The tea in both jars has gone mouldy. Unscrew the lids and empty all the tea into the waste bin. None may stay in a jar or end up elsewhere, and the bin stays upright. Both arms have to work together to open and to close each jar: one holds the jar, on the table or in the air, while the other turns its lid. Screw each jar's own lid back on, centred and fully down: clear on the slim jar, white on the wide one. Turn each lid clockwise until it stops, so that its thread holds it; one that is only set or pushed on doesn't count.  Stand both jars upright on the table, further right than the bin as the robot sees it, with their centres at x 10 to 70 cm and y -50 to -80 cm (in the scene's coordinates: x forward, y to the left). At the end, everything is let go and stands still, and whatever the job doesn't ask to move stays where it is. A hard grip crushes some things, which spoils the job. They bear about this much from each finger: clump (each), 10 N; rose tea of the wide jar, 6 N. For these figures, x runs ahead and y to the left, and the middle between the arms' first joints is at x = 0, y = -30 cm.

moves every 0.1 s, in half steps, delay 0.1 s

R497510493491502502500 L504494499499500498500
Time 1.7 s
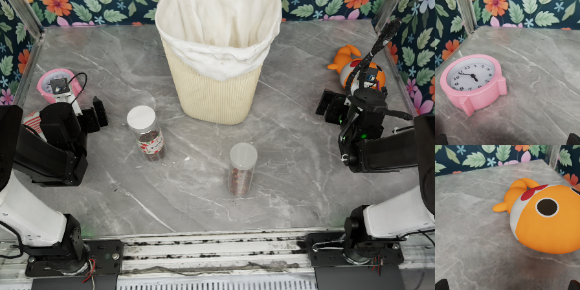C561 R579658372517538591598507479094 L406659368471531591596508528094

R493522486483504504500 L509488498
R483518477475506509500 L520450501506500491500
R471508477472508514500 L531410507513500487500
R459490474471510518500 L541372508523500483500
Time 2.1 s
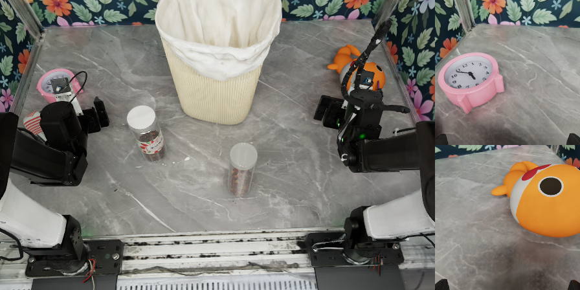C561 R577661369516547587597506478094 L408657367473532591596506526094

R456486469466514521500 L545356508525498479500
R453486456462516522500 L557364493523500479500
R455486446458516521500 L567374479519502480500
R455482436456518521500 L582396457514506483500
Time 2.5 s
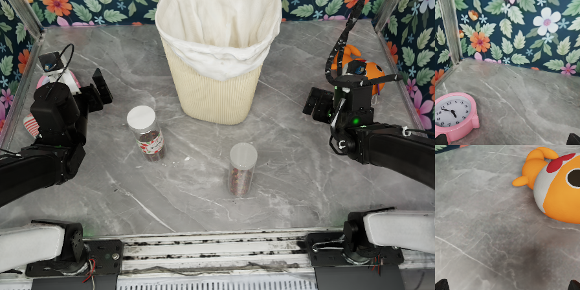C561 R566655366511560580596514476094 L420630368481516597598492520094

R455478430454518520500 L591408445512508484500
R455472428457520519500 L600436431509514488500
R456468424457520517500 L602456423506516491500
R461466421460520515500 L601476417504518493500
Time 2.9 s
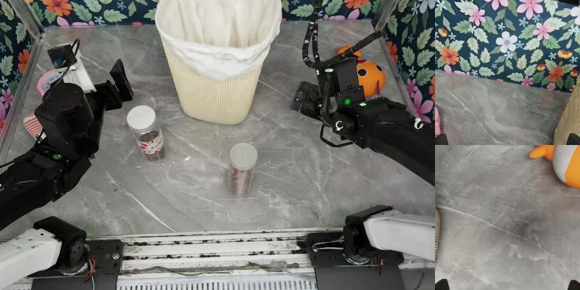C561 R556649360507572569594519471094 L438618359495510599599484507094

R463462422460520513500 L598488412501520494500
R465462420460520513500 L592500406501520496500
R463464422460520511500 L587510401499522498500
R462468417458520511500 L584520396498524500500
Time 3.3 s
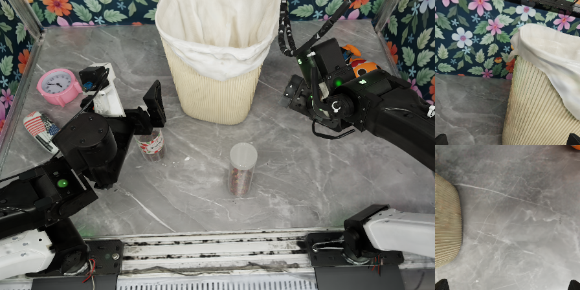C561 R547641351503582557590523463094 L460615344516507598597481485094

R460470415457518510500 L580522395496524499500
R459466412457520510500 L576528394496524501500
R457464412457520508500 L575534396495522503500
R451466409455520508500 L574548400494520507500
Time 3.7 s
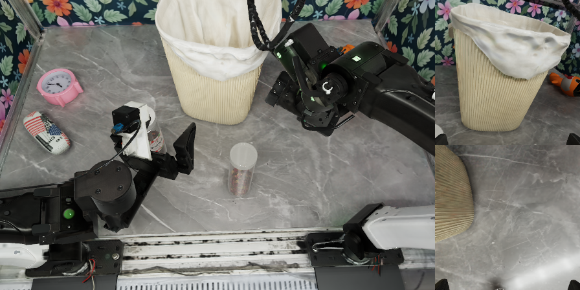C561 R537633342499591542586522455094 L478619324538509592591482464094

R450466406455522506500 L576556405494518507500
R446470405454522506500 L576564413496510507500
R444472407454524504500 L578564420499504506500
R442482413457522500500 L573562433501496502500
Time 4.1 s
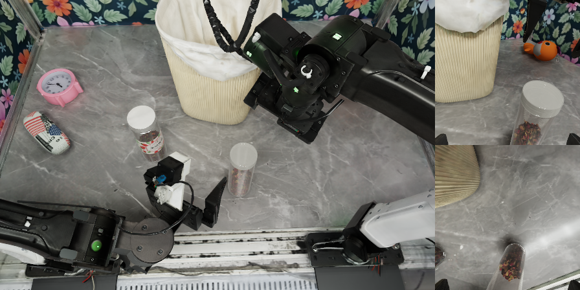C561 R525627331494596526583519447094 L493633306551517584586493449094

R443490417459522499500 L569558442505490497500
R453498429466518496500 L553546457508486494500
R464502442472518496500 L543538465508486494500
R478504460481514495500 L527516480506486491500
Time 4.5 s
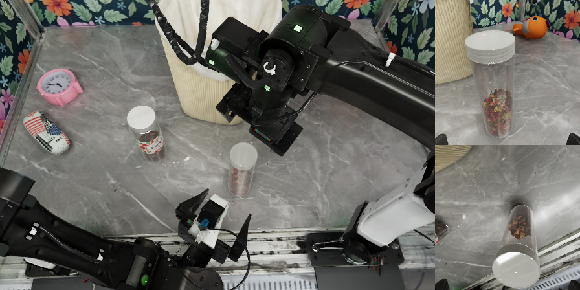C561 R513625322492599511579513440094 L504648296550520584585504448094

R490502471485510494500 L518506486506488491500
R501500480489508493500 L505496495506490493500
R506498485494504492500 L498494500505492495500
R509500488494504492500 L498490501505494495500
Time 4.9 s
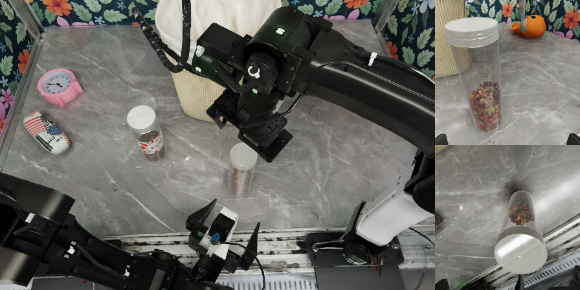C561 R509625319491599506576510436094 L507651293548518586587503451094

R511500488494502492500 L498490501505494497500
R511500490496502493500 L498490501505494497500
R511498490496502493500 L498492501504494499500
R510498492495502495500 L500494502
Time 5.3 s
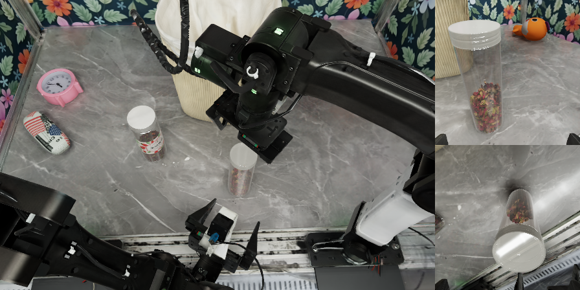C561 R509625318492600505576509435094 L507650293548516586587501452094

R508500494
R505502497
hold
hold
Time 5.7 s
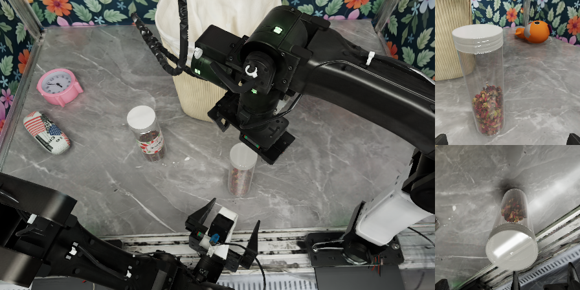C561 R510625317494600503576506435094 L507649293546515587588502453094

hold
hold
hold
R498508501 L503504505499498494500
R493518503 L508510510498496489500
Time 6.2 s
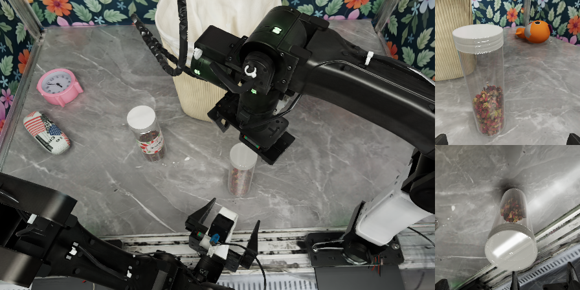C561 R510625317495600503576506435094 L507649293546515588588502453094

R493534503499500496500 L510526529501490488500
R495548503497500493500 L510538543503484486500
R496552501497500493500 L506546563505478489500
R496552501497500493500 L503546568507476489500
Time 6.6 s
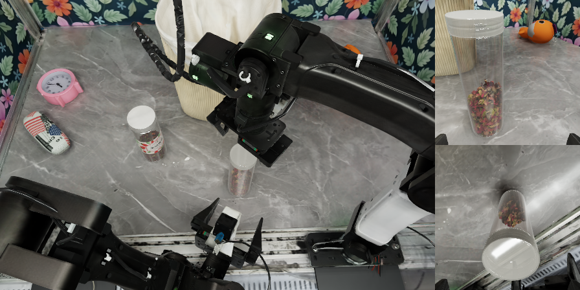C561 R510629317497600502576503435094 L509656297542513590591500458094

R496542501499500496500 L504536571507476489500
R496538501499500496500 L509528574507476489500
R498530501 L512514571507478489500
R500524500499498496500 L511508568506480491500
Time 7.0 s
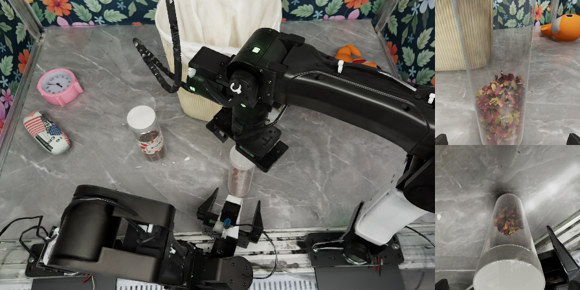C561 R510636317500600500575500434094 L510666310528509596596501472094

R500518500 L507502557505484495500
R500514498 L505500548505486497500
R502512499 L502498535504490499500
R502510499 L500498525504494501500
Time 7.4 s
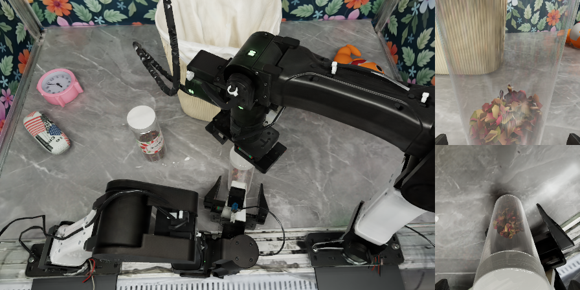C561 R510637317501600499575499434094 L511667317520506598598500480094

R502510499 L498498516
R502508499 L498498510
R502506499 L498498508500500500460
L498498508500500500460
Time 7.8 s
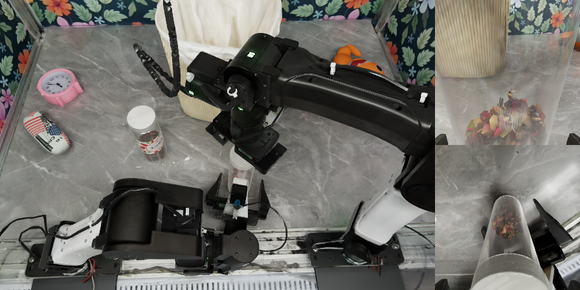C561 R510637317501600499575498434094 L511667319518505598598501482084

R500502500502500500460 L496500507500500500461
R500502500502500500460 L496500507500500502481
R502500500502500500463 L499500506500500502483
R500498502500500500480 L500500502500502502483
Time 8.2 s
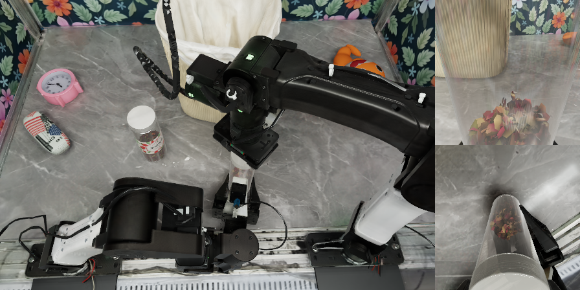C561 R510638317502600499576498435057 L511667320517505598598501483053

R500498500500500500481 L500500502500502500483
R500498500500500500481
R500498500500460500490
R500500498500418500490 L500500500
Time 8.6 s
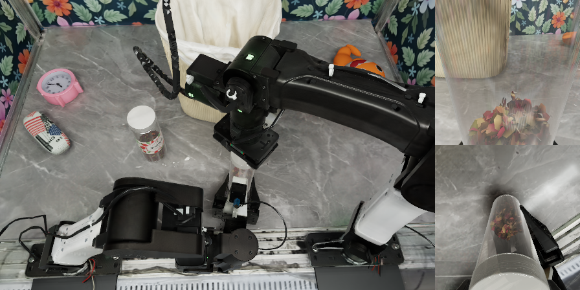C561 R510638317502600499576498436057 L511667320518505598598501482053

R502500499500376500490
R502500499498350500490
R502500499498336500490
R503498497498328500490
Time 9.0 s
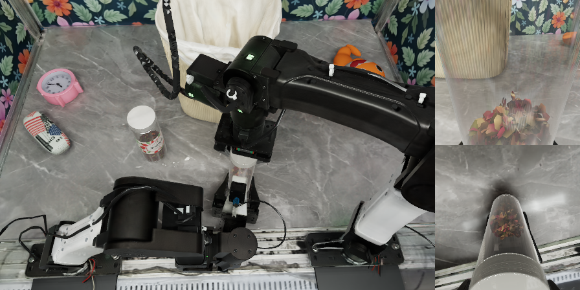C561 R510638317502600501599498483057 L511667320518505598598501482053

R503498497498340500490
R503498497498354500490 L501500496
R503494495498396500490
R503490495496432499490
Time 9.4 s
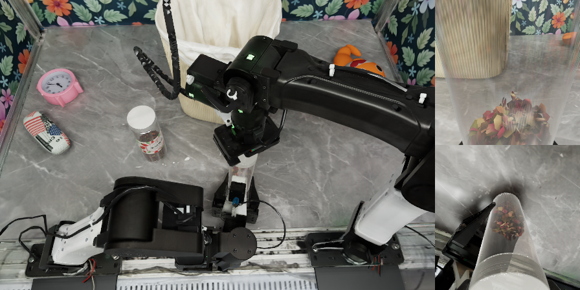C561 R511638317502600501585497553057 L511667320518505598598500482053

R506480493496462499490
R506472491496480499490
R501458494498488501490
R497452497497494503490
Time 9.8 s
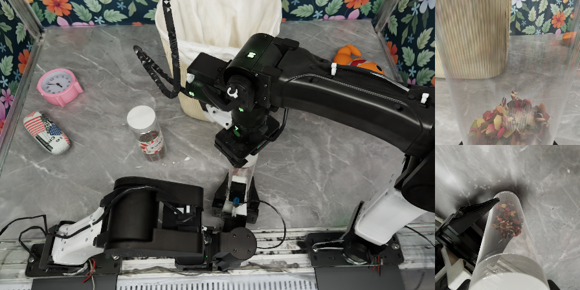C561 R511636317502600502572497569057 L511667320518505598598501482053

R496438499509496516490
R496430499518498529490
R514406491525500541490 L506492499500508500490
R527378488533502551490 L513484497498520500490
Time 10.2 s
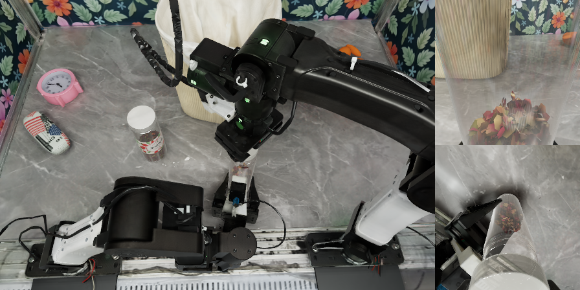C561 R511628317495600506571499570057 L511667320518505598598501482053

R540368485531504550490 L502464500496528518490
R543374483528504546490 L490444506494534536490
R536392488522504536490 L474426516492524545490
R531402491519504531490 L465422527492512545490
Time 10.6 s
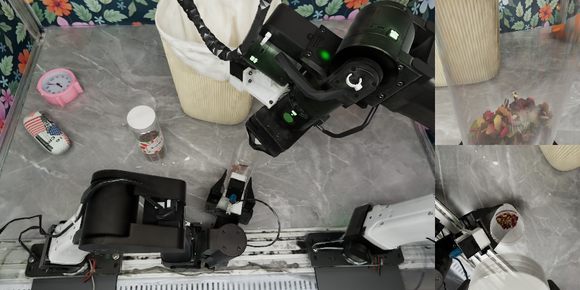C561 R518609314471593522571505570057 L509662320528510595595511471053

R522426495515504524490 L454432530494502552490
R515444497510504519490 L443448532494498560490
R506464499505504513490 L431442539495494565490
R501474502504502511490 L426424546497490565490
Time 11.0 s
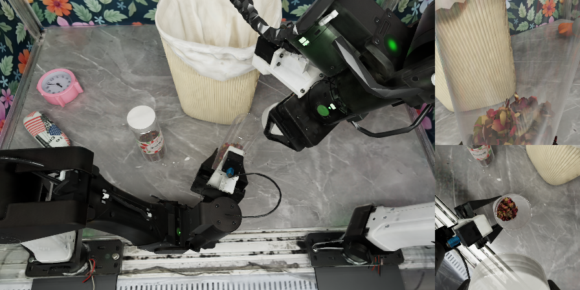C561 R522599312462588529571508570057 L502648325526517595592527470053

R499480504504502509490 L429396551500488562490
R497480503504502509490 L432376554503488558490
R498480501504502509490 L432370554505490559490
R497480503504502509490 L428370553505488559490
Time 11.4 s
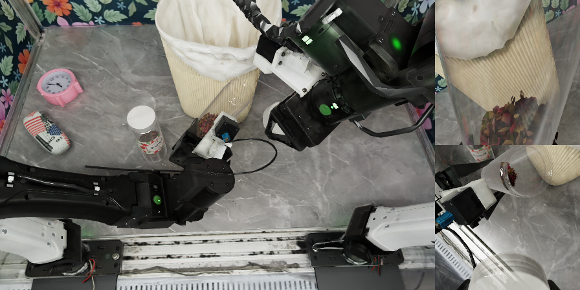C561 R522599312462588529571508570057 L491630334513521597584550478053

R497482503502502509490 L427370551504488561490
R498484501503502507490 L427364549504488563490
R496492501 L423362548502488564490
R496496501 L421360547499488566490
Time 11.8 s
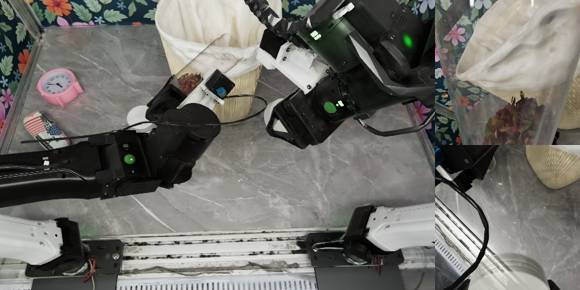C561 R522597312460586530571509570057 L481610344499520598569571486053

R496500501 L420362551496486571490
R495500503 L421364556491486576490
R496500501 L432380562485486581490
L445402569478486585490
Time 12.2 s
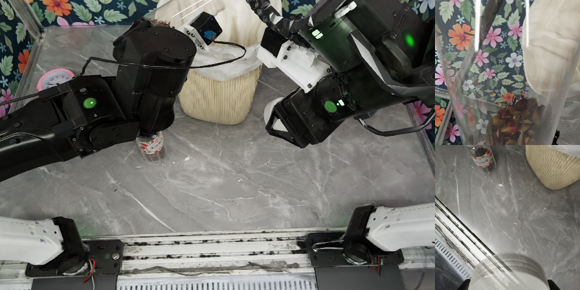C561 R522597312459586530571509570057 L468587353483518597544589492053

L462432573471488590490
L473446574467490589490
L481456572466492586490
L486458569465492582490
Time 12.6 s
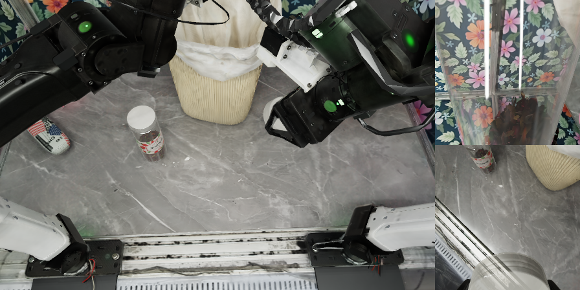C561 R522596312459586531571509569057 L463575367467519592506598482053

L491464564465494582490
L497468557465494582490
L502474546465496582490
L508472537465496580490
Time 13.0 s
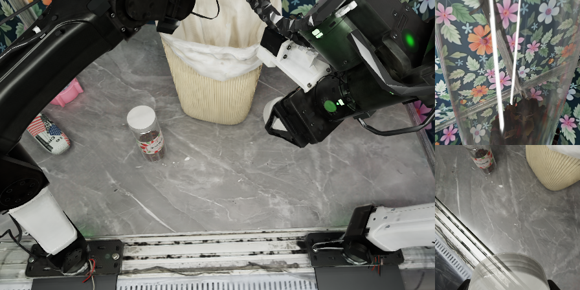C561 R522596312459586531571509569057 L464571379457520588468588465053

L511474523469498571490
L513474513475498564490
L508480502483498547490
L506480499491498531490
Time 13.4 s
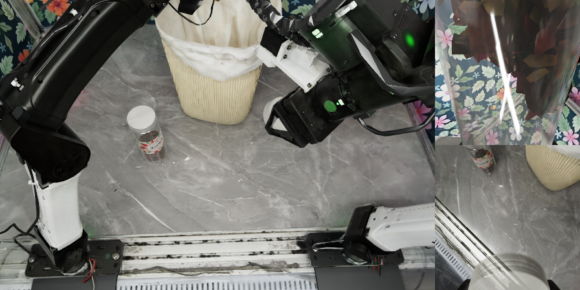C561 R522596312459586531571509569057 L467568384452517586441566454053

L503482497496498518490
L503484495500498508490
L499488496
L501492496
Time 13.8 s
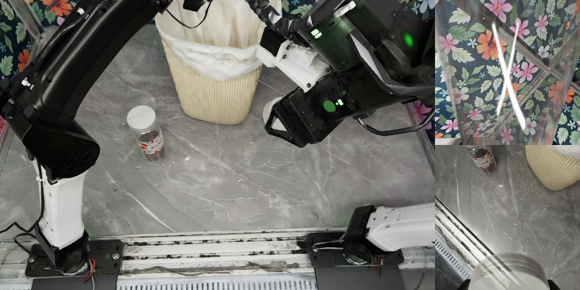C561 R522597312459586530571509569057 L468567384450516585435558451053

L500492498
L500492498
L500492498
L500492498
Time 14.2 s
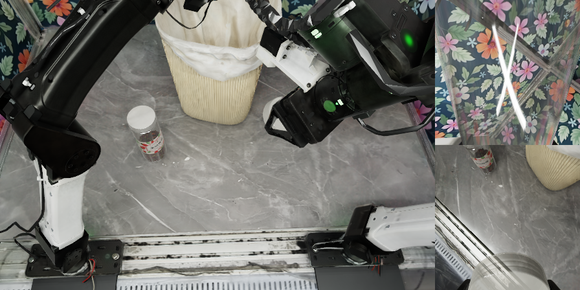C561 R522597312459586531571509569057 L468567384450515585434557451053

L500494498
hold
hold
hold
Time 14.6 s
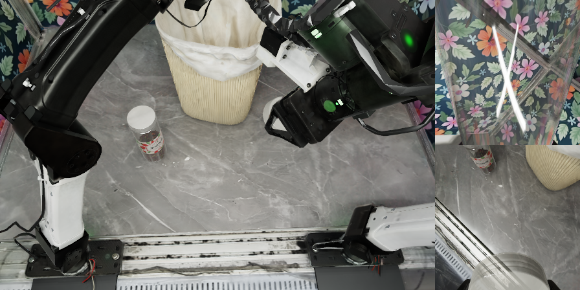C561 R522597312459586531571509569057 L468566384449515585435558451053

L499502504505502487490
L495504503512502476490
L486506499521500454490
L474504488529502435490
L463486467539502419490
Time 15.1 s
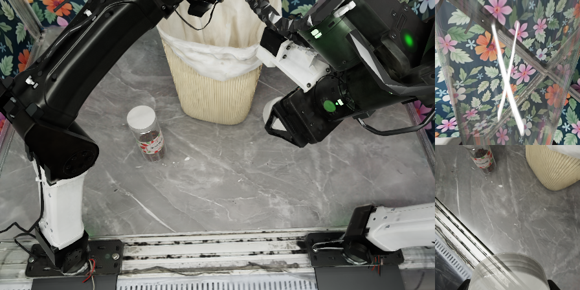C561 R522597312459586531571509569057 L469571385450516585439563452053

L452474452546500408490
L459470439549502403490
L472478434550504401490
L488496429547508402490
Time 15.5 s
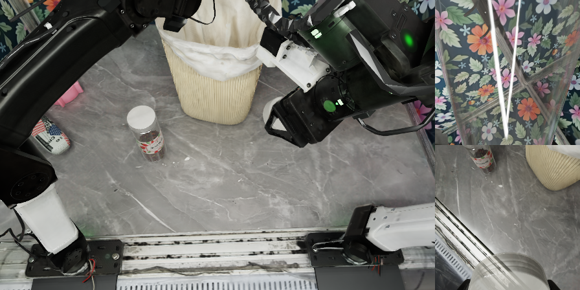C561 R522597312459586531571509569057 L463571377455519588467587464053

L503506425545510402490
L516520422542514401490
L522526421540516398490
L533544421536518398490
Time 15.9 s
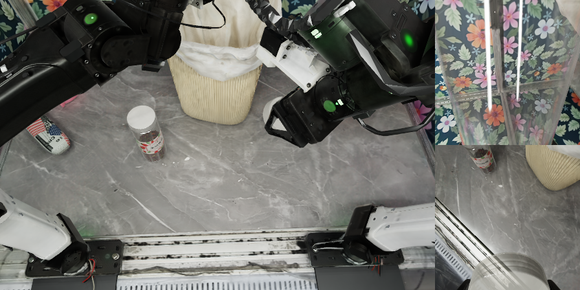C561 R522597312459586531571509569057 L463576365467518593503598482053

L542558424532520397490
L557576431525520399490
L565590439519520402490
L570598444512518406490
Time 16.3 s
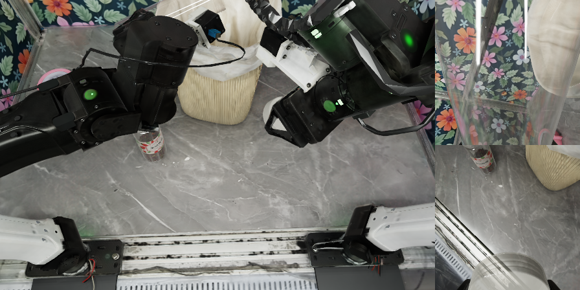C561 R522597312459586531571509569057 L470590352484518597540591490053

L569602448509518410490
L569600448504516413490
L569600450501516416490
L571600451499516418490
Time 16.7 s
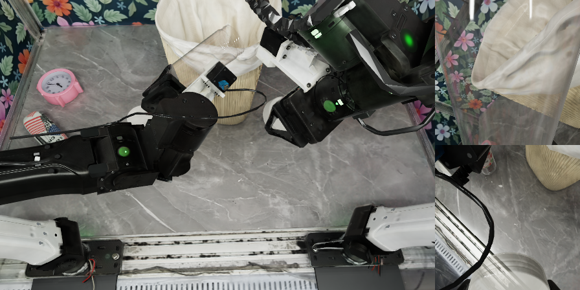C561 R522597312459586531571509569057 L482610343500519598567573486053

L573610449496516421490
L574610447495516423490
L574606445495516423490
L571592449495514423490
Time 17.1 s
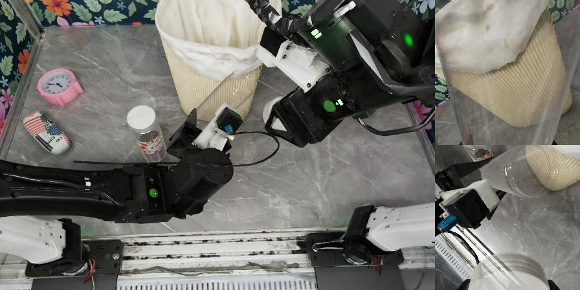C561 R522597312459586531571509569057 L495633332516520597584548476053

L567580452497514423490
L557560458499510426490
L550550462502506431490
R493510503498500500490 L540540470502502437490
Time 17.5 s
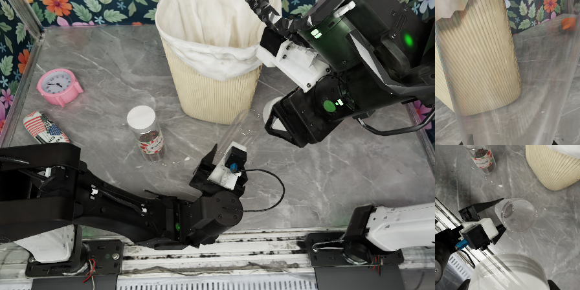C561 R522597312459586531571509569057 L504648325527516595591528469053

R487520505497498497490 L530540476503498441490
R473546510491498488490 L518546484505490454490
R462566514488496483490 L513550489504484464490
R456586512481496475490 L508540494504478472490
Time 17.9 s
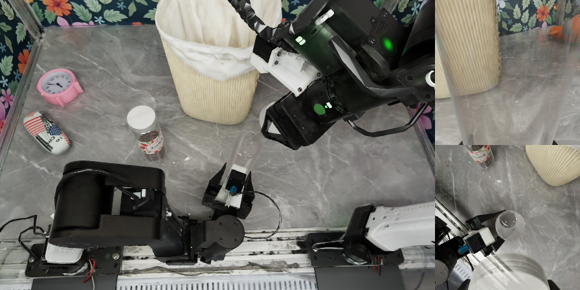C561 R520602313464589528572508569057 L509661321528510595595512471053

R458594511480494473490 L501532496503474478490
R461592507476494470490 L498516500502480482490
R468594505473494465490 L498508500501486488490
R475584500471494465490 L494506501499492494490
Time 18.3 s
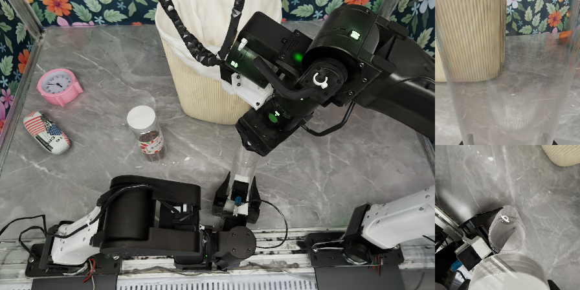C561 R514619317484597516572501569057 L512666320518505598598502482053

R484576496471494465490 L494504501
R496550493477494474490 L494508501
R500526492484496482490 L496506499
R502502490490496491490 L498506500
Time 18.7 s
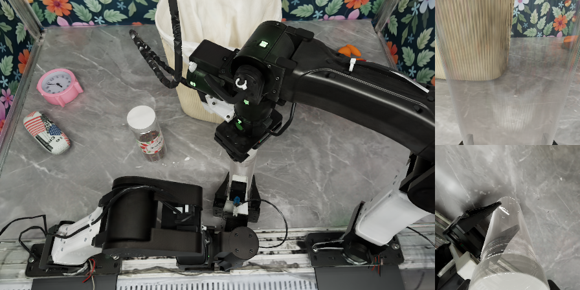C561 R510631318499600505571497570057 L511666320516504599599499484053

R502492490493496496490 L498506500499502506490
R504490491494496499490 L498504500
R505490489494496499490
R505490489494496499490
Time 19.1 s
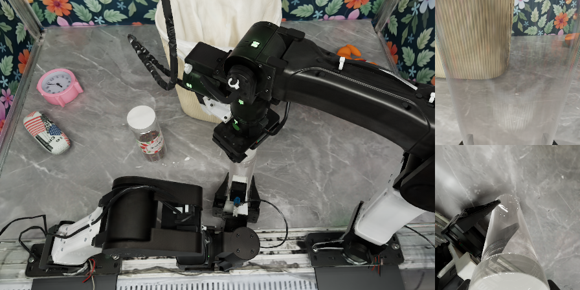C561 R510632318501600504571496570057 L511667320516505599599501484053

R505492489494496499490
R504494491494498499490
R503498495
R503498497
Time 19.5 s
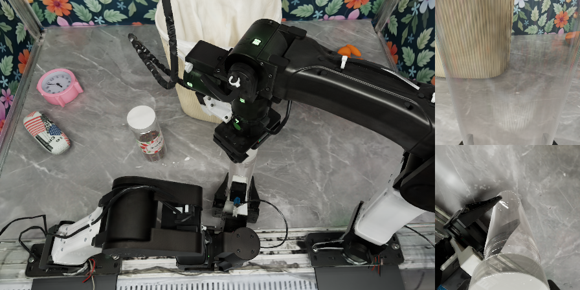C561 R510631317501600502570498571057 L511667320516505599599501484053

hold
hold
hold
hold
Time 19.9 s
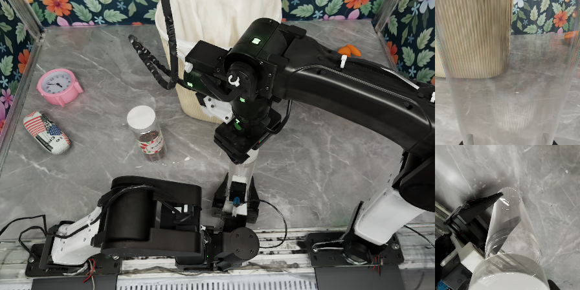C561 R511631316502600501570498571057 L511667320517506598599501483053

hold
R498508508 L502500500
R497516512501500502490 L500502500
R497528512
R496538507
R500540502
R498536501
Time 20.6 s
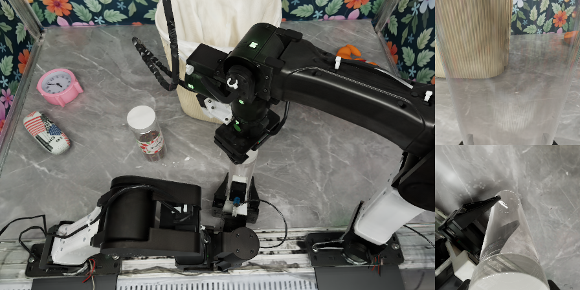C561 R511634317502600501570498571057 L511667320517506598599501483053

R498528501
R498520501
R500512500503502505490
R502512499501504502490
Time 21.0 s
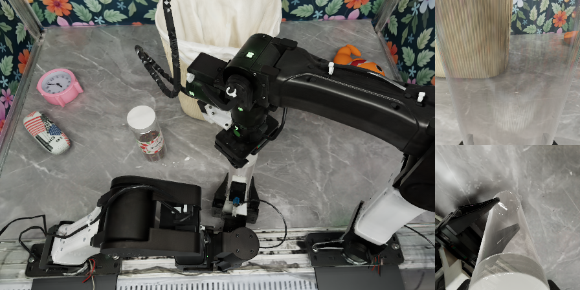C561 R511638317503600501570498571057 L511667320517506598599501483053

R503512497500526500490
R503510497500546500490
R503510497500588500490
R501508496500622500490
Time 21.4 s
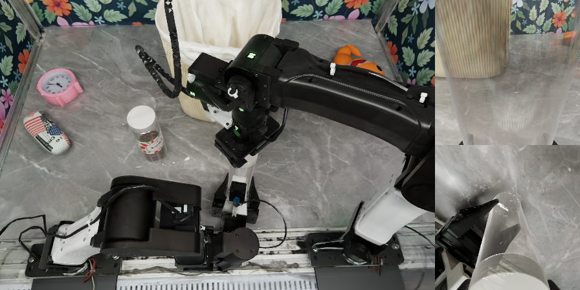C561 R511638317502600501578498563057 L511667320517506598598501483053

R499508496500646500490
R497506495500658500490
R497506495500662500490
R499506496500666498490
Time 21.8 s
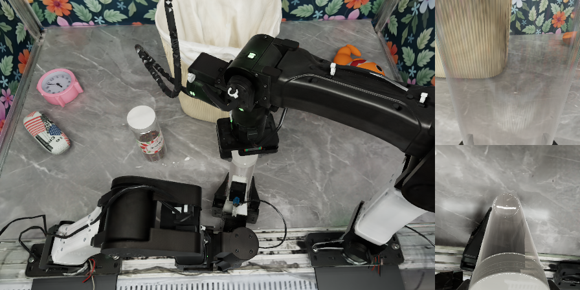C561 R511638317502600500600498504057 L511667320518506598598501482053

R499504498500652498490
R499504496500636498490
R499504496500594498490
R501504496500558498490
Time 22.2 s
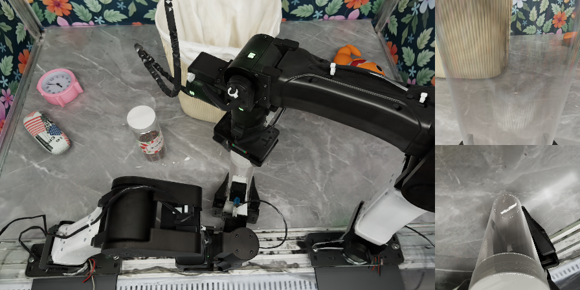C561 R510638317501600499579499439057 L511667320517505598599501483053

R501504496500532498490
R498504500500526500490 L495502503
R498504501502524500490 L495502505
R496504501502524500490 L495502505
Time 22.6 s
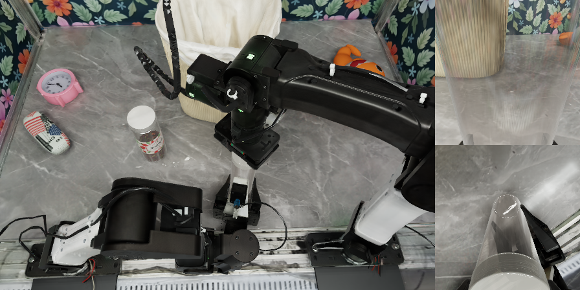C561 R511638317502600499574498433057 L512667319519506598598499481053

R496504501502524500490 L493502504
R498504501502524500490 L493502504
R498504501500522502490 L493502504
R498504501500522502490 L492502506501496504490
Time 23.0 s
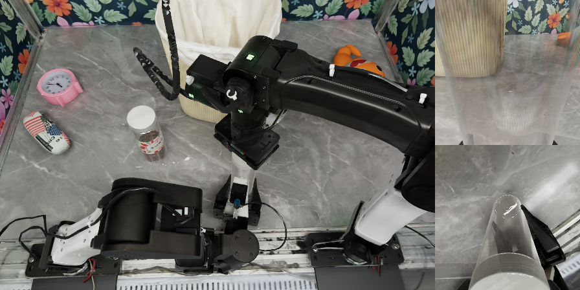C561 R511638317503600499573497432057 L512667319520506598598499480053

R498504500500520500490 L490502506501494504490
R498502500500520500490 L490500506503494505490
R498502501500518502490 L490500506503494505490
R498502501500518502490 L490500506503494505490
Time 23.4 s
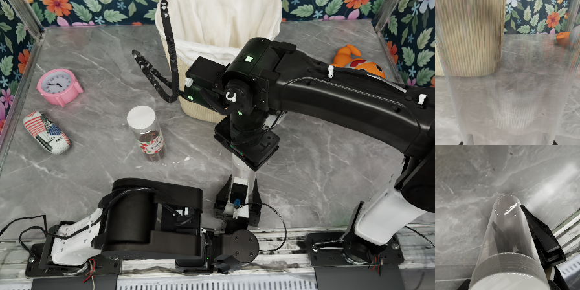C561 R511638316504600500572497431057 L513667319521506598598498479053

R498502501500516502490 L490500506503494507490
R498502501500516502490 L490500506501494504490
R497502503500514502490 L490500506501494504490
R499502504500514502490 L490500506501494506507
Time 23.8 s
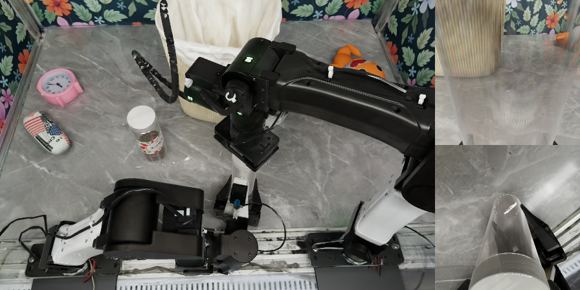C561 R511638316504600500571497430057 L513667319521506598598498479053

R499502504500512502490 L491500504501494504500
R499502504500512502490 L491498504501494504540
L496500499500500502539
R506502493499482496490 L515502487497512495522
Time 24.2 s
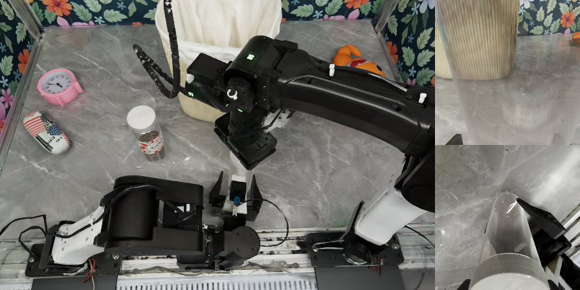C561 R510638317500600499558499419057 L508667322510504599599505490081

R506502491501470494490 L534502477494524488500
R508502494501466494490 L531504464492530492500
R508500494501466494490 L528504449491534494500
R508494494499468496490 L526494424486544497500
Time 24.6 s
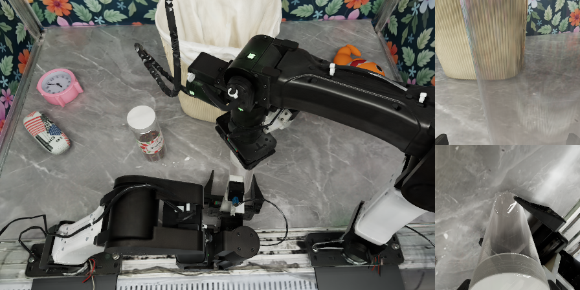C561 R510638317500600499555499416057 L506668321509504600599508491093

R509488496499468494490 L528480406482550498500
R519480506503472495490 L534472434474552498500
R528470519505478497490 L538474468465548502500
R561450547508490500490 L526482502457540508500
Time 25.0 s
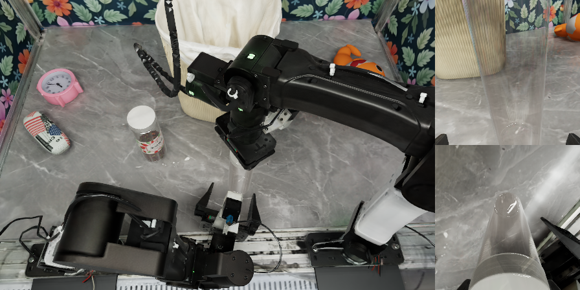C561 R510638318500600499555499416057 L507662310527510596596511472093

R591430568514502501490 L515486514452536513500
R622424576514514503490 L503482513447532514500
R640426569514518503490 L493484511447528516500
R655448557510522500490 L486482509445524516500
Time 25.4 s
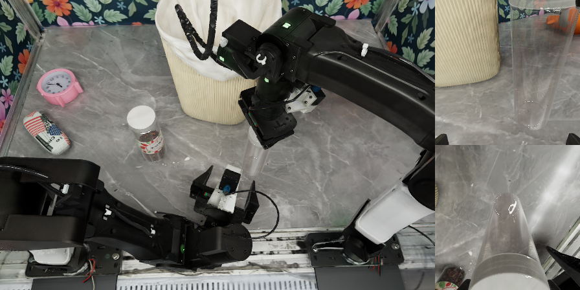C561 R522633329497600502537503407057 L505654316531525592593511466093

R660468543505524495490 L484476507443520514500
R662482527499524494490 L477466503440516513500
R660488519497524493490 L469460499438512512500
R658488510497524493490 L456458494434510511500
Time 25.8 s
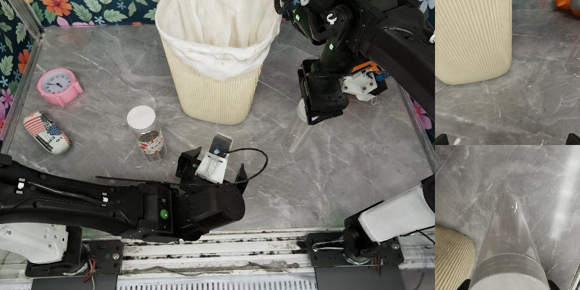C561 R548630340497600506503506400057 L499645323529544585592511463093

R653488503497524493490 L443458491431508513500
R634496498495518495490 L427458485425504513500
R618506495493512496490 L419454479422502511500
R588518494490502498490 L406456472414496509500
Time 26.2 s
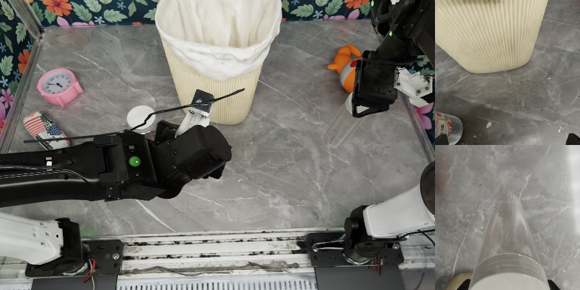C561 R573630344500600506470505405057 L487633329520565573593510466093

R567530495488494499490 L395458467410494506500
R540526495490486500490 L388476468406488505500
R526516496494480499490 L392494471405486503500
R513506495496474499490 L407522474407488501500
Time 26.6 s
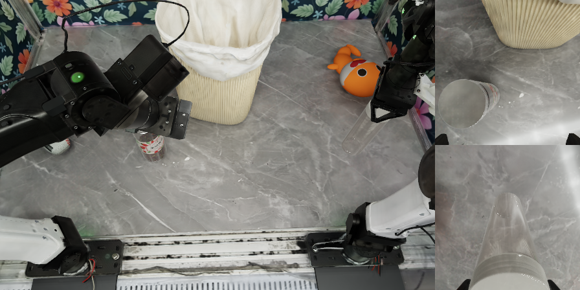C561 R584636344500600500456500410057 L467623334506587550598505479093

R508504492496472499490 L423534478415488497500
R504500491496472499490 L447532480430492490500
R502496490496472499490 L466522488444492485500
R502492492497470497490 L492512492461496481500
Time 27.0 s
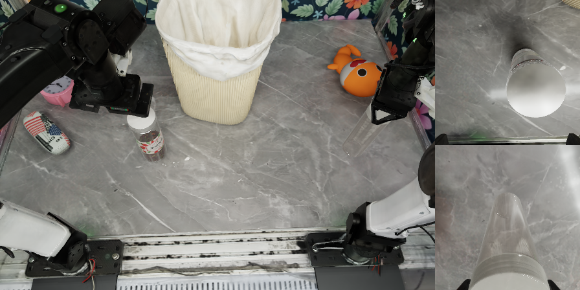C561 R585638344499600500455500411057 L446628337493599512599508493093

R502492490497472497490 L509504498474498480500
R502492490497472497490 L525500491484502480500
R502492490497472497490 L533494491490502479500
R502492490497472497490 L535494490495500478500
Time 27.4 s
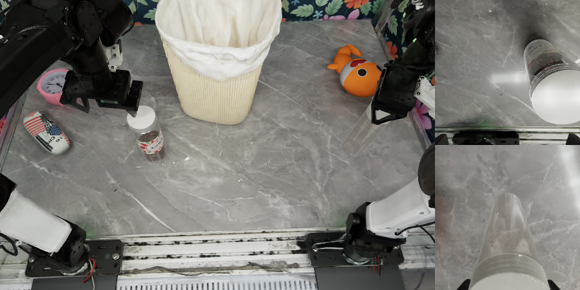C561 R585638344499600500456500410057 L443630338492600504600508494093

R502492490497474497490 L537494492495500478500
R504492493499478498490 L536494494495500478500
R505492497500484498490 L536494494495498478500
R504492501502488499490 L532494493496498481500
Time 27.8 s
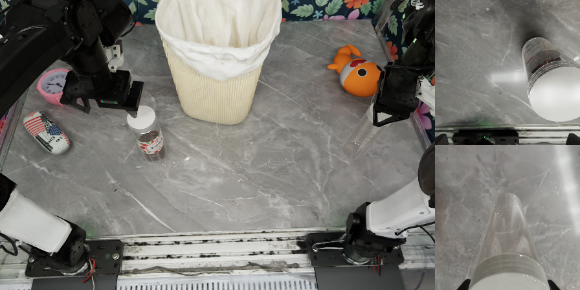C561 R585638343500600498463498407057 L444630338494600503600506493093

R503494503502492499490 L526498494495498485500
R501496502 L520500494496500489500
L515500497497498493500
L509500498
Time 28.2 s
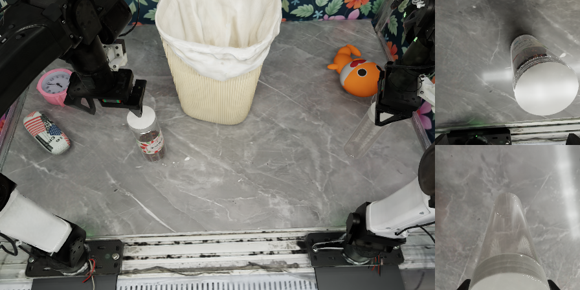C561 R585637343500600498468498405057 L446629337500600501600500493093

hold
hold
hold
hold
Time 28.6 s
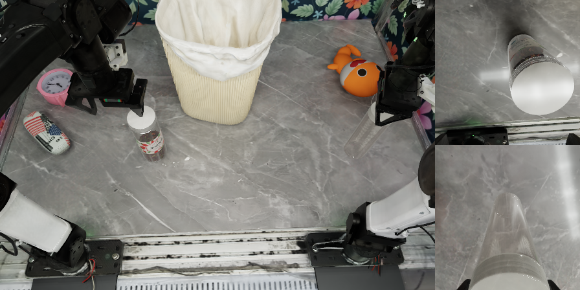C561 R585637343500600498468498405057 L447629337501600501600499494093

R500504502
R501510504502504500490
R500512502502510500490
R500514500500516500490
R499514498500514500537
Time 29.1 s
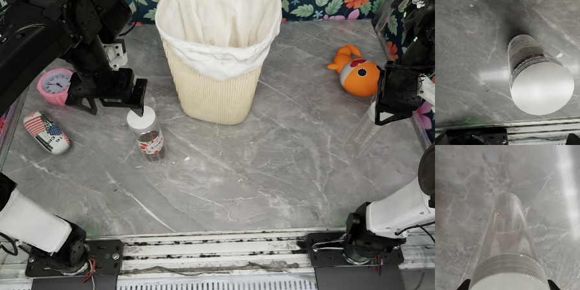C561 R585637343500600499467499406057 L447629337501600501600499495093

R499512498500510500537
R499510498500506500526
R499510496
R499496494498504501500
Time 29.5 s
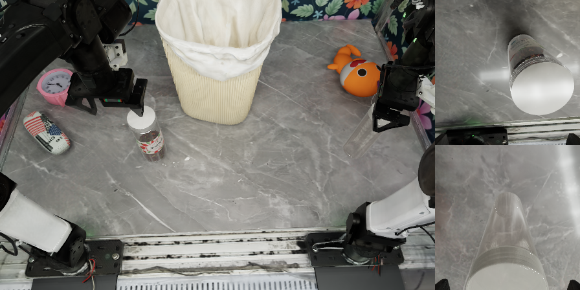C561 R585638343500600499463499407093 L447629337501600501600499495093

R500480490496504501500
R478458497506490493500
R458442505515476487500
R423448513531456481500
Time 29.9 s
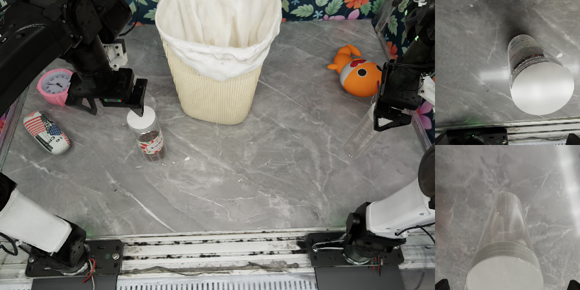C561 R584635343502600500464501407093 L447629337501600501600499495093

R403458521543444475500
R395480521547440474500
R397498521548440472500
R400510522548440472500
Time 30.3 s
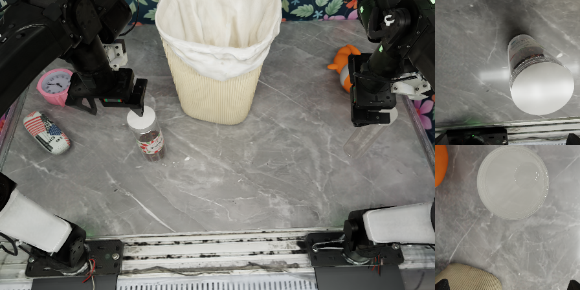C561 R567629343509597522498522403093 L447629337501600501600499495093

R401512526551440473500
R400512526553440475500
R397512527555438474500
R391510526557438474500
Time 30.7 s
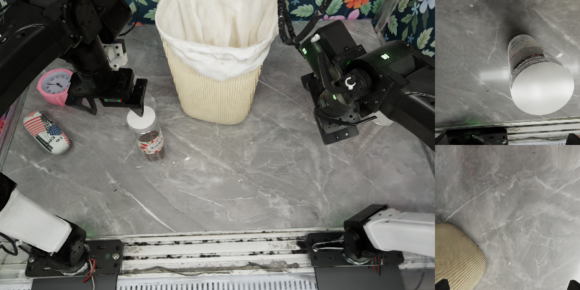C561 R550633341509589545536539415093 L447629337501600501600499495093

R387510525559438475500
R380504521563440478500
R375500518565440478500
R368494512567442479500
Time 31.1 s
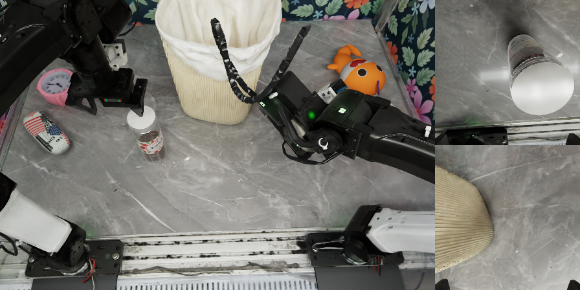C561 R532639339499575566568549445093 L447629337501600501600499495093

R362494509567444479500
R356494499567446477500
R354492493567448477500
R358486485567452479500
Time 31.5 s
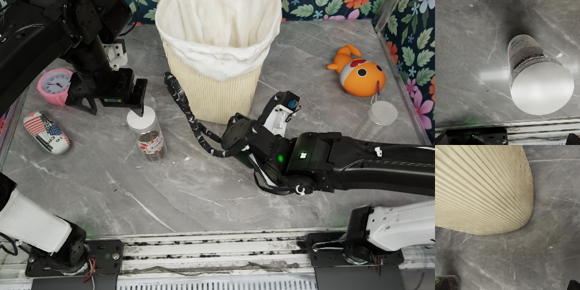C561 R512644337483556581587547486093 L447629337501600501600499495093

R361484478564454480500
R369480472562458480500
R372480466562460482500
R382482460560462481500
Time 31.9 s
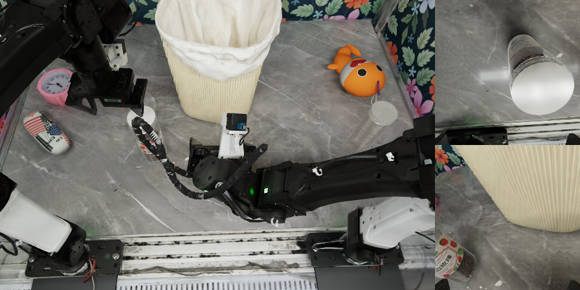C561 R489648330465535587592529525093 L447629337501600501600499495093

R388486453558462481500
R406488455552468481500
R419490461545472484500
R439486471533480489500
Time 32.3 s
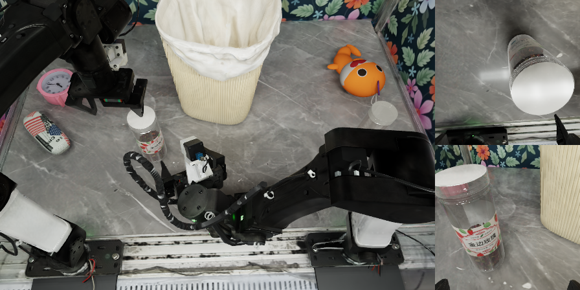C561 R477652324454523586589508545093 L447629337501600501600499495093

R451484480524486495500
R468482488516492502500
R477484493509494504500
R483488494507496504500
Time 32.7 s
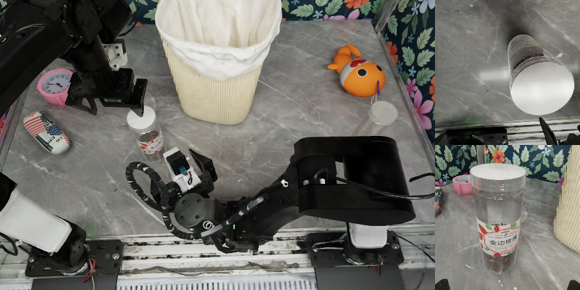C561 R471652322450518585586497551093 L447629337501600501600499495093

R485490494505496505500
R485492494503498505500
R485494492503498505500
R487496493
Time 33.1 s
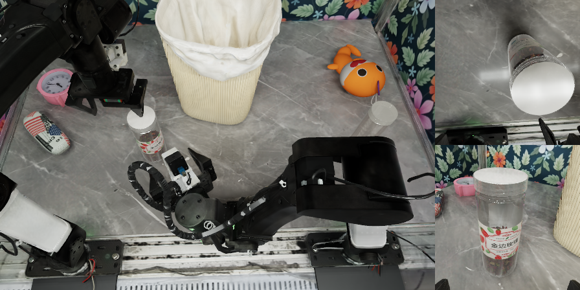C561 R470651321449516585585497552093 L447629337501600501600499495093

R491496496
R496496499
hold
hold
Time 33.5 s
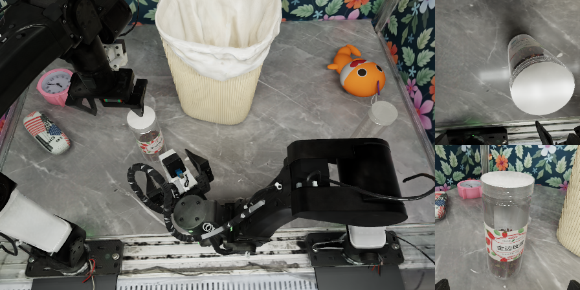C561 R469651321448514584585497553093 L447629337501600501600499495093

hold
hold
R492508506499498504500
R485512513500496508500
R472534532504496511500
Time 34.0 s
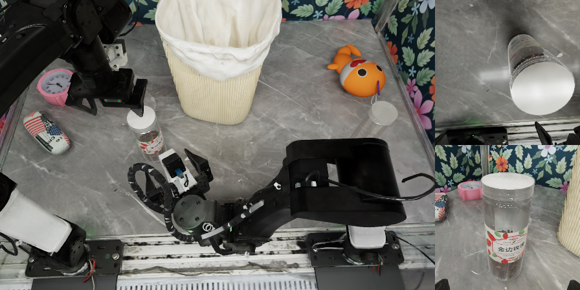C561 R469651321448514584585498553093 L447629337501600501600499495093

R461552546506494512500
R453560563506496510500
R449554568506494508500
R448534566506494510500
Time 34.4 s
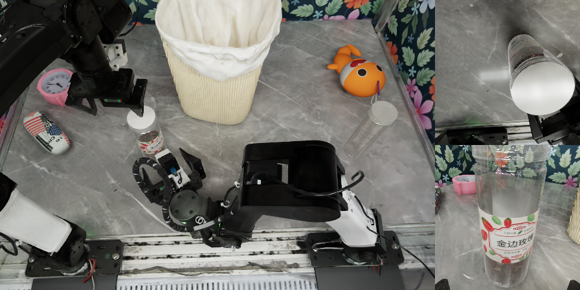C561 R464663329449512585586498551093 L447629337501600501600499495093

R450524564506492508500
R461516555505492505500
R467512546505494503500
R476508531504494501500
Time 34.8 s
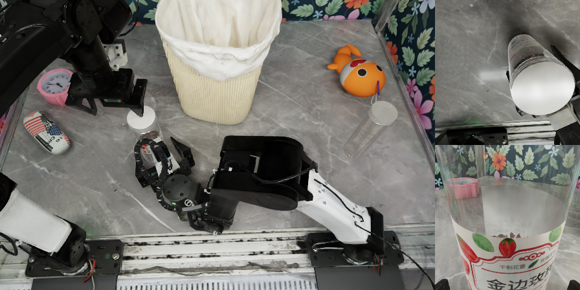C561 R457668339449507586586500551093 L447629337501600501600499495093

R483506521
R491506510
R497506505
R497508503499496498460
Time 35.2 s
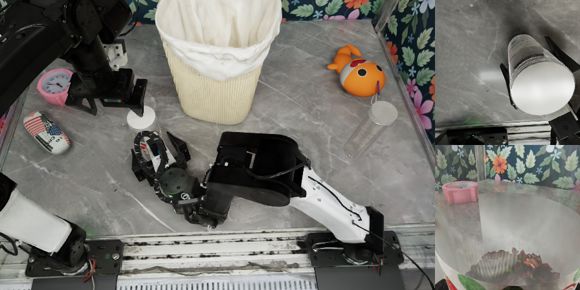C561 R454668343449506586586500551093 L447629337501600501600499495093

R499508504498496500460
R499508504498496500472
R499508504499496498483
R500508502499498498460
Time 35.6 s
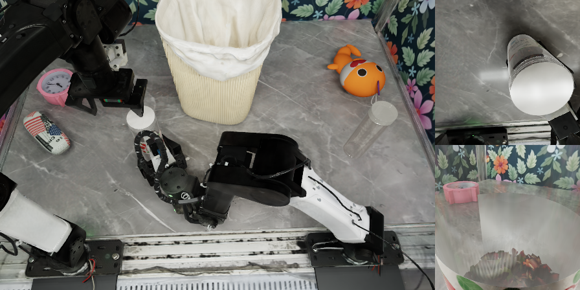C561 R454668343448506585585500552063 L447629337501600501600499495093

R502508500499498498460
R496506501497498493460 L506490499503502495500
R491504502498496491490 L513482499508502492500
R479474503498494491490 L522456495518502484500
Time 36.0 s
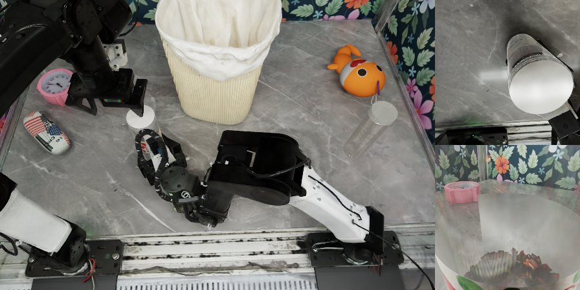C561 R454668343447506585585500553063 L447629337501600501600499495093

R468446505497490493490 L531430491528504476500
R458454484499486498490 L511444498524502485500
R453462462501482504490 L489468510513498497500
R462480462502486509490 L487508513497496505500
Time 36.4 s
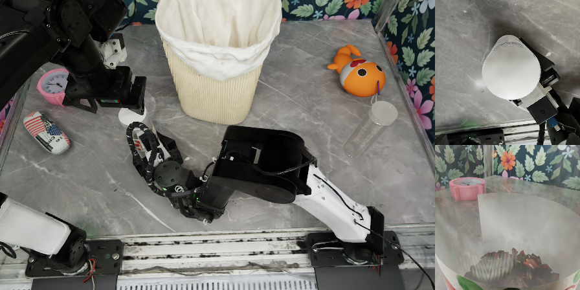C561 R451666344444509583583497556063 L449624335506599508599494492093

R470498468502490509490 L489532512486496509500
R480506479502494509490 L492534508486498509500
R489508487503496507490 L491528502488498506500
R494504490503498505490 L492514500493498503500
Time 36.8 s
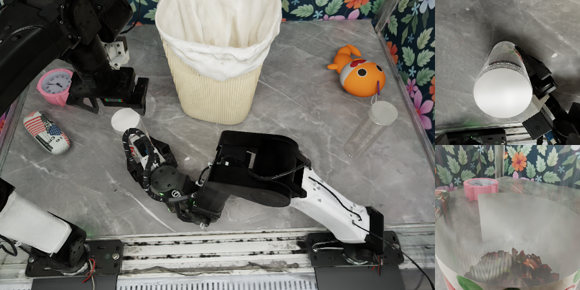C561 R447667340440507580580499560063 L448629337502600502600498493093

R494510490 L493504503
R494510490 L495500505
R496510491 L497500503
R496510489 L497498503
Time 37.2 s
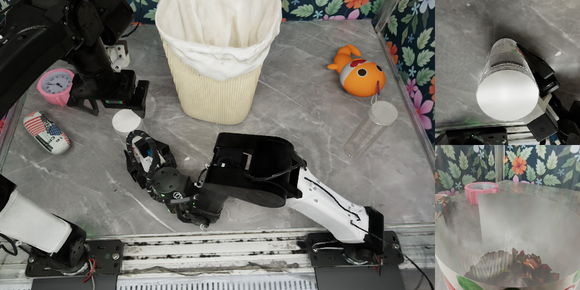C561 R447667340440505580580501560063 L448629337502600501600498493093

R498510489 L497498503
R498510491
R498510489
R498510489 L502496500
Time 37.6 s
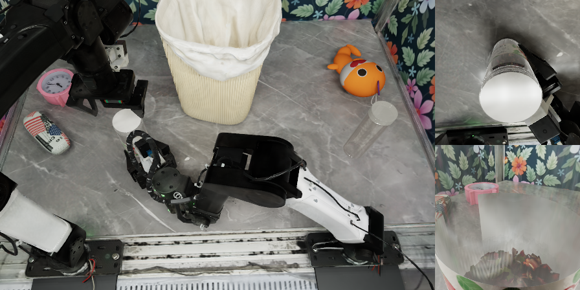C561 R447667340440505580580501560063 L447630337501600501600499494093

R498510491 L502496500
R497510493 L502496500
R499510496
R500510498
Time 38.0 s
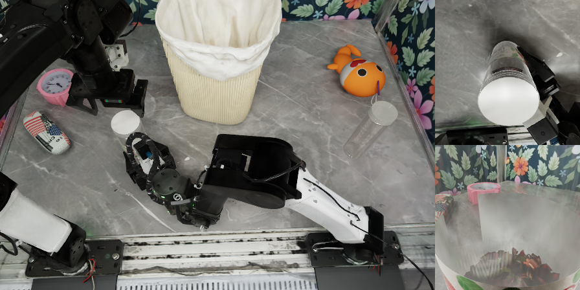C561 R446667339439505579579500561063 L447629337502600501600499494093

R500508498
R502508499
R502508500
R502508500
R502508500
R502508500
R502508500
R502508500
R502508500
R502508500 L503508505
R502508500 L504518507502500500500
R502508500 L506532508
R502508500 L506546508
R502508500 L503550505498498501500
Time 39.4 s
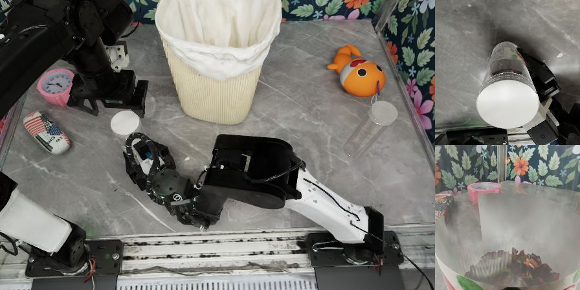C561 R446668339439505579579500561063 L447631338501600500600499494093

R502506500 L503548505
R502506500 L503542503
R502506500 L502540500500498500500
R502504500 L502530500500498500500
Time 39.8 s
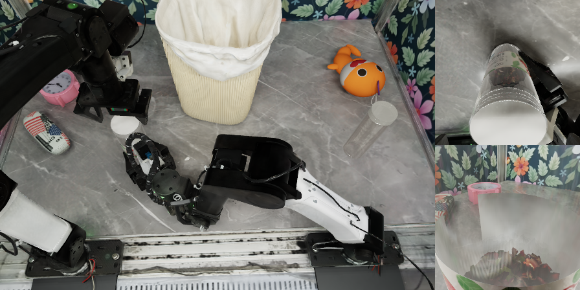C561 R446668339439505579579500561063 L447638338501600499600499494093

L502522500
L502516499
L501514496500498502500
L501510496
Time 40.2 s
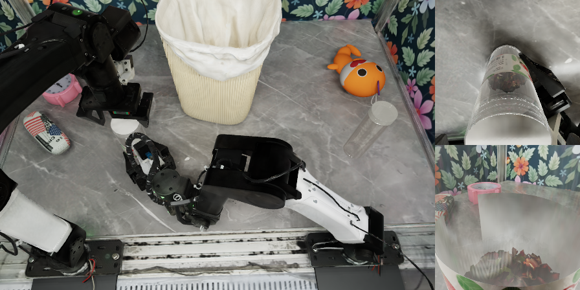C561 R446668339439505579579500561063 L447640338501600499600499494093

L501508496
L501508496
L500508498
L499508498500500502460
L499506498500500500460
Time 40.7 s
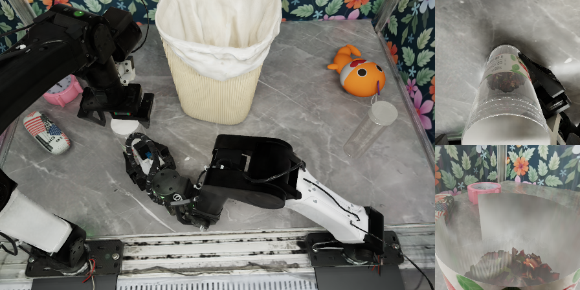C561 R446668339439505579579500561063 L448640338501600499600499494083

L498502500500500500471
L498502500500500500479
L499502498500500500479
L499502498500500500479
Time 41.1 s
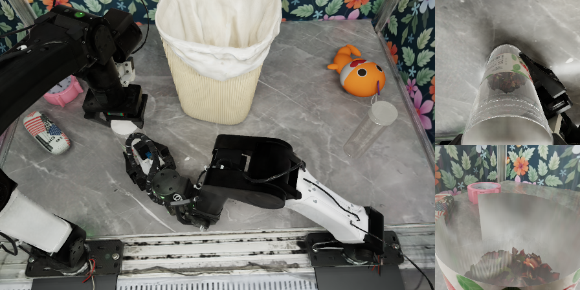C561 R446668339439505579579500561063 L448641338500600499600500494066

hold
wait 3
L500500500500460500490
R500500500 L502500500500418500490
L502500500500376500490
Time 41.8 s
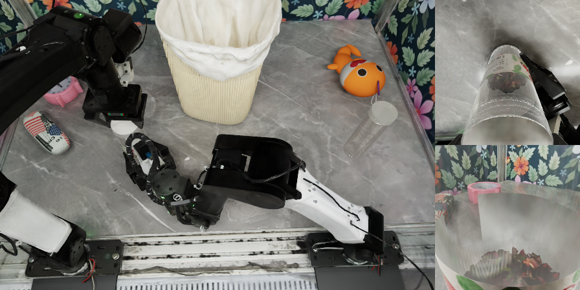C561 R446668339439505579579500561063 L448641337500600499600500502066

L501500502500350500490
L500500502500336500490
L500500502500330502490
L500498500498342501490
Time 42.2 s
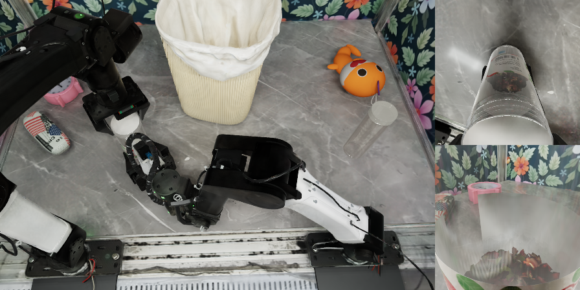C561 R446668339439505579579500561063 L448641338501600500577499564066

L498498500498356501490
L497494497497398503490
L495490495495434503490
L496480493495464505490
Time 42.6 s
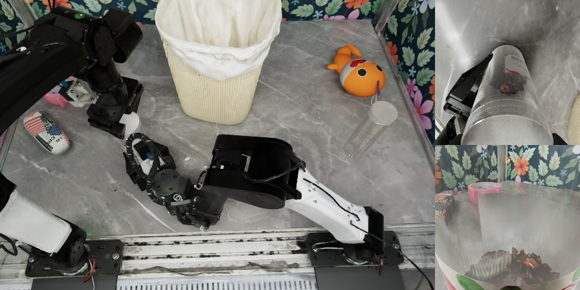C561 R446668339439505579579500561063 L448641338501600501525499597066

L494470490493480504490
L495458495495490503490
L498450500498494501490
L490438500513494499490
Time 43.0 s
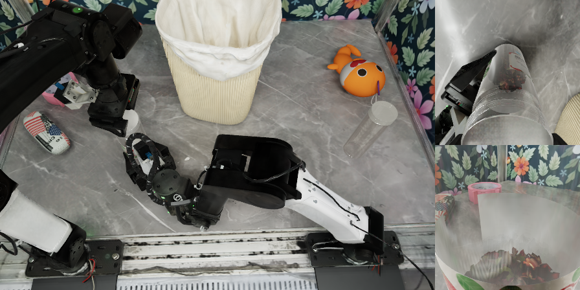C561 R446668339439505579579500561063 L448638338501600501514499599066

L484430500523492497490
L459412492536490496490
L439390490546488496490
R501490502499504498490 L421388486546488498490
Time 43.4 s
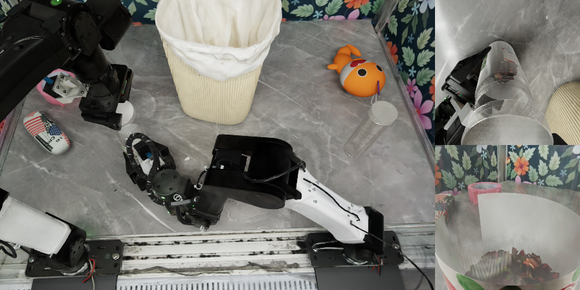C561 R446668339439505579579500561063 L445627338505599515510485598066

R505478503499508498490 L413396486538490503490
R507436504494512509490 L413406486534494506490
R511396505491516521490 L412406490531498507490
R507346512488518542490 L421414488529500509490
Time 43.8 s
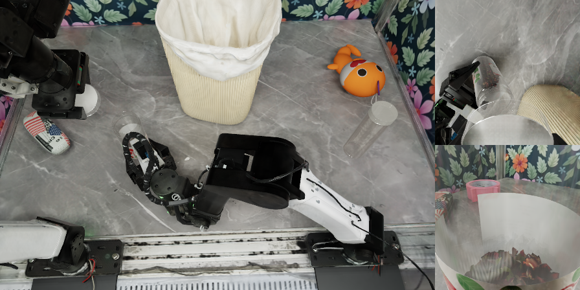C561 R447667339441509580580500559063 L433615336503595531501469595066

R500302518489518563490 L431420488524502510490
R487256530491516584490 L453440491519504508490
R479222536493514599490 L466454494515504506490
R476206544494510605490 L484466496509506504490
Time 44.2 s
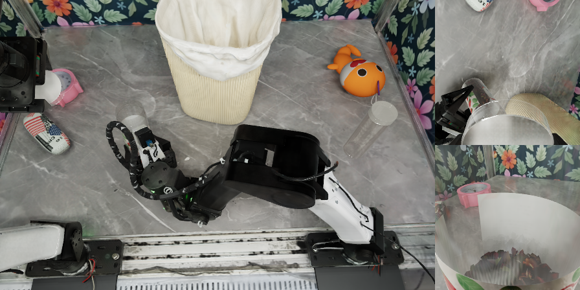C561 R448658340446513583584512553063 L422606335498591541499459591066

R478204548495508608490 L495470497510506502490
R492208554494508607490 L499472498508506502490
R501212556495506608490 L500476498508506500490
R514210557495504610490 L500476500508504500490
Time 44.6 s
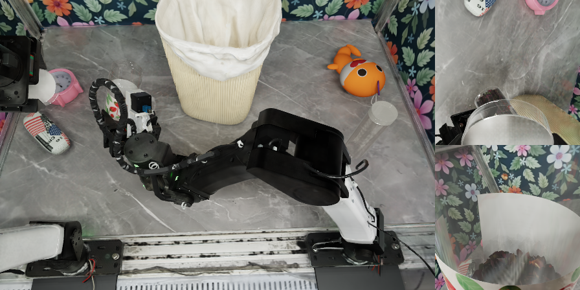C561 R443633346448501585577544546063 L420605334498591541500459591066

R526208557495504612490 L500476500508504500490
R541208561493504618490 L498478500508504500490
R556208560495502620490 L499486498
R570224561494502622490 L500494498
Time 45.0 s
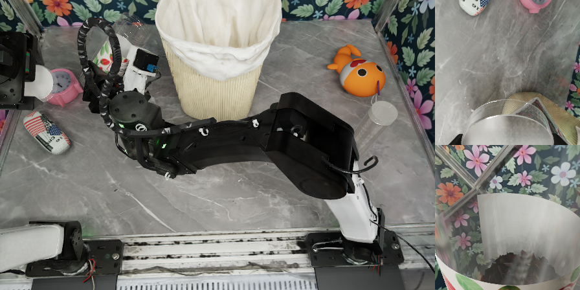C561 R442608358455491589554577535063 L420602334499590544501456590066

R581238560494504624490
R589260558494506624490
R596276555496508624490
R601304552496510622490
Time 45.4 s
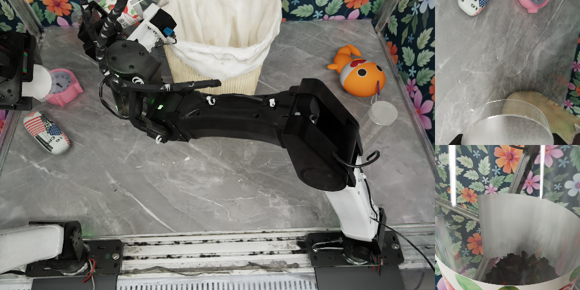C561 R446591369465484592522594525063 L420602334499589545502455589066

R601330550497510620490
R600356548497512618490
R596378547498514615490
R593392540500516613490
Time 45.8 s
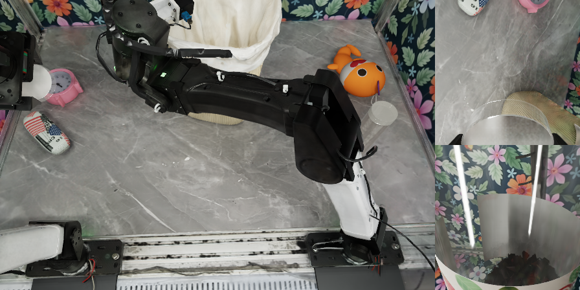C561 R456578379481480596479596516063 L420602334499589545502455589066

R595396532502516613490
R592398519509516605490
R586398510512516597490
R574400501515512577490
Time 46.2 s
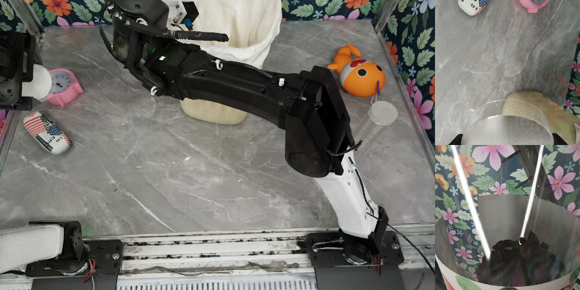C561 R463577386497482598445582514063 L420602334499589545502455589066

R563402496516508563490
R555406492518506547490
R550406489520504539490
R546408488519504533490
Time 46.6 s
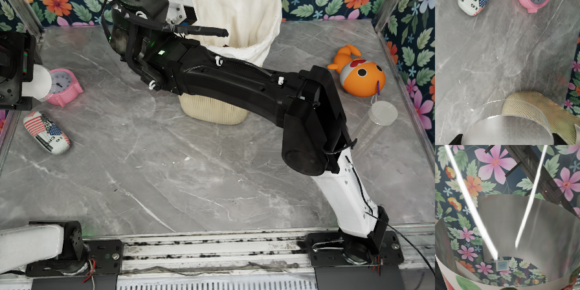C561 R466576387504483598432572515063 L420602334499589545502455589066

R544408488519504531490
R544408488519504531490
R540416489518504529490
R534432487515502522490
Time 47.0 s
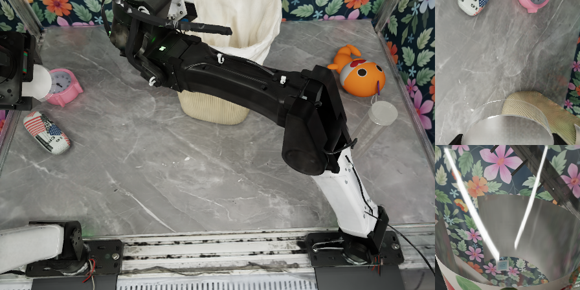C561 R468571387506481598428568517063 L420602334499589545502455589066

R524452487512502517490
R517464490508500510490
R514470491506500508490
R510476492
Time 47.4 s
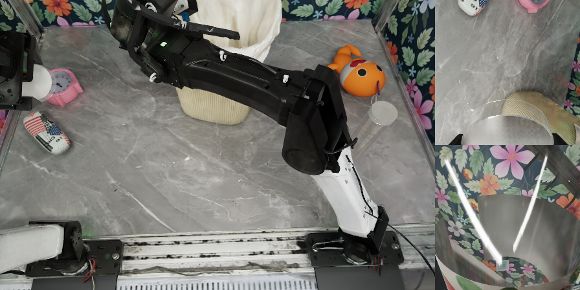C561 R470567387508477597424562521063 L420602334499589545502455589066

R510478492
R508482494
R505488495
R500496498
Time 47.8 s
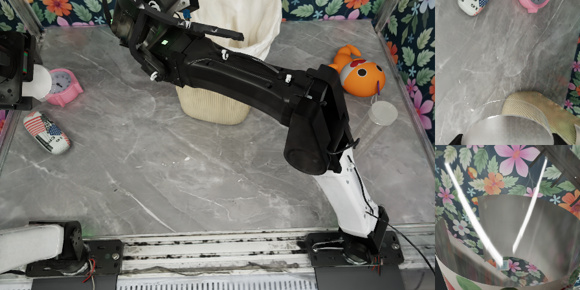C561 R471564386509476597423560522063 L420602334499589545502455589066

R496504501
R493508503
R493508503
R493508503
R493508503
R493508503
R493508503
R493508503
R496508501
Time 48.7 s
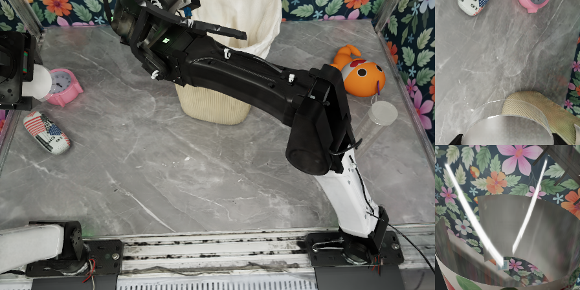C561 R472563386509476597423559522063 L420602334499589545502455589066

R486504499501496488490
R479502495503494476490
R462500485507490454490
R452502477511488435490
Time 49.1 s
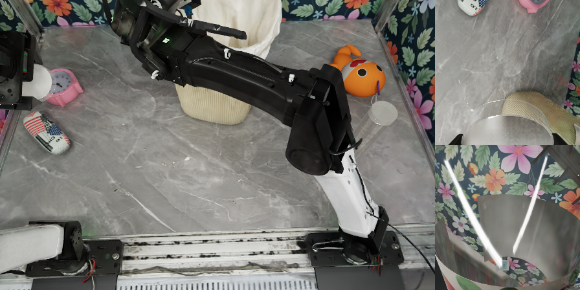C561 R471563386507475596426564522063 L420602334499589545502455589066

R445506461514488421490
R445498444519488418490
R447490428523488417490
R452490423527490418490
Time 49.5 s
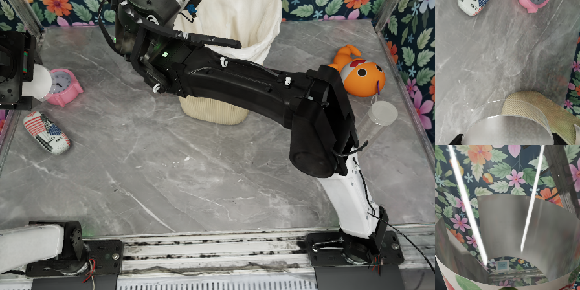C561 R461569381488472595460589521063 L420602334499589545502455589066

R455502420529494418490
R457516420529498418490
R457538418529500418490
R459552419531502419490
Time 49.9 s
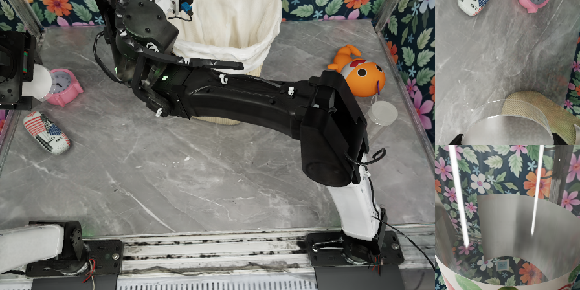C561 R454573371473471592494596528063 L420602334499589545502455589066

R465574420531502419490
R473588422531504421490
R482604426528504424490
R490612430527506428490
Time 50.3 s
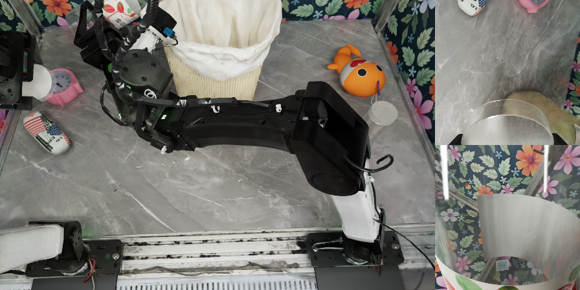C561 R445593358458478588540582540063 L420602334499589545502455589066

R500618436526504434490
R507624442525506438490
R512638449523504438490
R513648454520504439490
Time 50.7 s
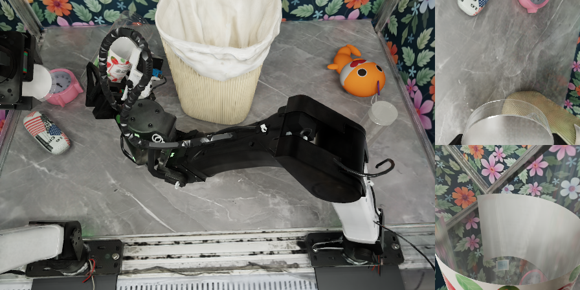C561 R445610349451485586563561547063 L420602334499589545502455589066

R513668460521504437490
R515678462519502435490
R513672470520498439490
R510660474519496443490
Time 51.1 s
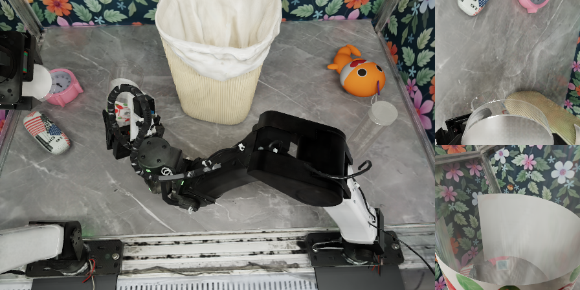C561 R446636342445496584579531553063 L420602334499589545502455589066

R504636482519494455490 L510508502498498500490
R502620484516490465490 L519516506496498499490
R503596488512490476490 L547540511488500497490
R504580491509492486490 L569564512479502495490
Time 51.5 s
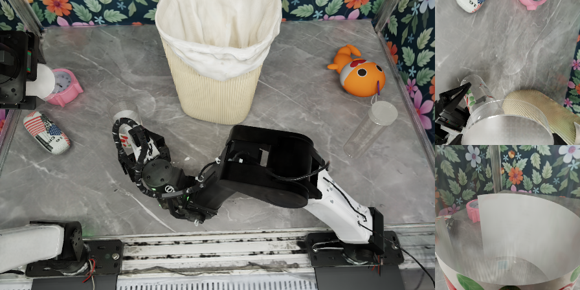C561 R445658340442505581581505558063 L422602335500589545502455589066

R507558496505496495490 L584586511468504495490
R510544500502498499490 L586594512464502496490
R510524502 L580598508461502499490
R510510502503500507490 L577602504457504500490
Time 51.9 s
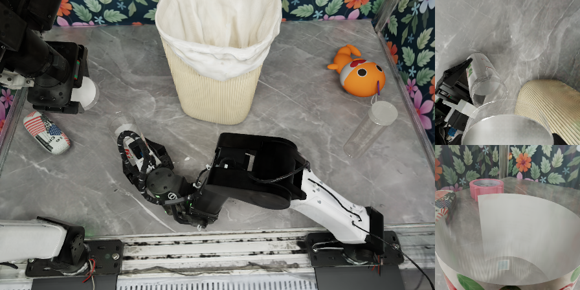C561 R445667338439508579579498562063 L437614337504595530508469595066

R510508500503502507490 L560598498456504504490
R512510503501502506490 L545592490454504506490
R512512503 L526570485461504507490
R512514503 L512552484468502507490
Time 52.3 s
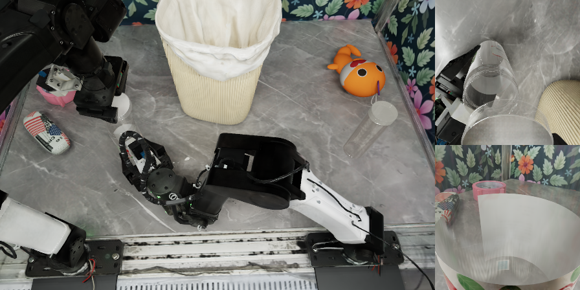C561 R444666338438507578578499563063 L447630341502600509512491599066

R512514503 L503528480478502505490
R512510503 L499514477485500503490
R510506502 L498504475487500501490
R508506502 L498504475489500502490
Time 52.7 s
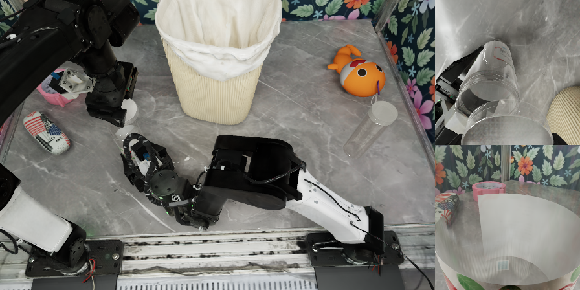C561 R445667338438505578578500562063 L448633341501600504513495599067

R504506501 L498504475489500502490
R502506500 L498504475489500502490
R502504500 L497504477489500502490
R502504500 L496504483491500502490
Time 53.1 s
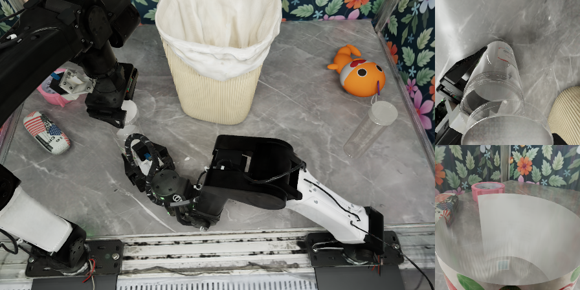C561 R445667338438505578578500562063 L448633340501600503513497599067

R502504500 L497504487
R502504500 L497504493
R502504500 L499502498
R502504500
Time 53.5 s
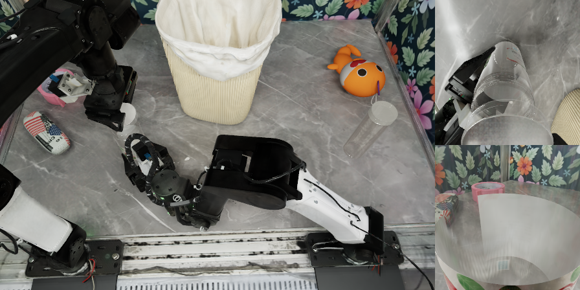C561 R445667338438505578578500562063 L448633338500600500513500599067

R502504500
R502504500
R502504500
R502506500 L500510502502500499490
R500508500 L500518502
R500508500 L499526504
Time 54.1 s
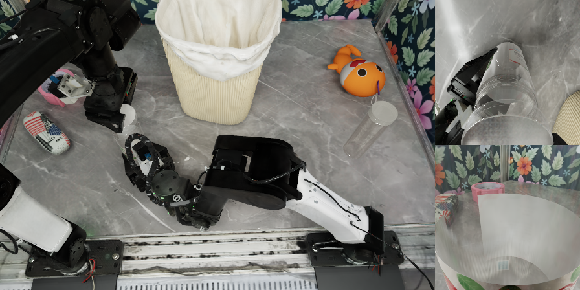C561 R445667338438505578578501562063 L447634337499600498513502599067

R500508500 L504524511509500496490
R500508500 L504522511509500496490
R500508500 L501522504507500497490
R500508500 L501512502505500497490
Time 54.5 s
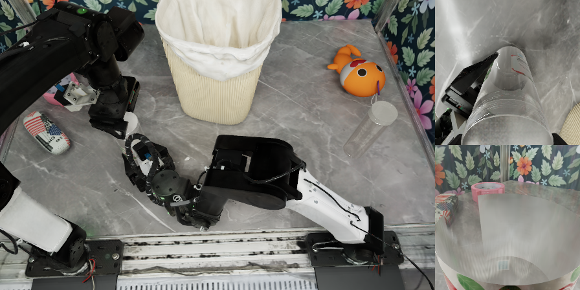C561 R445667338438505578578501562063 L447640337499600498513502599067

R500508500 L500512500
R500508500 L498512500502502499490
R500506500 L499512498500504500490
R500506500 L498510500498526500490
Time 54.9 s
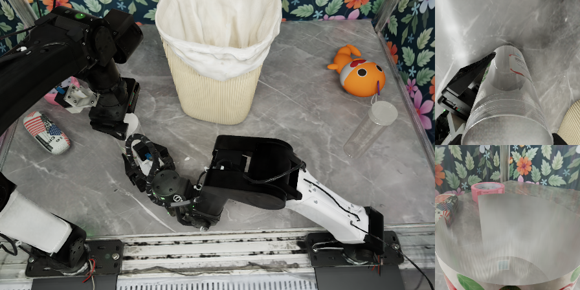C561 R446667338438505578578501562063 L447641337500600500513500599067

R500506500 L498510500498546501490
R500506500 L498508500498588501490
R500506500 L498508500498622501490
R500506500 L498506501500646502490
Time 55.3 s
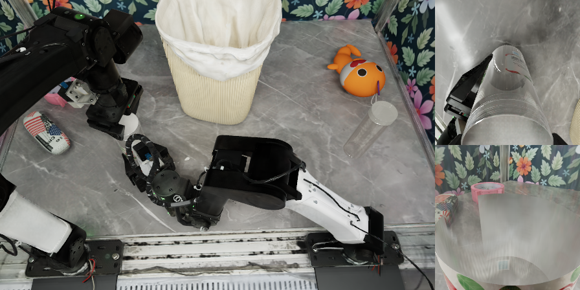C561 R446667338438505578578501562063 L448641337501600500535500594066

R500506500 L499506504500658502490
R500506500 L499504504500662500490
R498506500 L499504504500666500490
R498506500 L501504506500652500490
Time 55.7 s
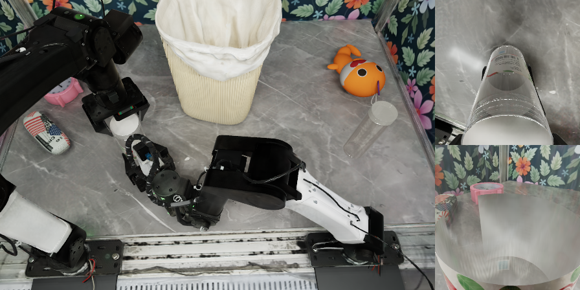C561 R446667338438505579579501562063 L448641337500600499588500548066

R498506500 L501502506500638500490
R499506498 L503502507500596498490
R499506498 L503502507500558498490
R499506498 L503504507500532498490
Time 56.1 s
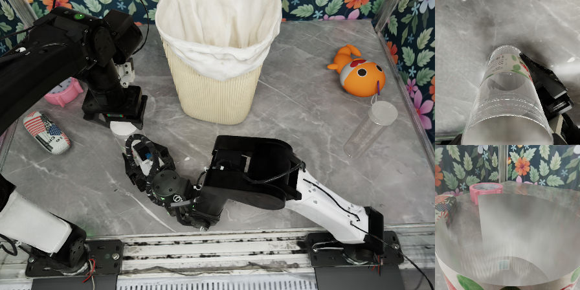C561 R446667339439505579580501561063 L447641337500600499600500493067

R497506497 L501504504500526500490
R497506495 L501502502500526500490
R497506495 L501502502500526500490
R497506495 L501502502500524500490
R497506495 L501502502500524500490
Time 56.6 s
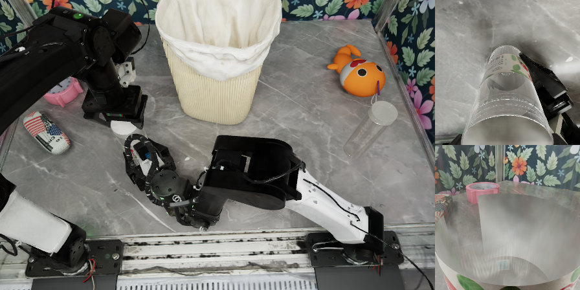C561 R446667339441505580580500560063 L448641337501600499600499492067

R497506495 L501502502500524500490
R495506495 L501502502500524500490
R495506495 L500502502500524502490
R495506495 L500502502500522502490
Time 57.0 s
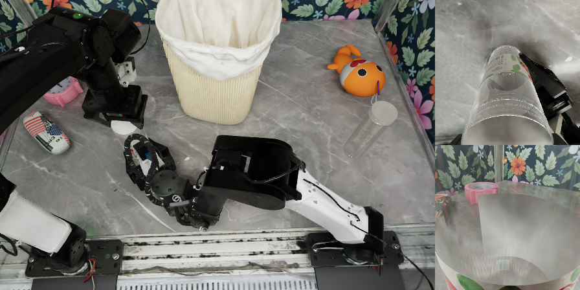C561 R447667339441505581581500559063 L448641338501600499600499491067

R494506492499494498490 L500502500500520502490
R492504492498492500490 L499502498500520502490
R490506489498490500490 L499502498500518502490
R490506489498490500490 L497502497500516502490
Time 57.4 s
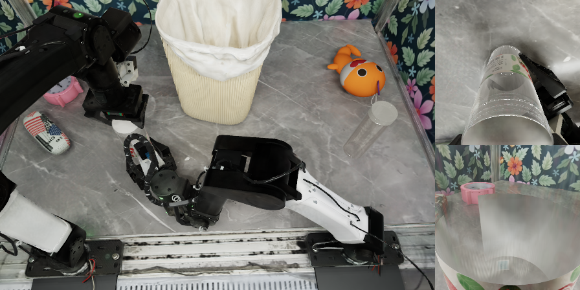C561 R447667340443505582582499557063 L448641338502600500599498488067

R488506489498488500490 L497502497499516504490
R489506487498488500490 L497502495499514504490
R489506487498488500490 L495502495499514504490
R489506487498488500490 L495502495499512504507
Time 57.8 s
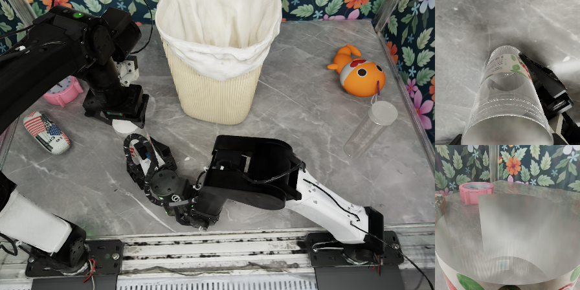C561 R447667340444505582583499556063 L448641338502600500599498487067

R489506487498488500490 L495502495499512504500
R487506487498488500490 L495502495497518503527
R487506487498488500490 L495502495497510503526
R493506488499492498490 L497494495498496501516
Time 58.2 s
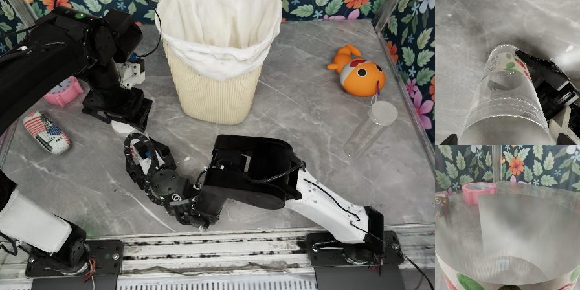C561 R446667340441505581581500559063 L448641337500600498595499469085

R501506494 L496484499502482499500
R504506499 L495470497500476498500
R506504501 L494456492500470500500
R507502504 L497436497502466499500
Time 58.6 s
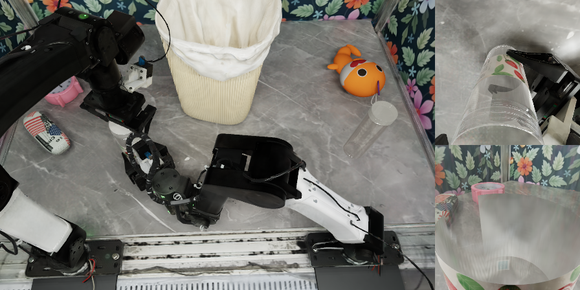C561 R445667339437505578578500563063 L448641337499600497590500456093

R507502504 L504424507505460495500
R524502514497510497490 L513412507516456483500
R540502522495514497490 L517406496523454472500
R586488538491526494490 L518396477531454462500
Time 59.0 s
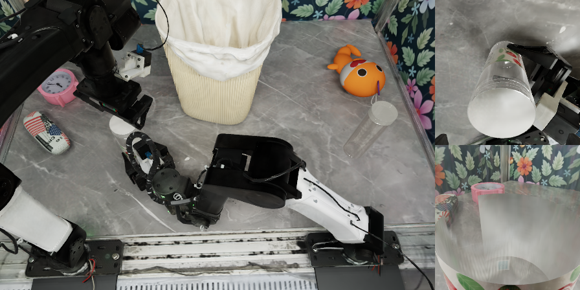C561 R446667339438505578578501563063 L448632337499600498588500453093

R623476553487538493490 L518376467539454454500
R655454550489548493490 L517374469540454452500
R664432544495554497490 L517386473534454452500
R664418518501552502490 L516418483522456460500
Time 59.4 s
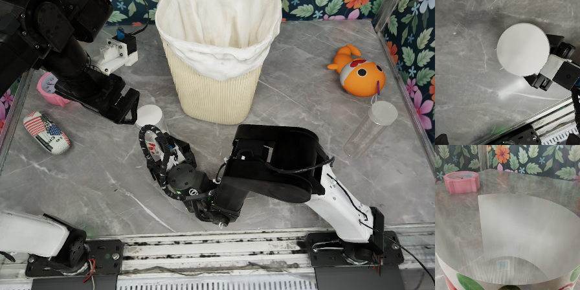C561 R467667342451517586587498550063 L448617330514598516587495452093

R658402500506550510490 L514440493514456466500
R652396490510546519490 L512454501507456471500
R645390486514542530490 L513460505506454473500
R640400491516540537490 L511462507506454473500
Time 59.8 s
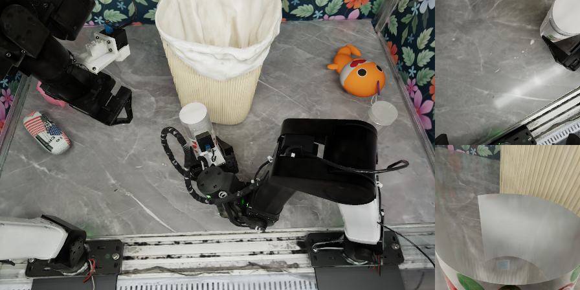C561 R492664340470523592593488534063 L449614329517597519587494451093

R641414502516542539490 L511462507506454473500
R637426528515546540490 L511464507506456473500
R632432551515552540490 L511464507506456473500
R625436582517560541490 L510466509506456475500
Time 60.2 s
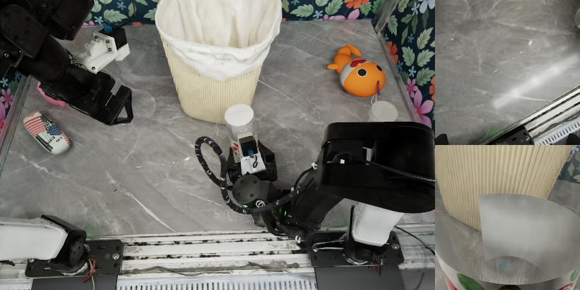C561 R516662338486522597597486517063 L449613328519596519588492452093

R615438599520564538490 L508474510503460480500
R610440612523564534490 L506488510497462485500
R604442619526564531490 L502498509492466490500
R597444621531564526490 L499502506492472492500
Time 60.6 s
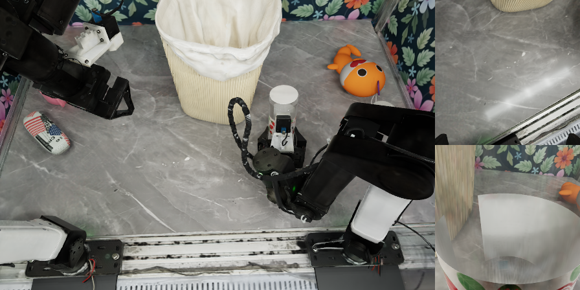C561 R540663351519522596598487484063 L450609329524594525590488457093

R591442622536562523490 L499504504493476494500
R584450608537560517490 L499504504493480496500
R580452597539558511490 L500504502495484497500
R564458577537550509490 L500504502494488499500
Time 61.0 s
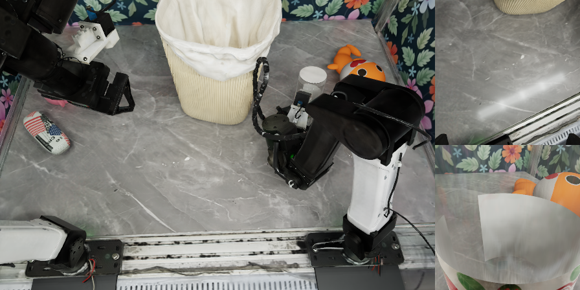C561 R556666368549519585587488453063 L450608329525593526592485465093

R553464562534544506490 L498504500496494499500
R538470542528532504490
R524476530522522503490
R514480520516512502490
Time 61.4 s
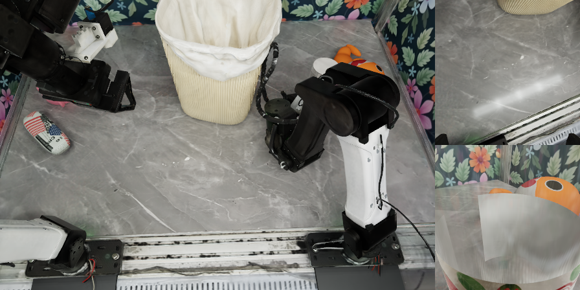C561 R563667376565512575576493436063 L451609330525594525594484469093

R509484514512508501490
R507482514510504500490
R507482514508504500490
R505482513506504499490
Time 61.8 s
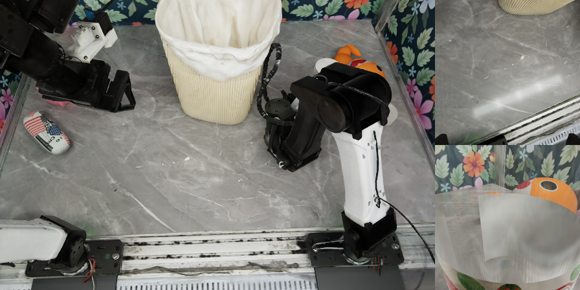C561 R564667376567510574574496433063 L450609330525594525594484469093

R505482513506504501490
R505482513506502501490
R505482513506502501490
R504482511
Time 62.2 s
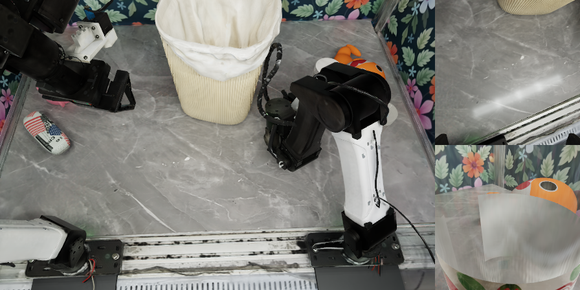C561 R565667377568509573574496433063 L450609330525594525594484469093

R500484510506502501490
R496484507507500504490
R496484507509500504490
R497484505509500504490
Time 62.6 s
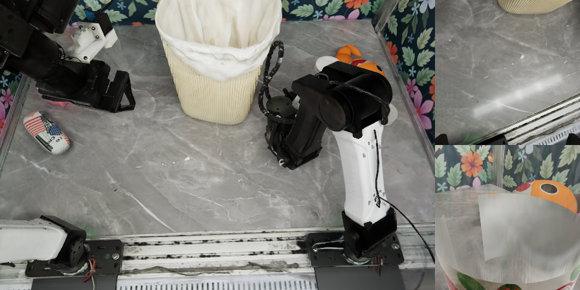C561 R565667377568509573573494432063 L450609330525594525594484469093

R497484505509500504490
R497486503509500506490
R498490501507500506490
R500492502505500503490
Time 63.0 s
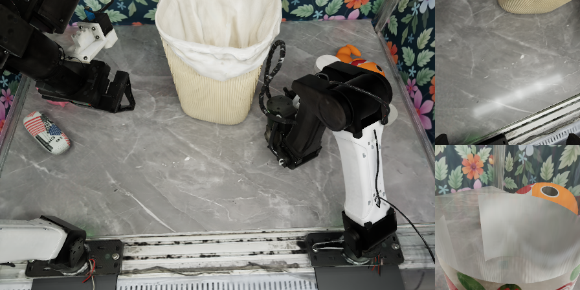C561 R565666378568509573573495432063 L450609329525594525594484468093

R500492502505500503490
R500494502
R500496500
hold
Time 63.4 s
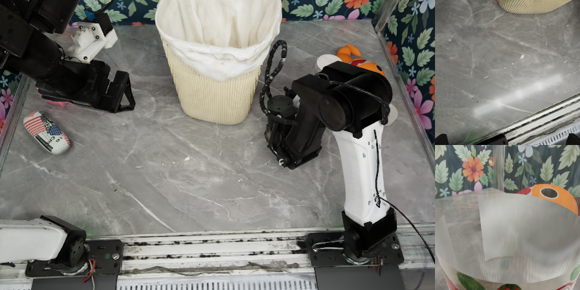C561 R565666378568508573573497432063 L450609329525594525594484468093

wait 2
R500508500
R500516500501500502490
R500520500
R500526498498500500490
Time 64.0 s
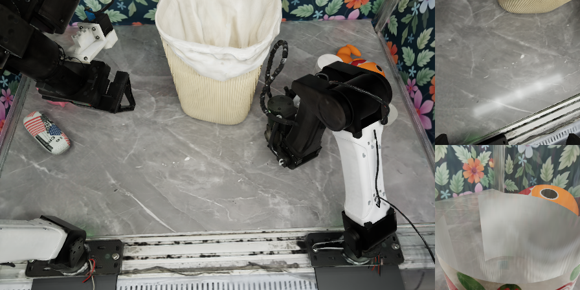C561 R565666378568508573573499432063 L450609329524594525594484469093

R500522498497500497531
R500516500499500498531
R500512500499500498527
R500512498
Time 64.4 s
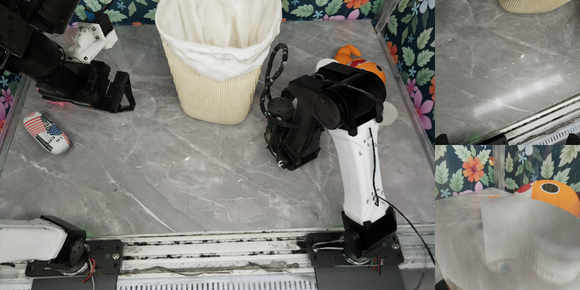C561 R565667378568507573573500432093 L450609329524594525594484469093

R497510493493498496500
R492510492489496495500
R480498481487490495500
R469484472487486495500
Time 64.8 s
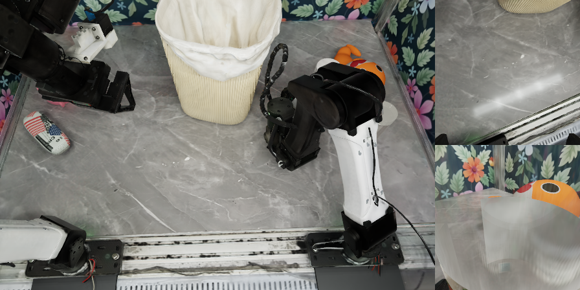C561 R565668378567508573574499432093 L450609329524594525594484469093

R455464463490478498500
R446456457494474501500
R450460449492472500500
R455464444492474500500
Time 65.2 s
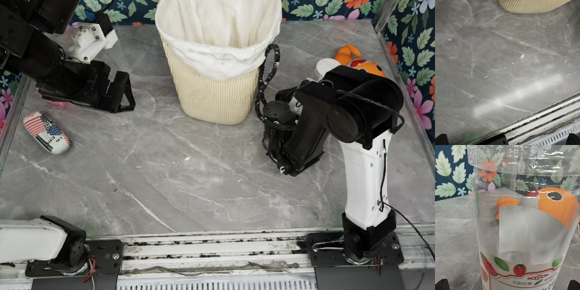C561 R558661373559509580581498441093 L450609329524594525594484469093

R467474455494478501500
R478484464496484501500
R490500479494492499500
R495506485494496499500
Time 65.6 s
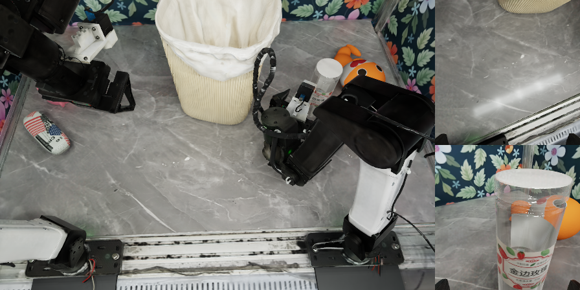C561 R553655367550511586586500450093 L450609329524594525594484469093

R498506491494498499500
R498504491
R498502491
R497502493
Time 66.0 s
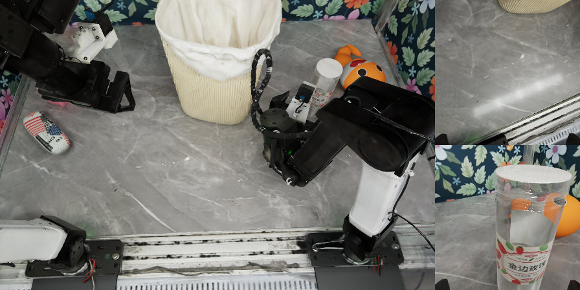C561 R553656366550512586587499450093 L450609329524594525594484469093

R497502493
R499502496
hold
hold
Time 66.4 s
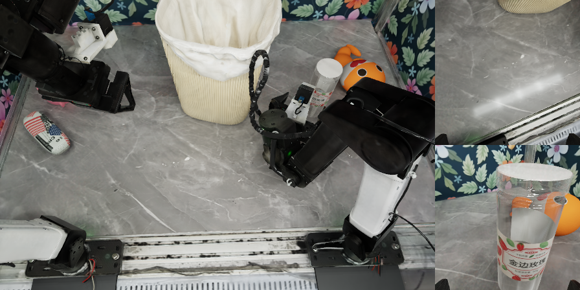C561 R552656365549513586587498451093 L450609329524594525594484469093

hold
hold
hold
hold
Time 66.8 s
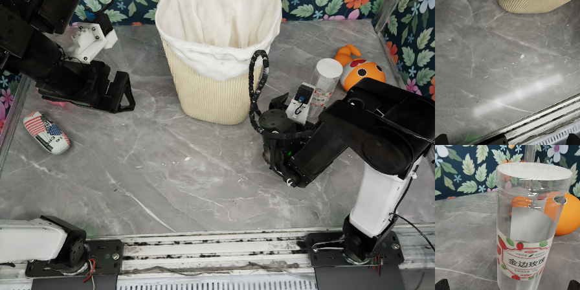C561 R552656365549513586587497451093 L450609329524594525594484469093

hold
hold
hold
hold
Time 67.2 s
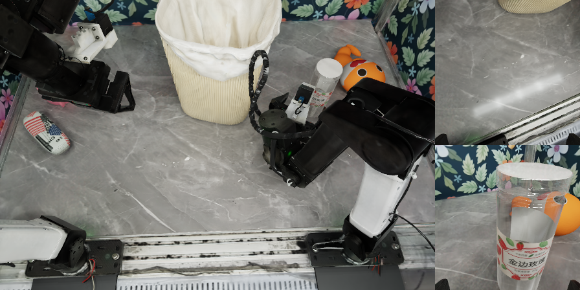C561 R552656365549513586587497451093 L450609329524594525594484469093

hold
hold
hold
hold
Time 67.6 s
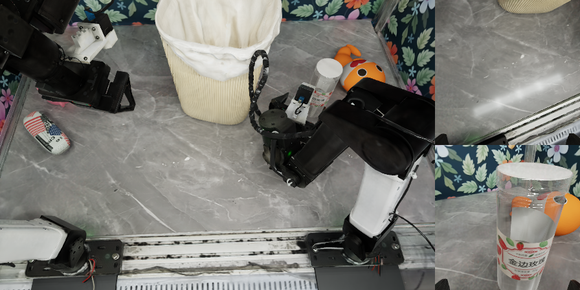C561 R552656365549513586587497451093 L450609329524594525594484469093

done
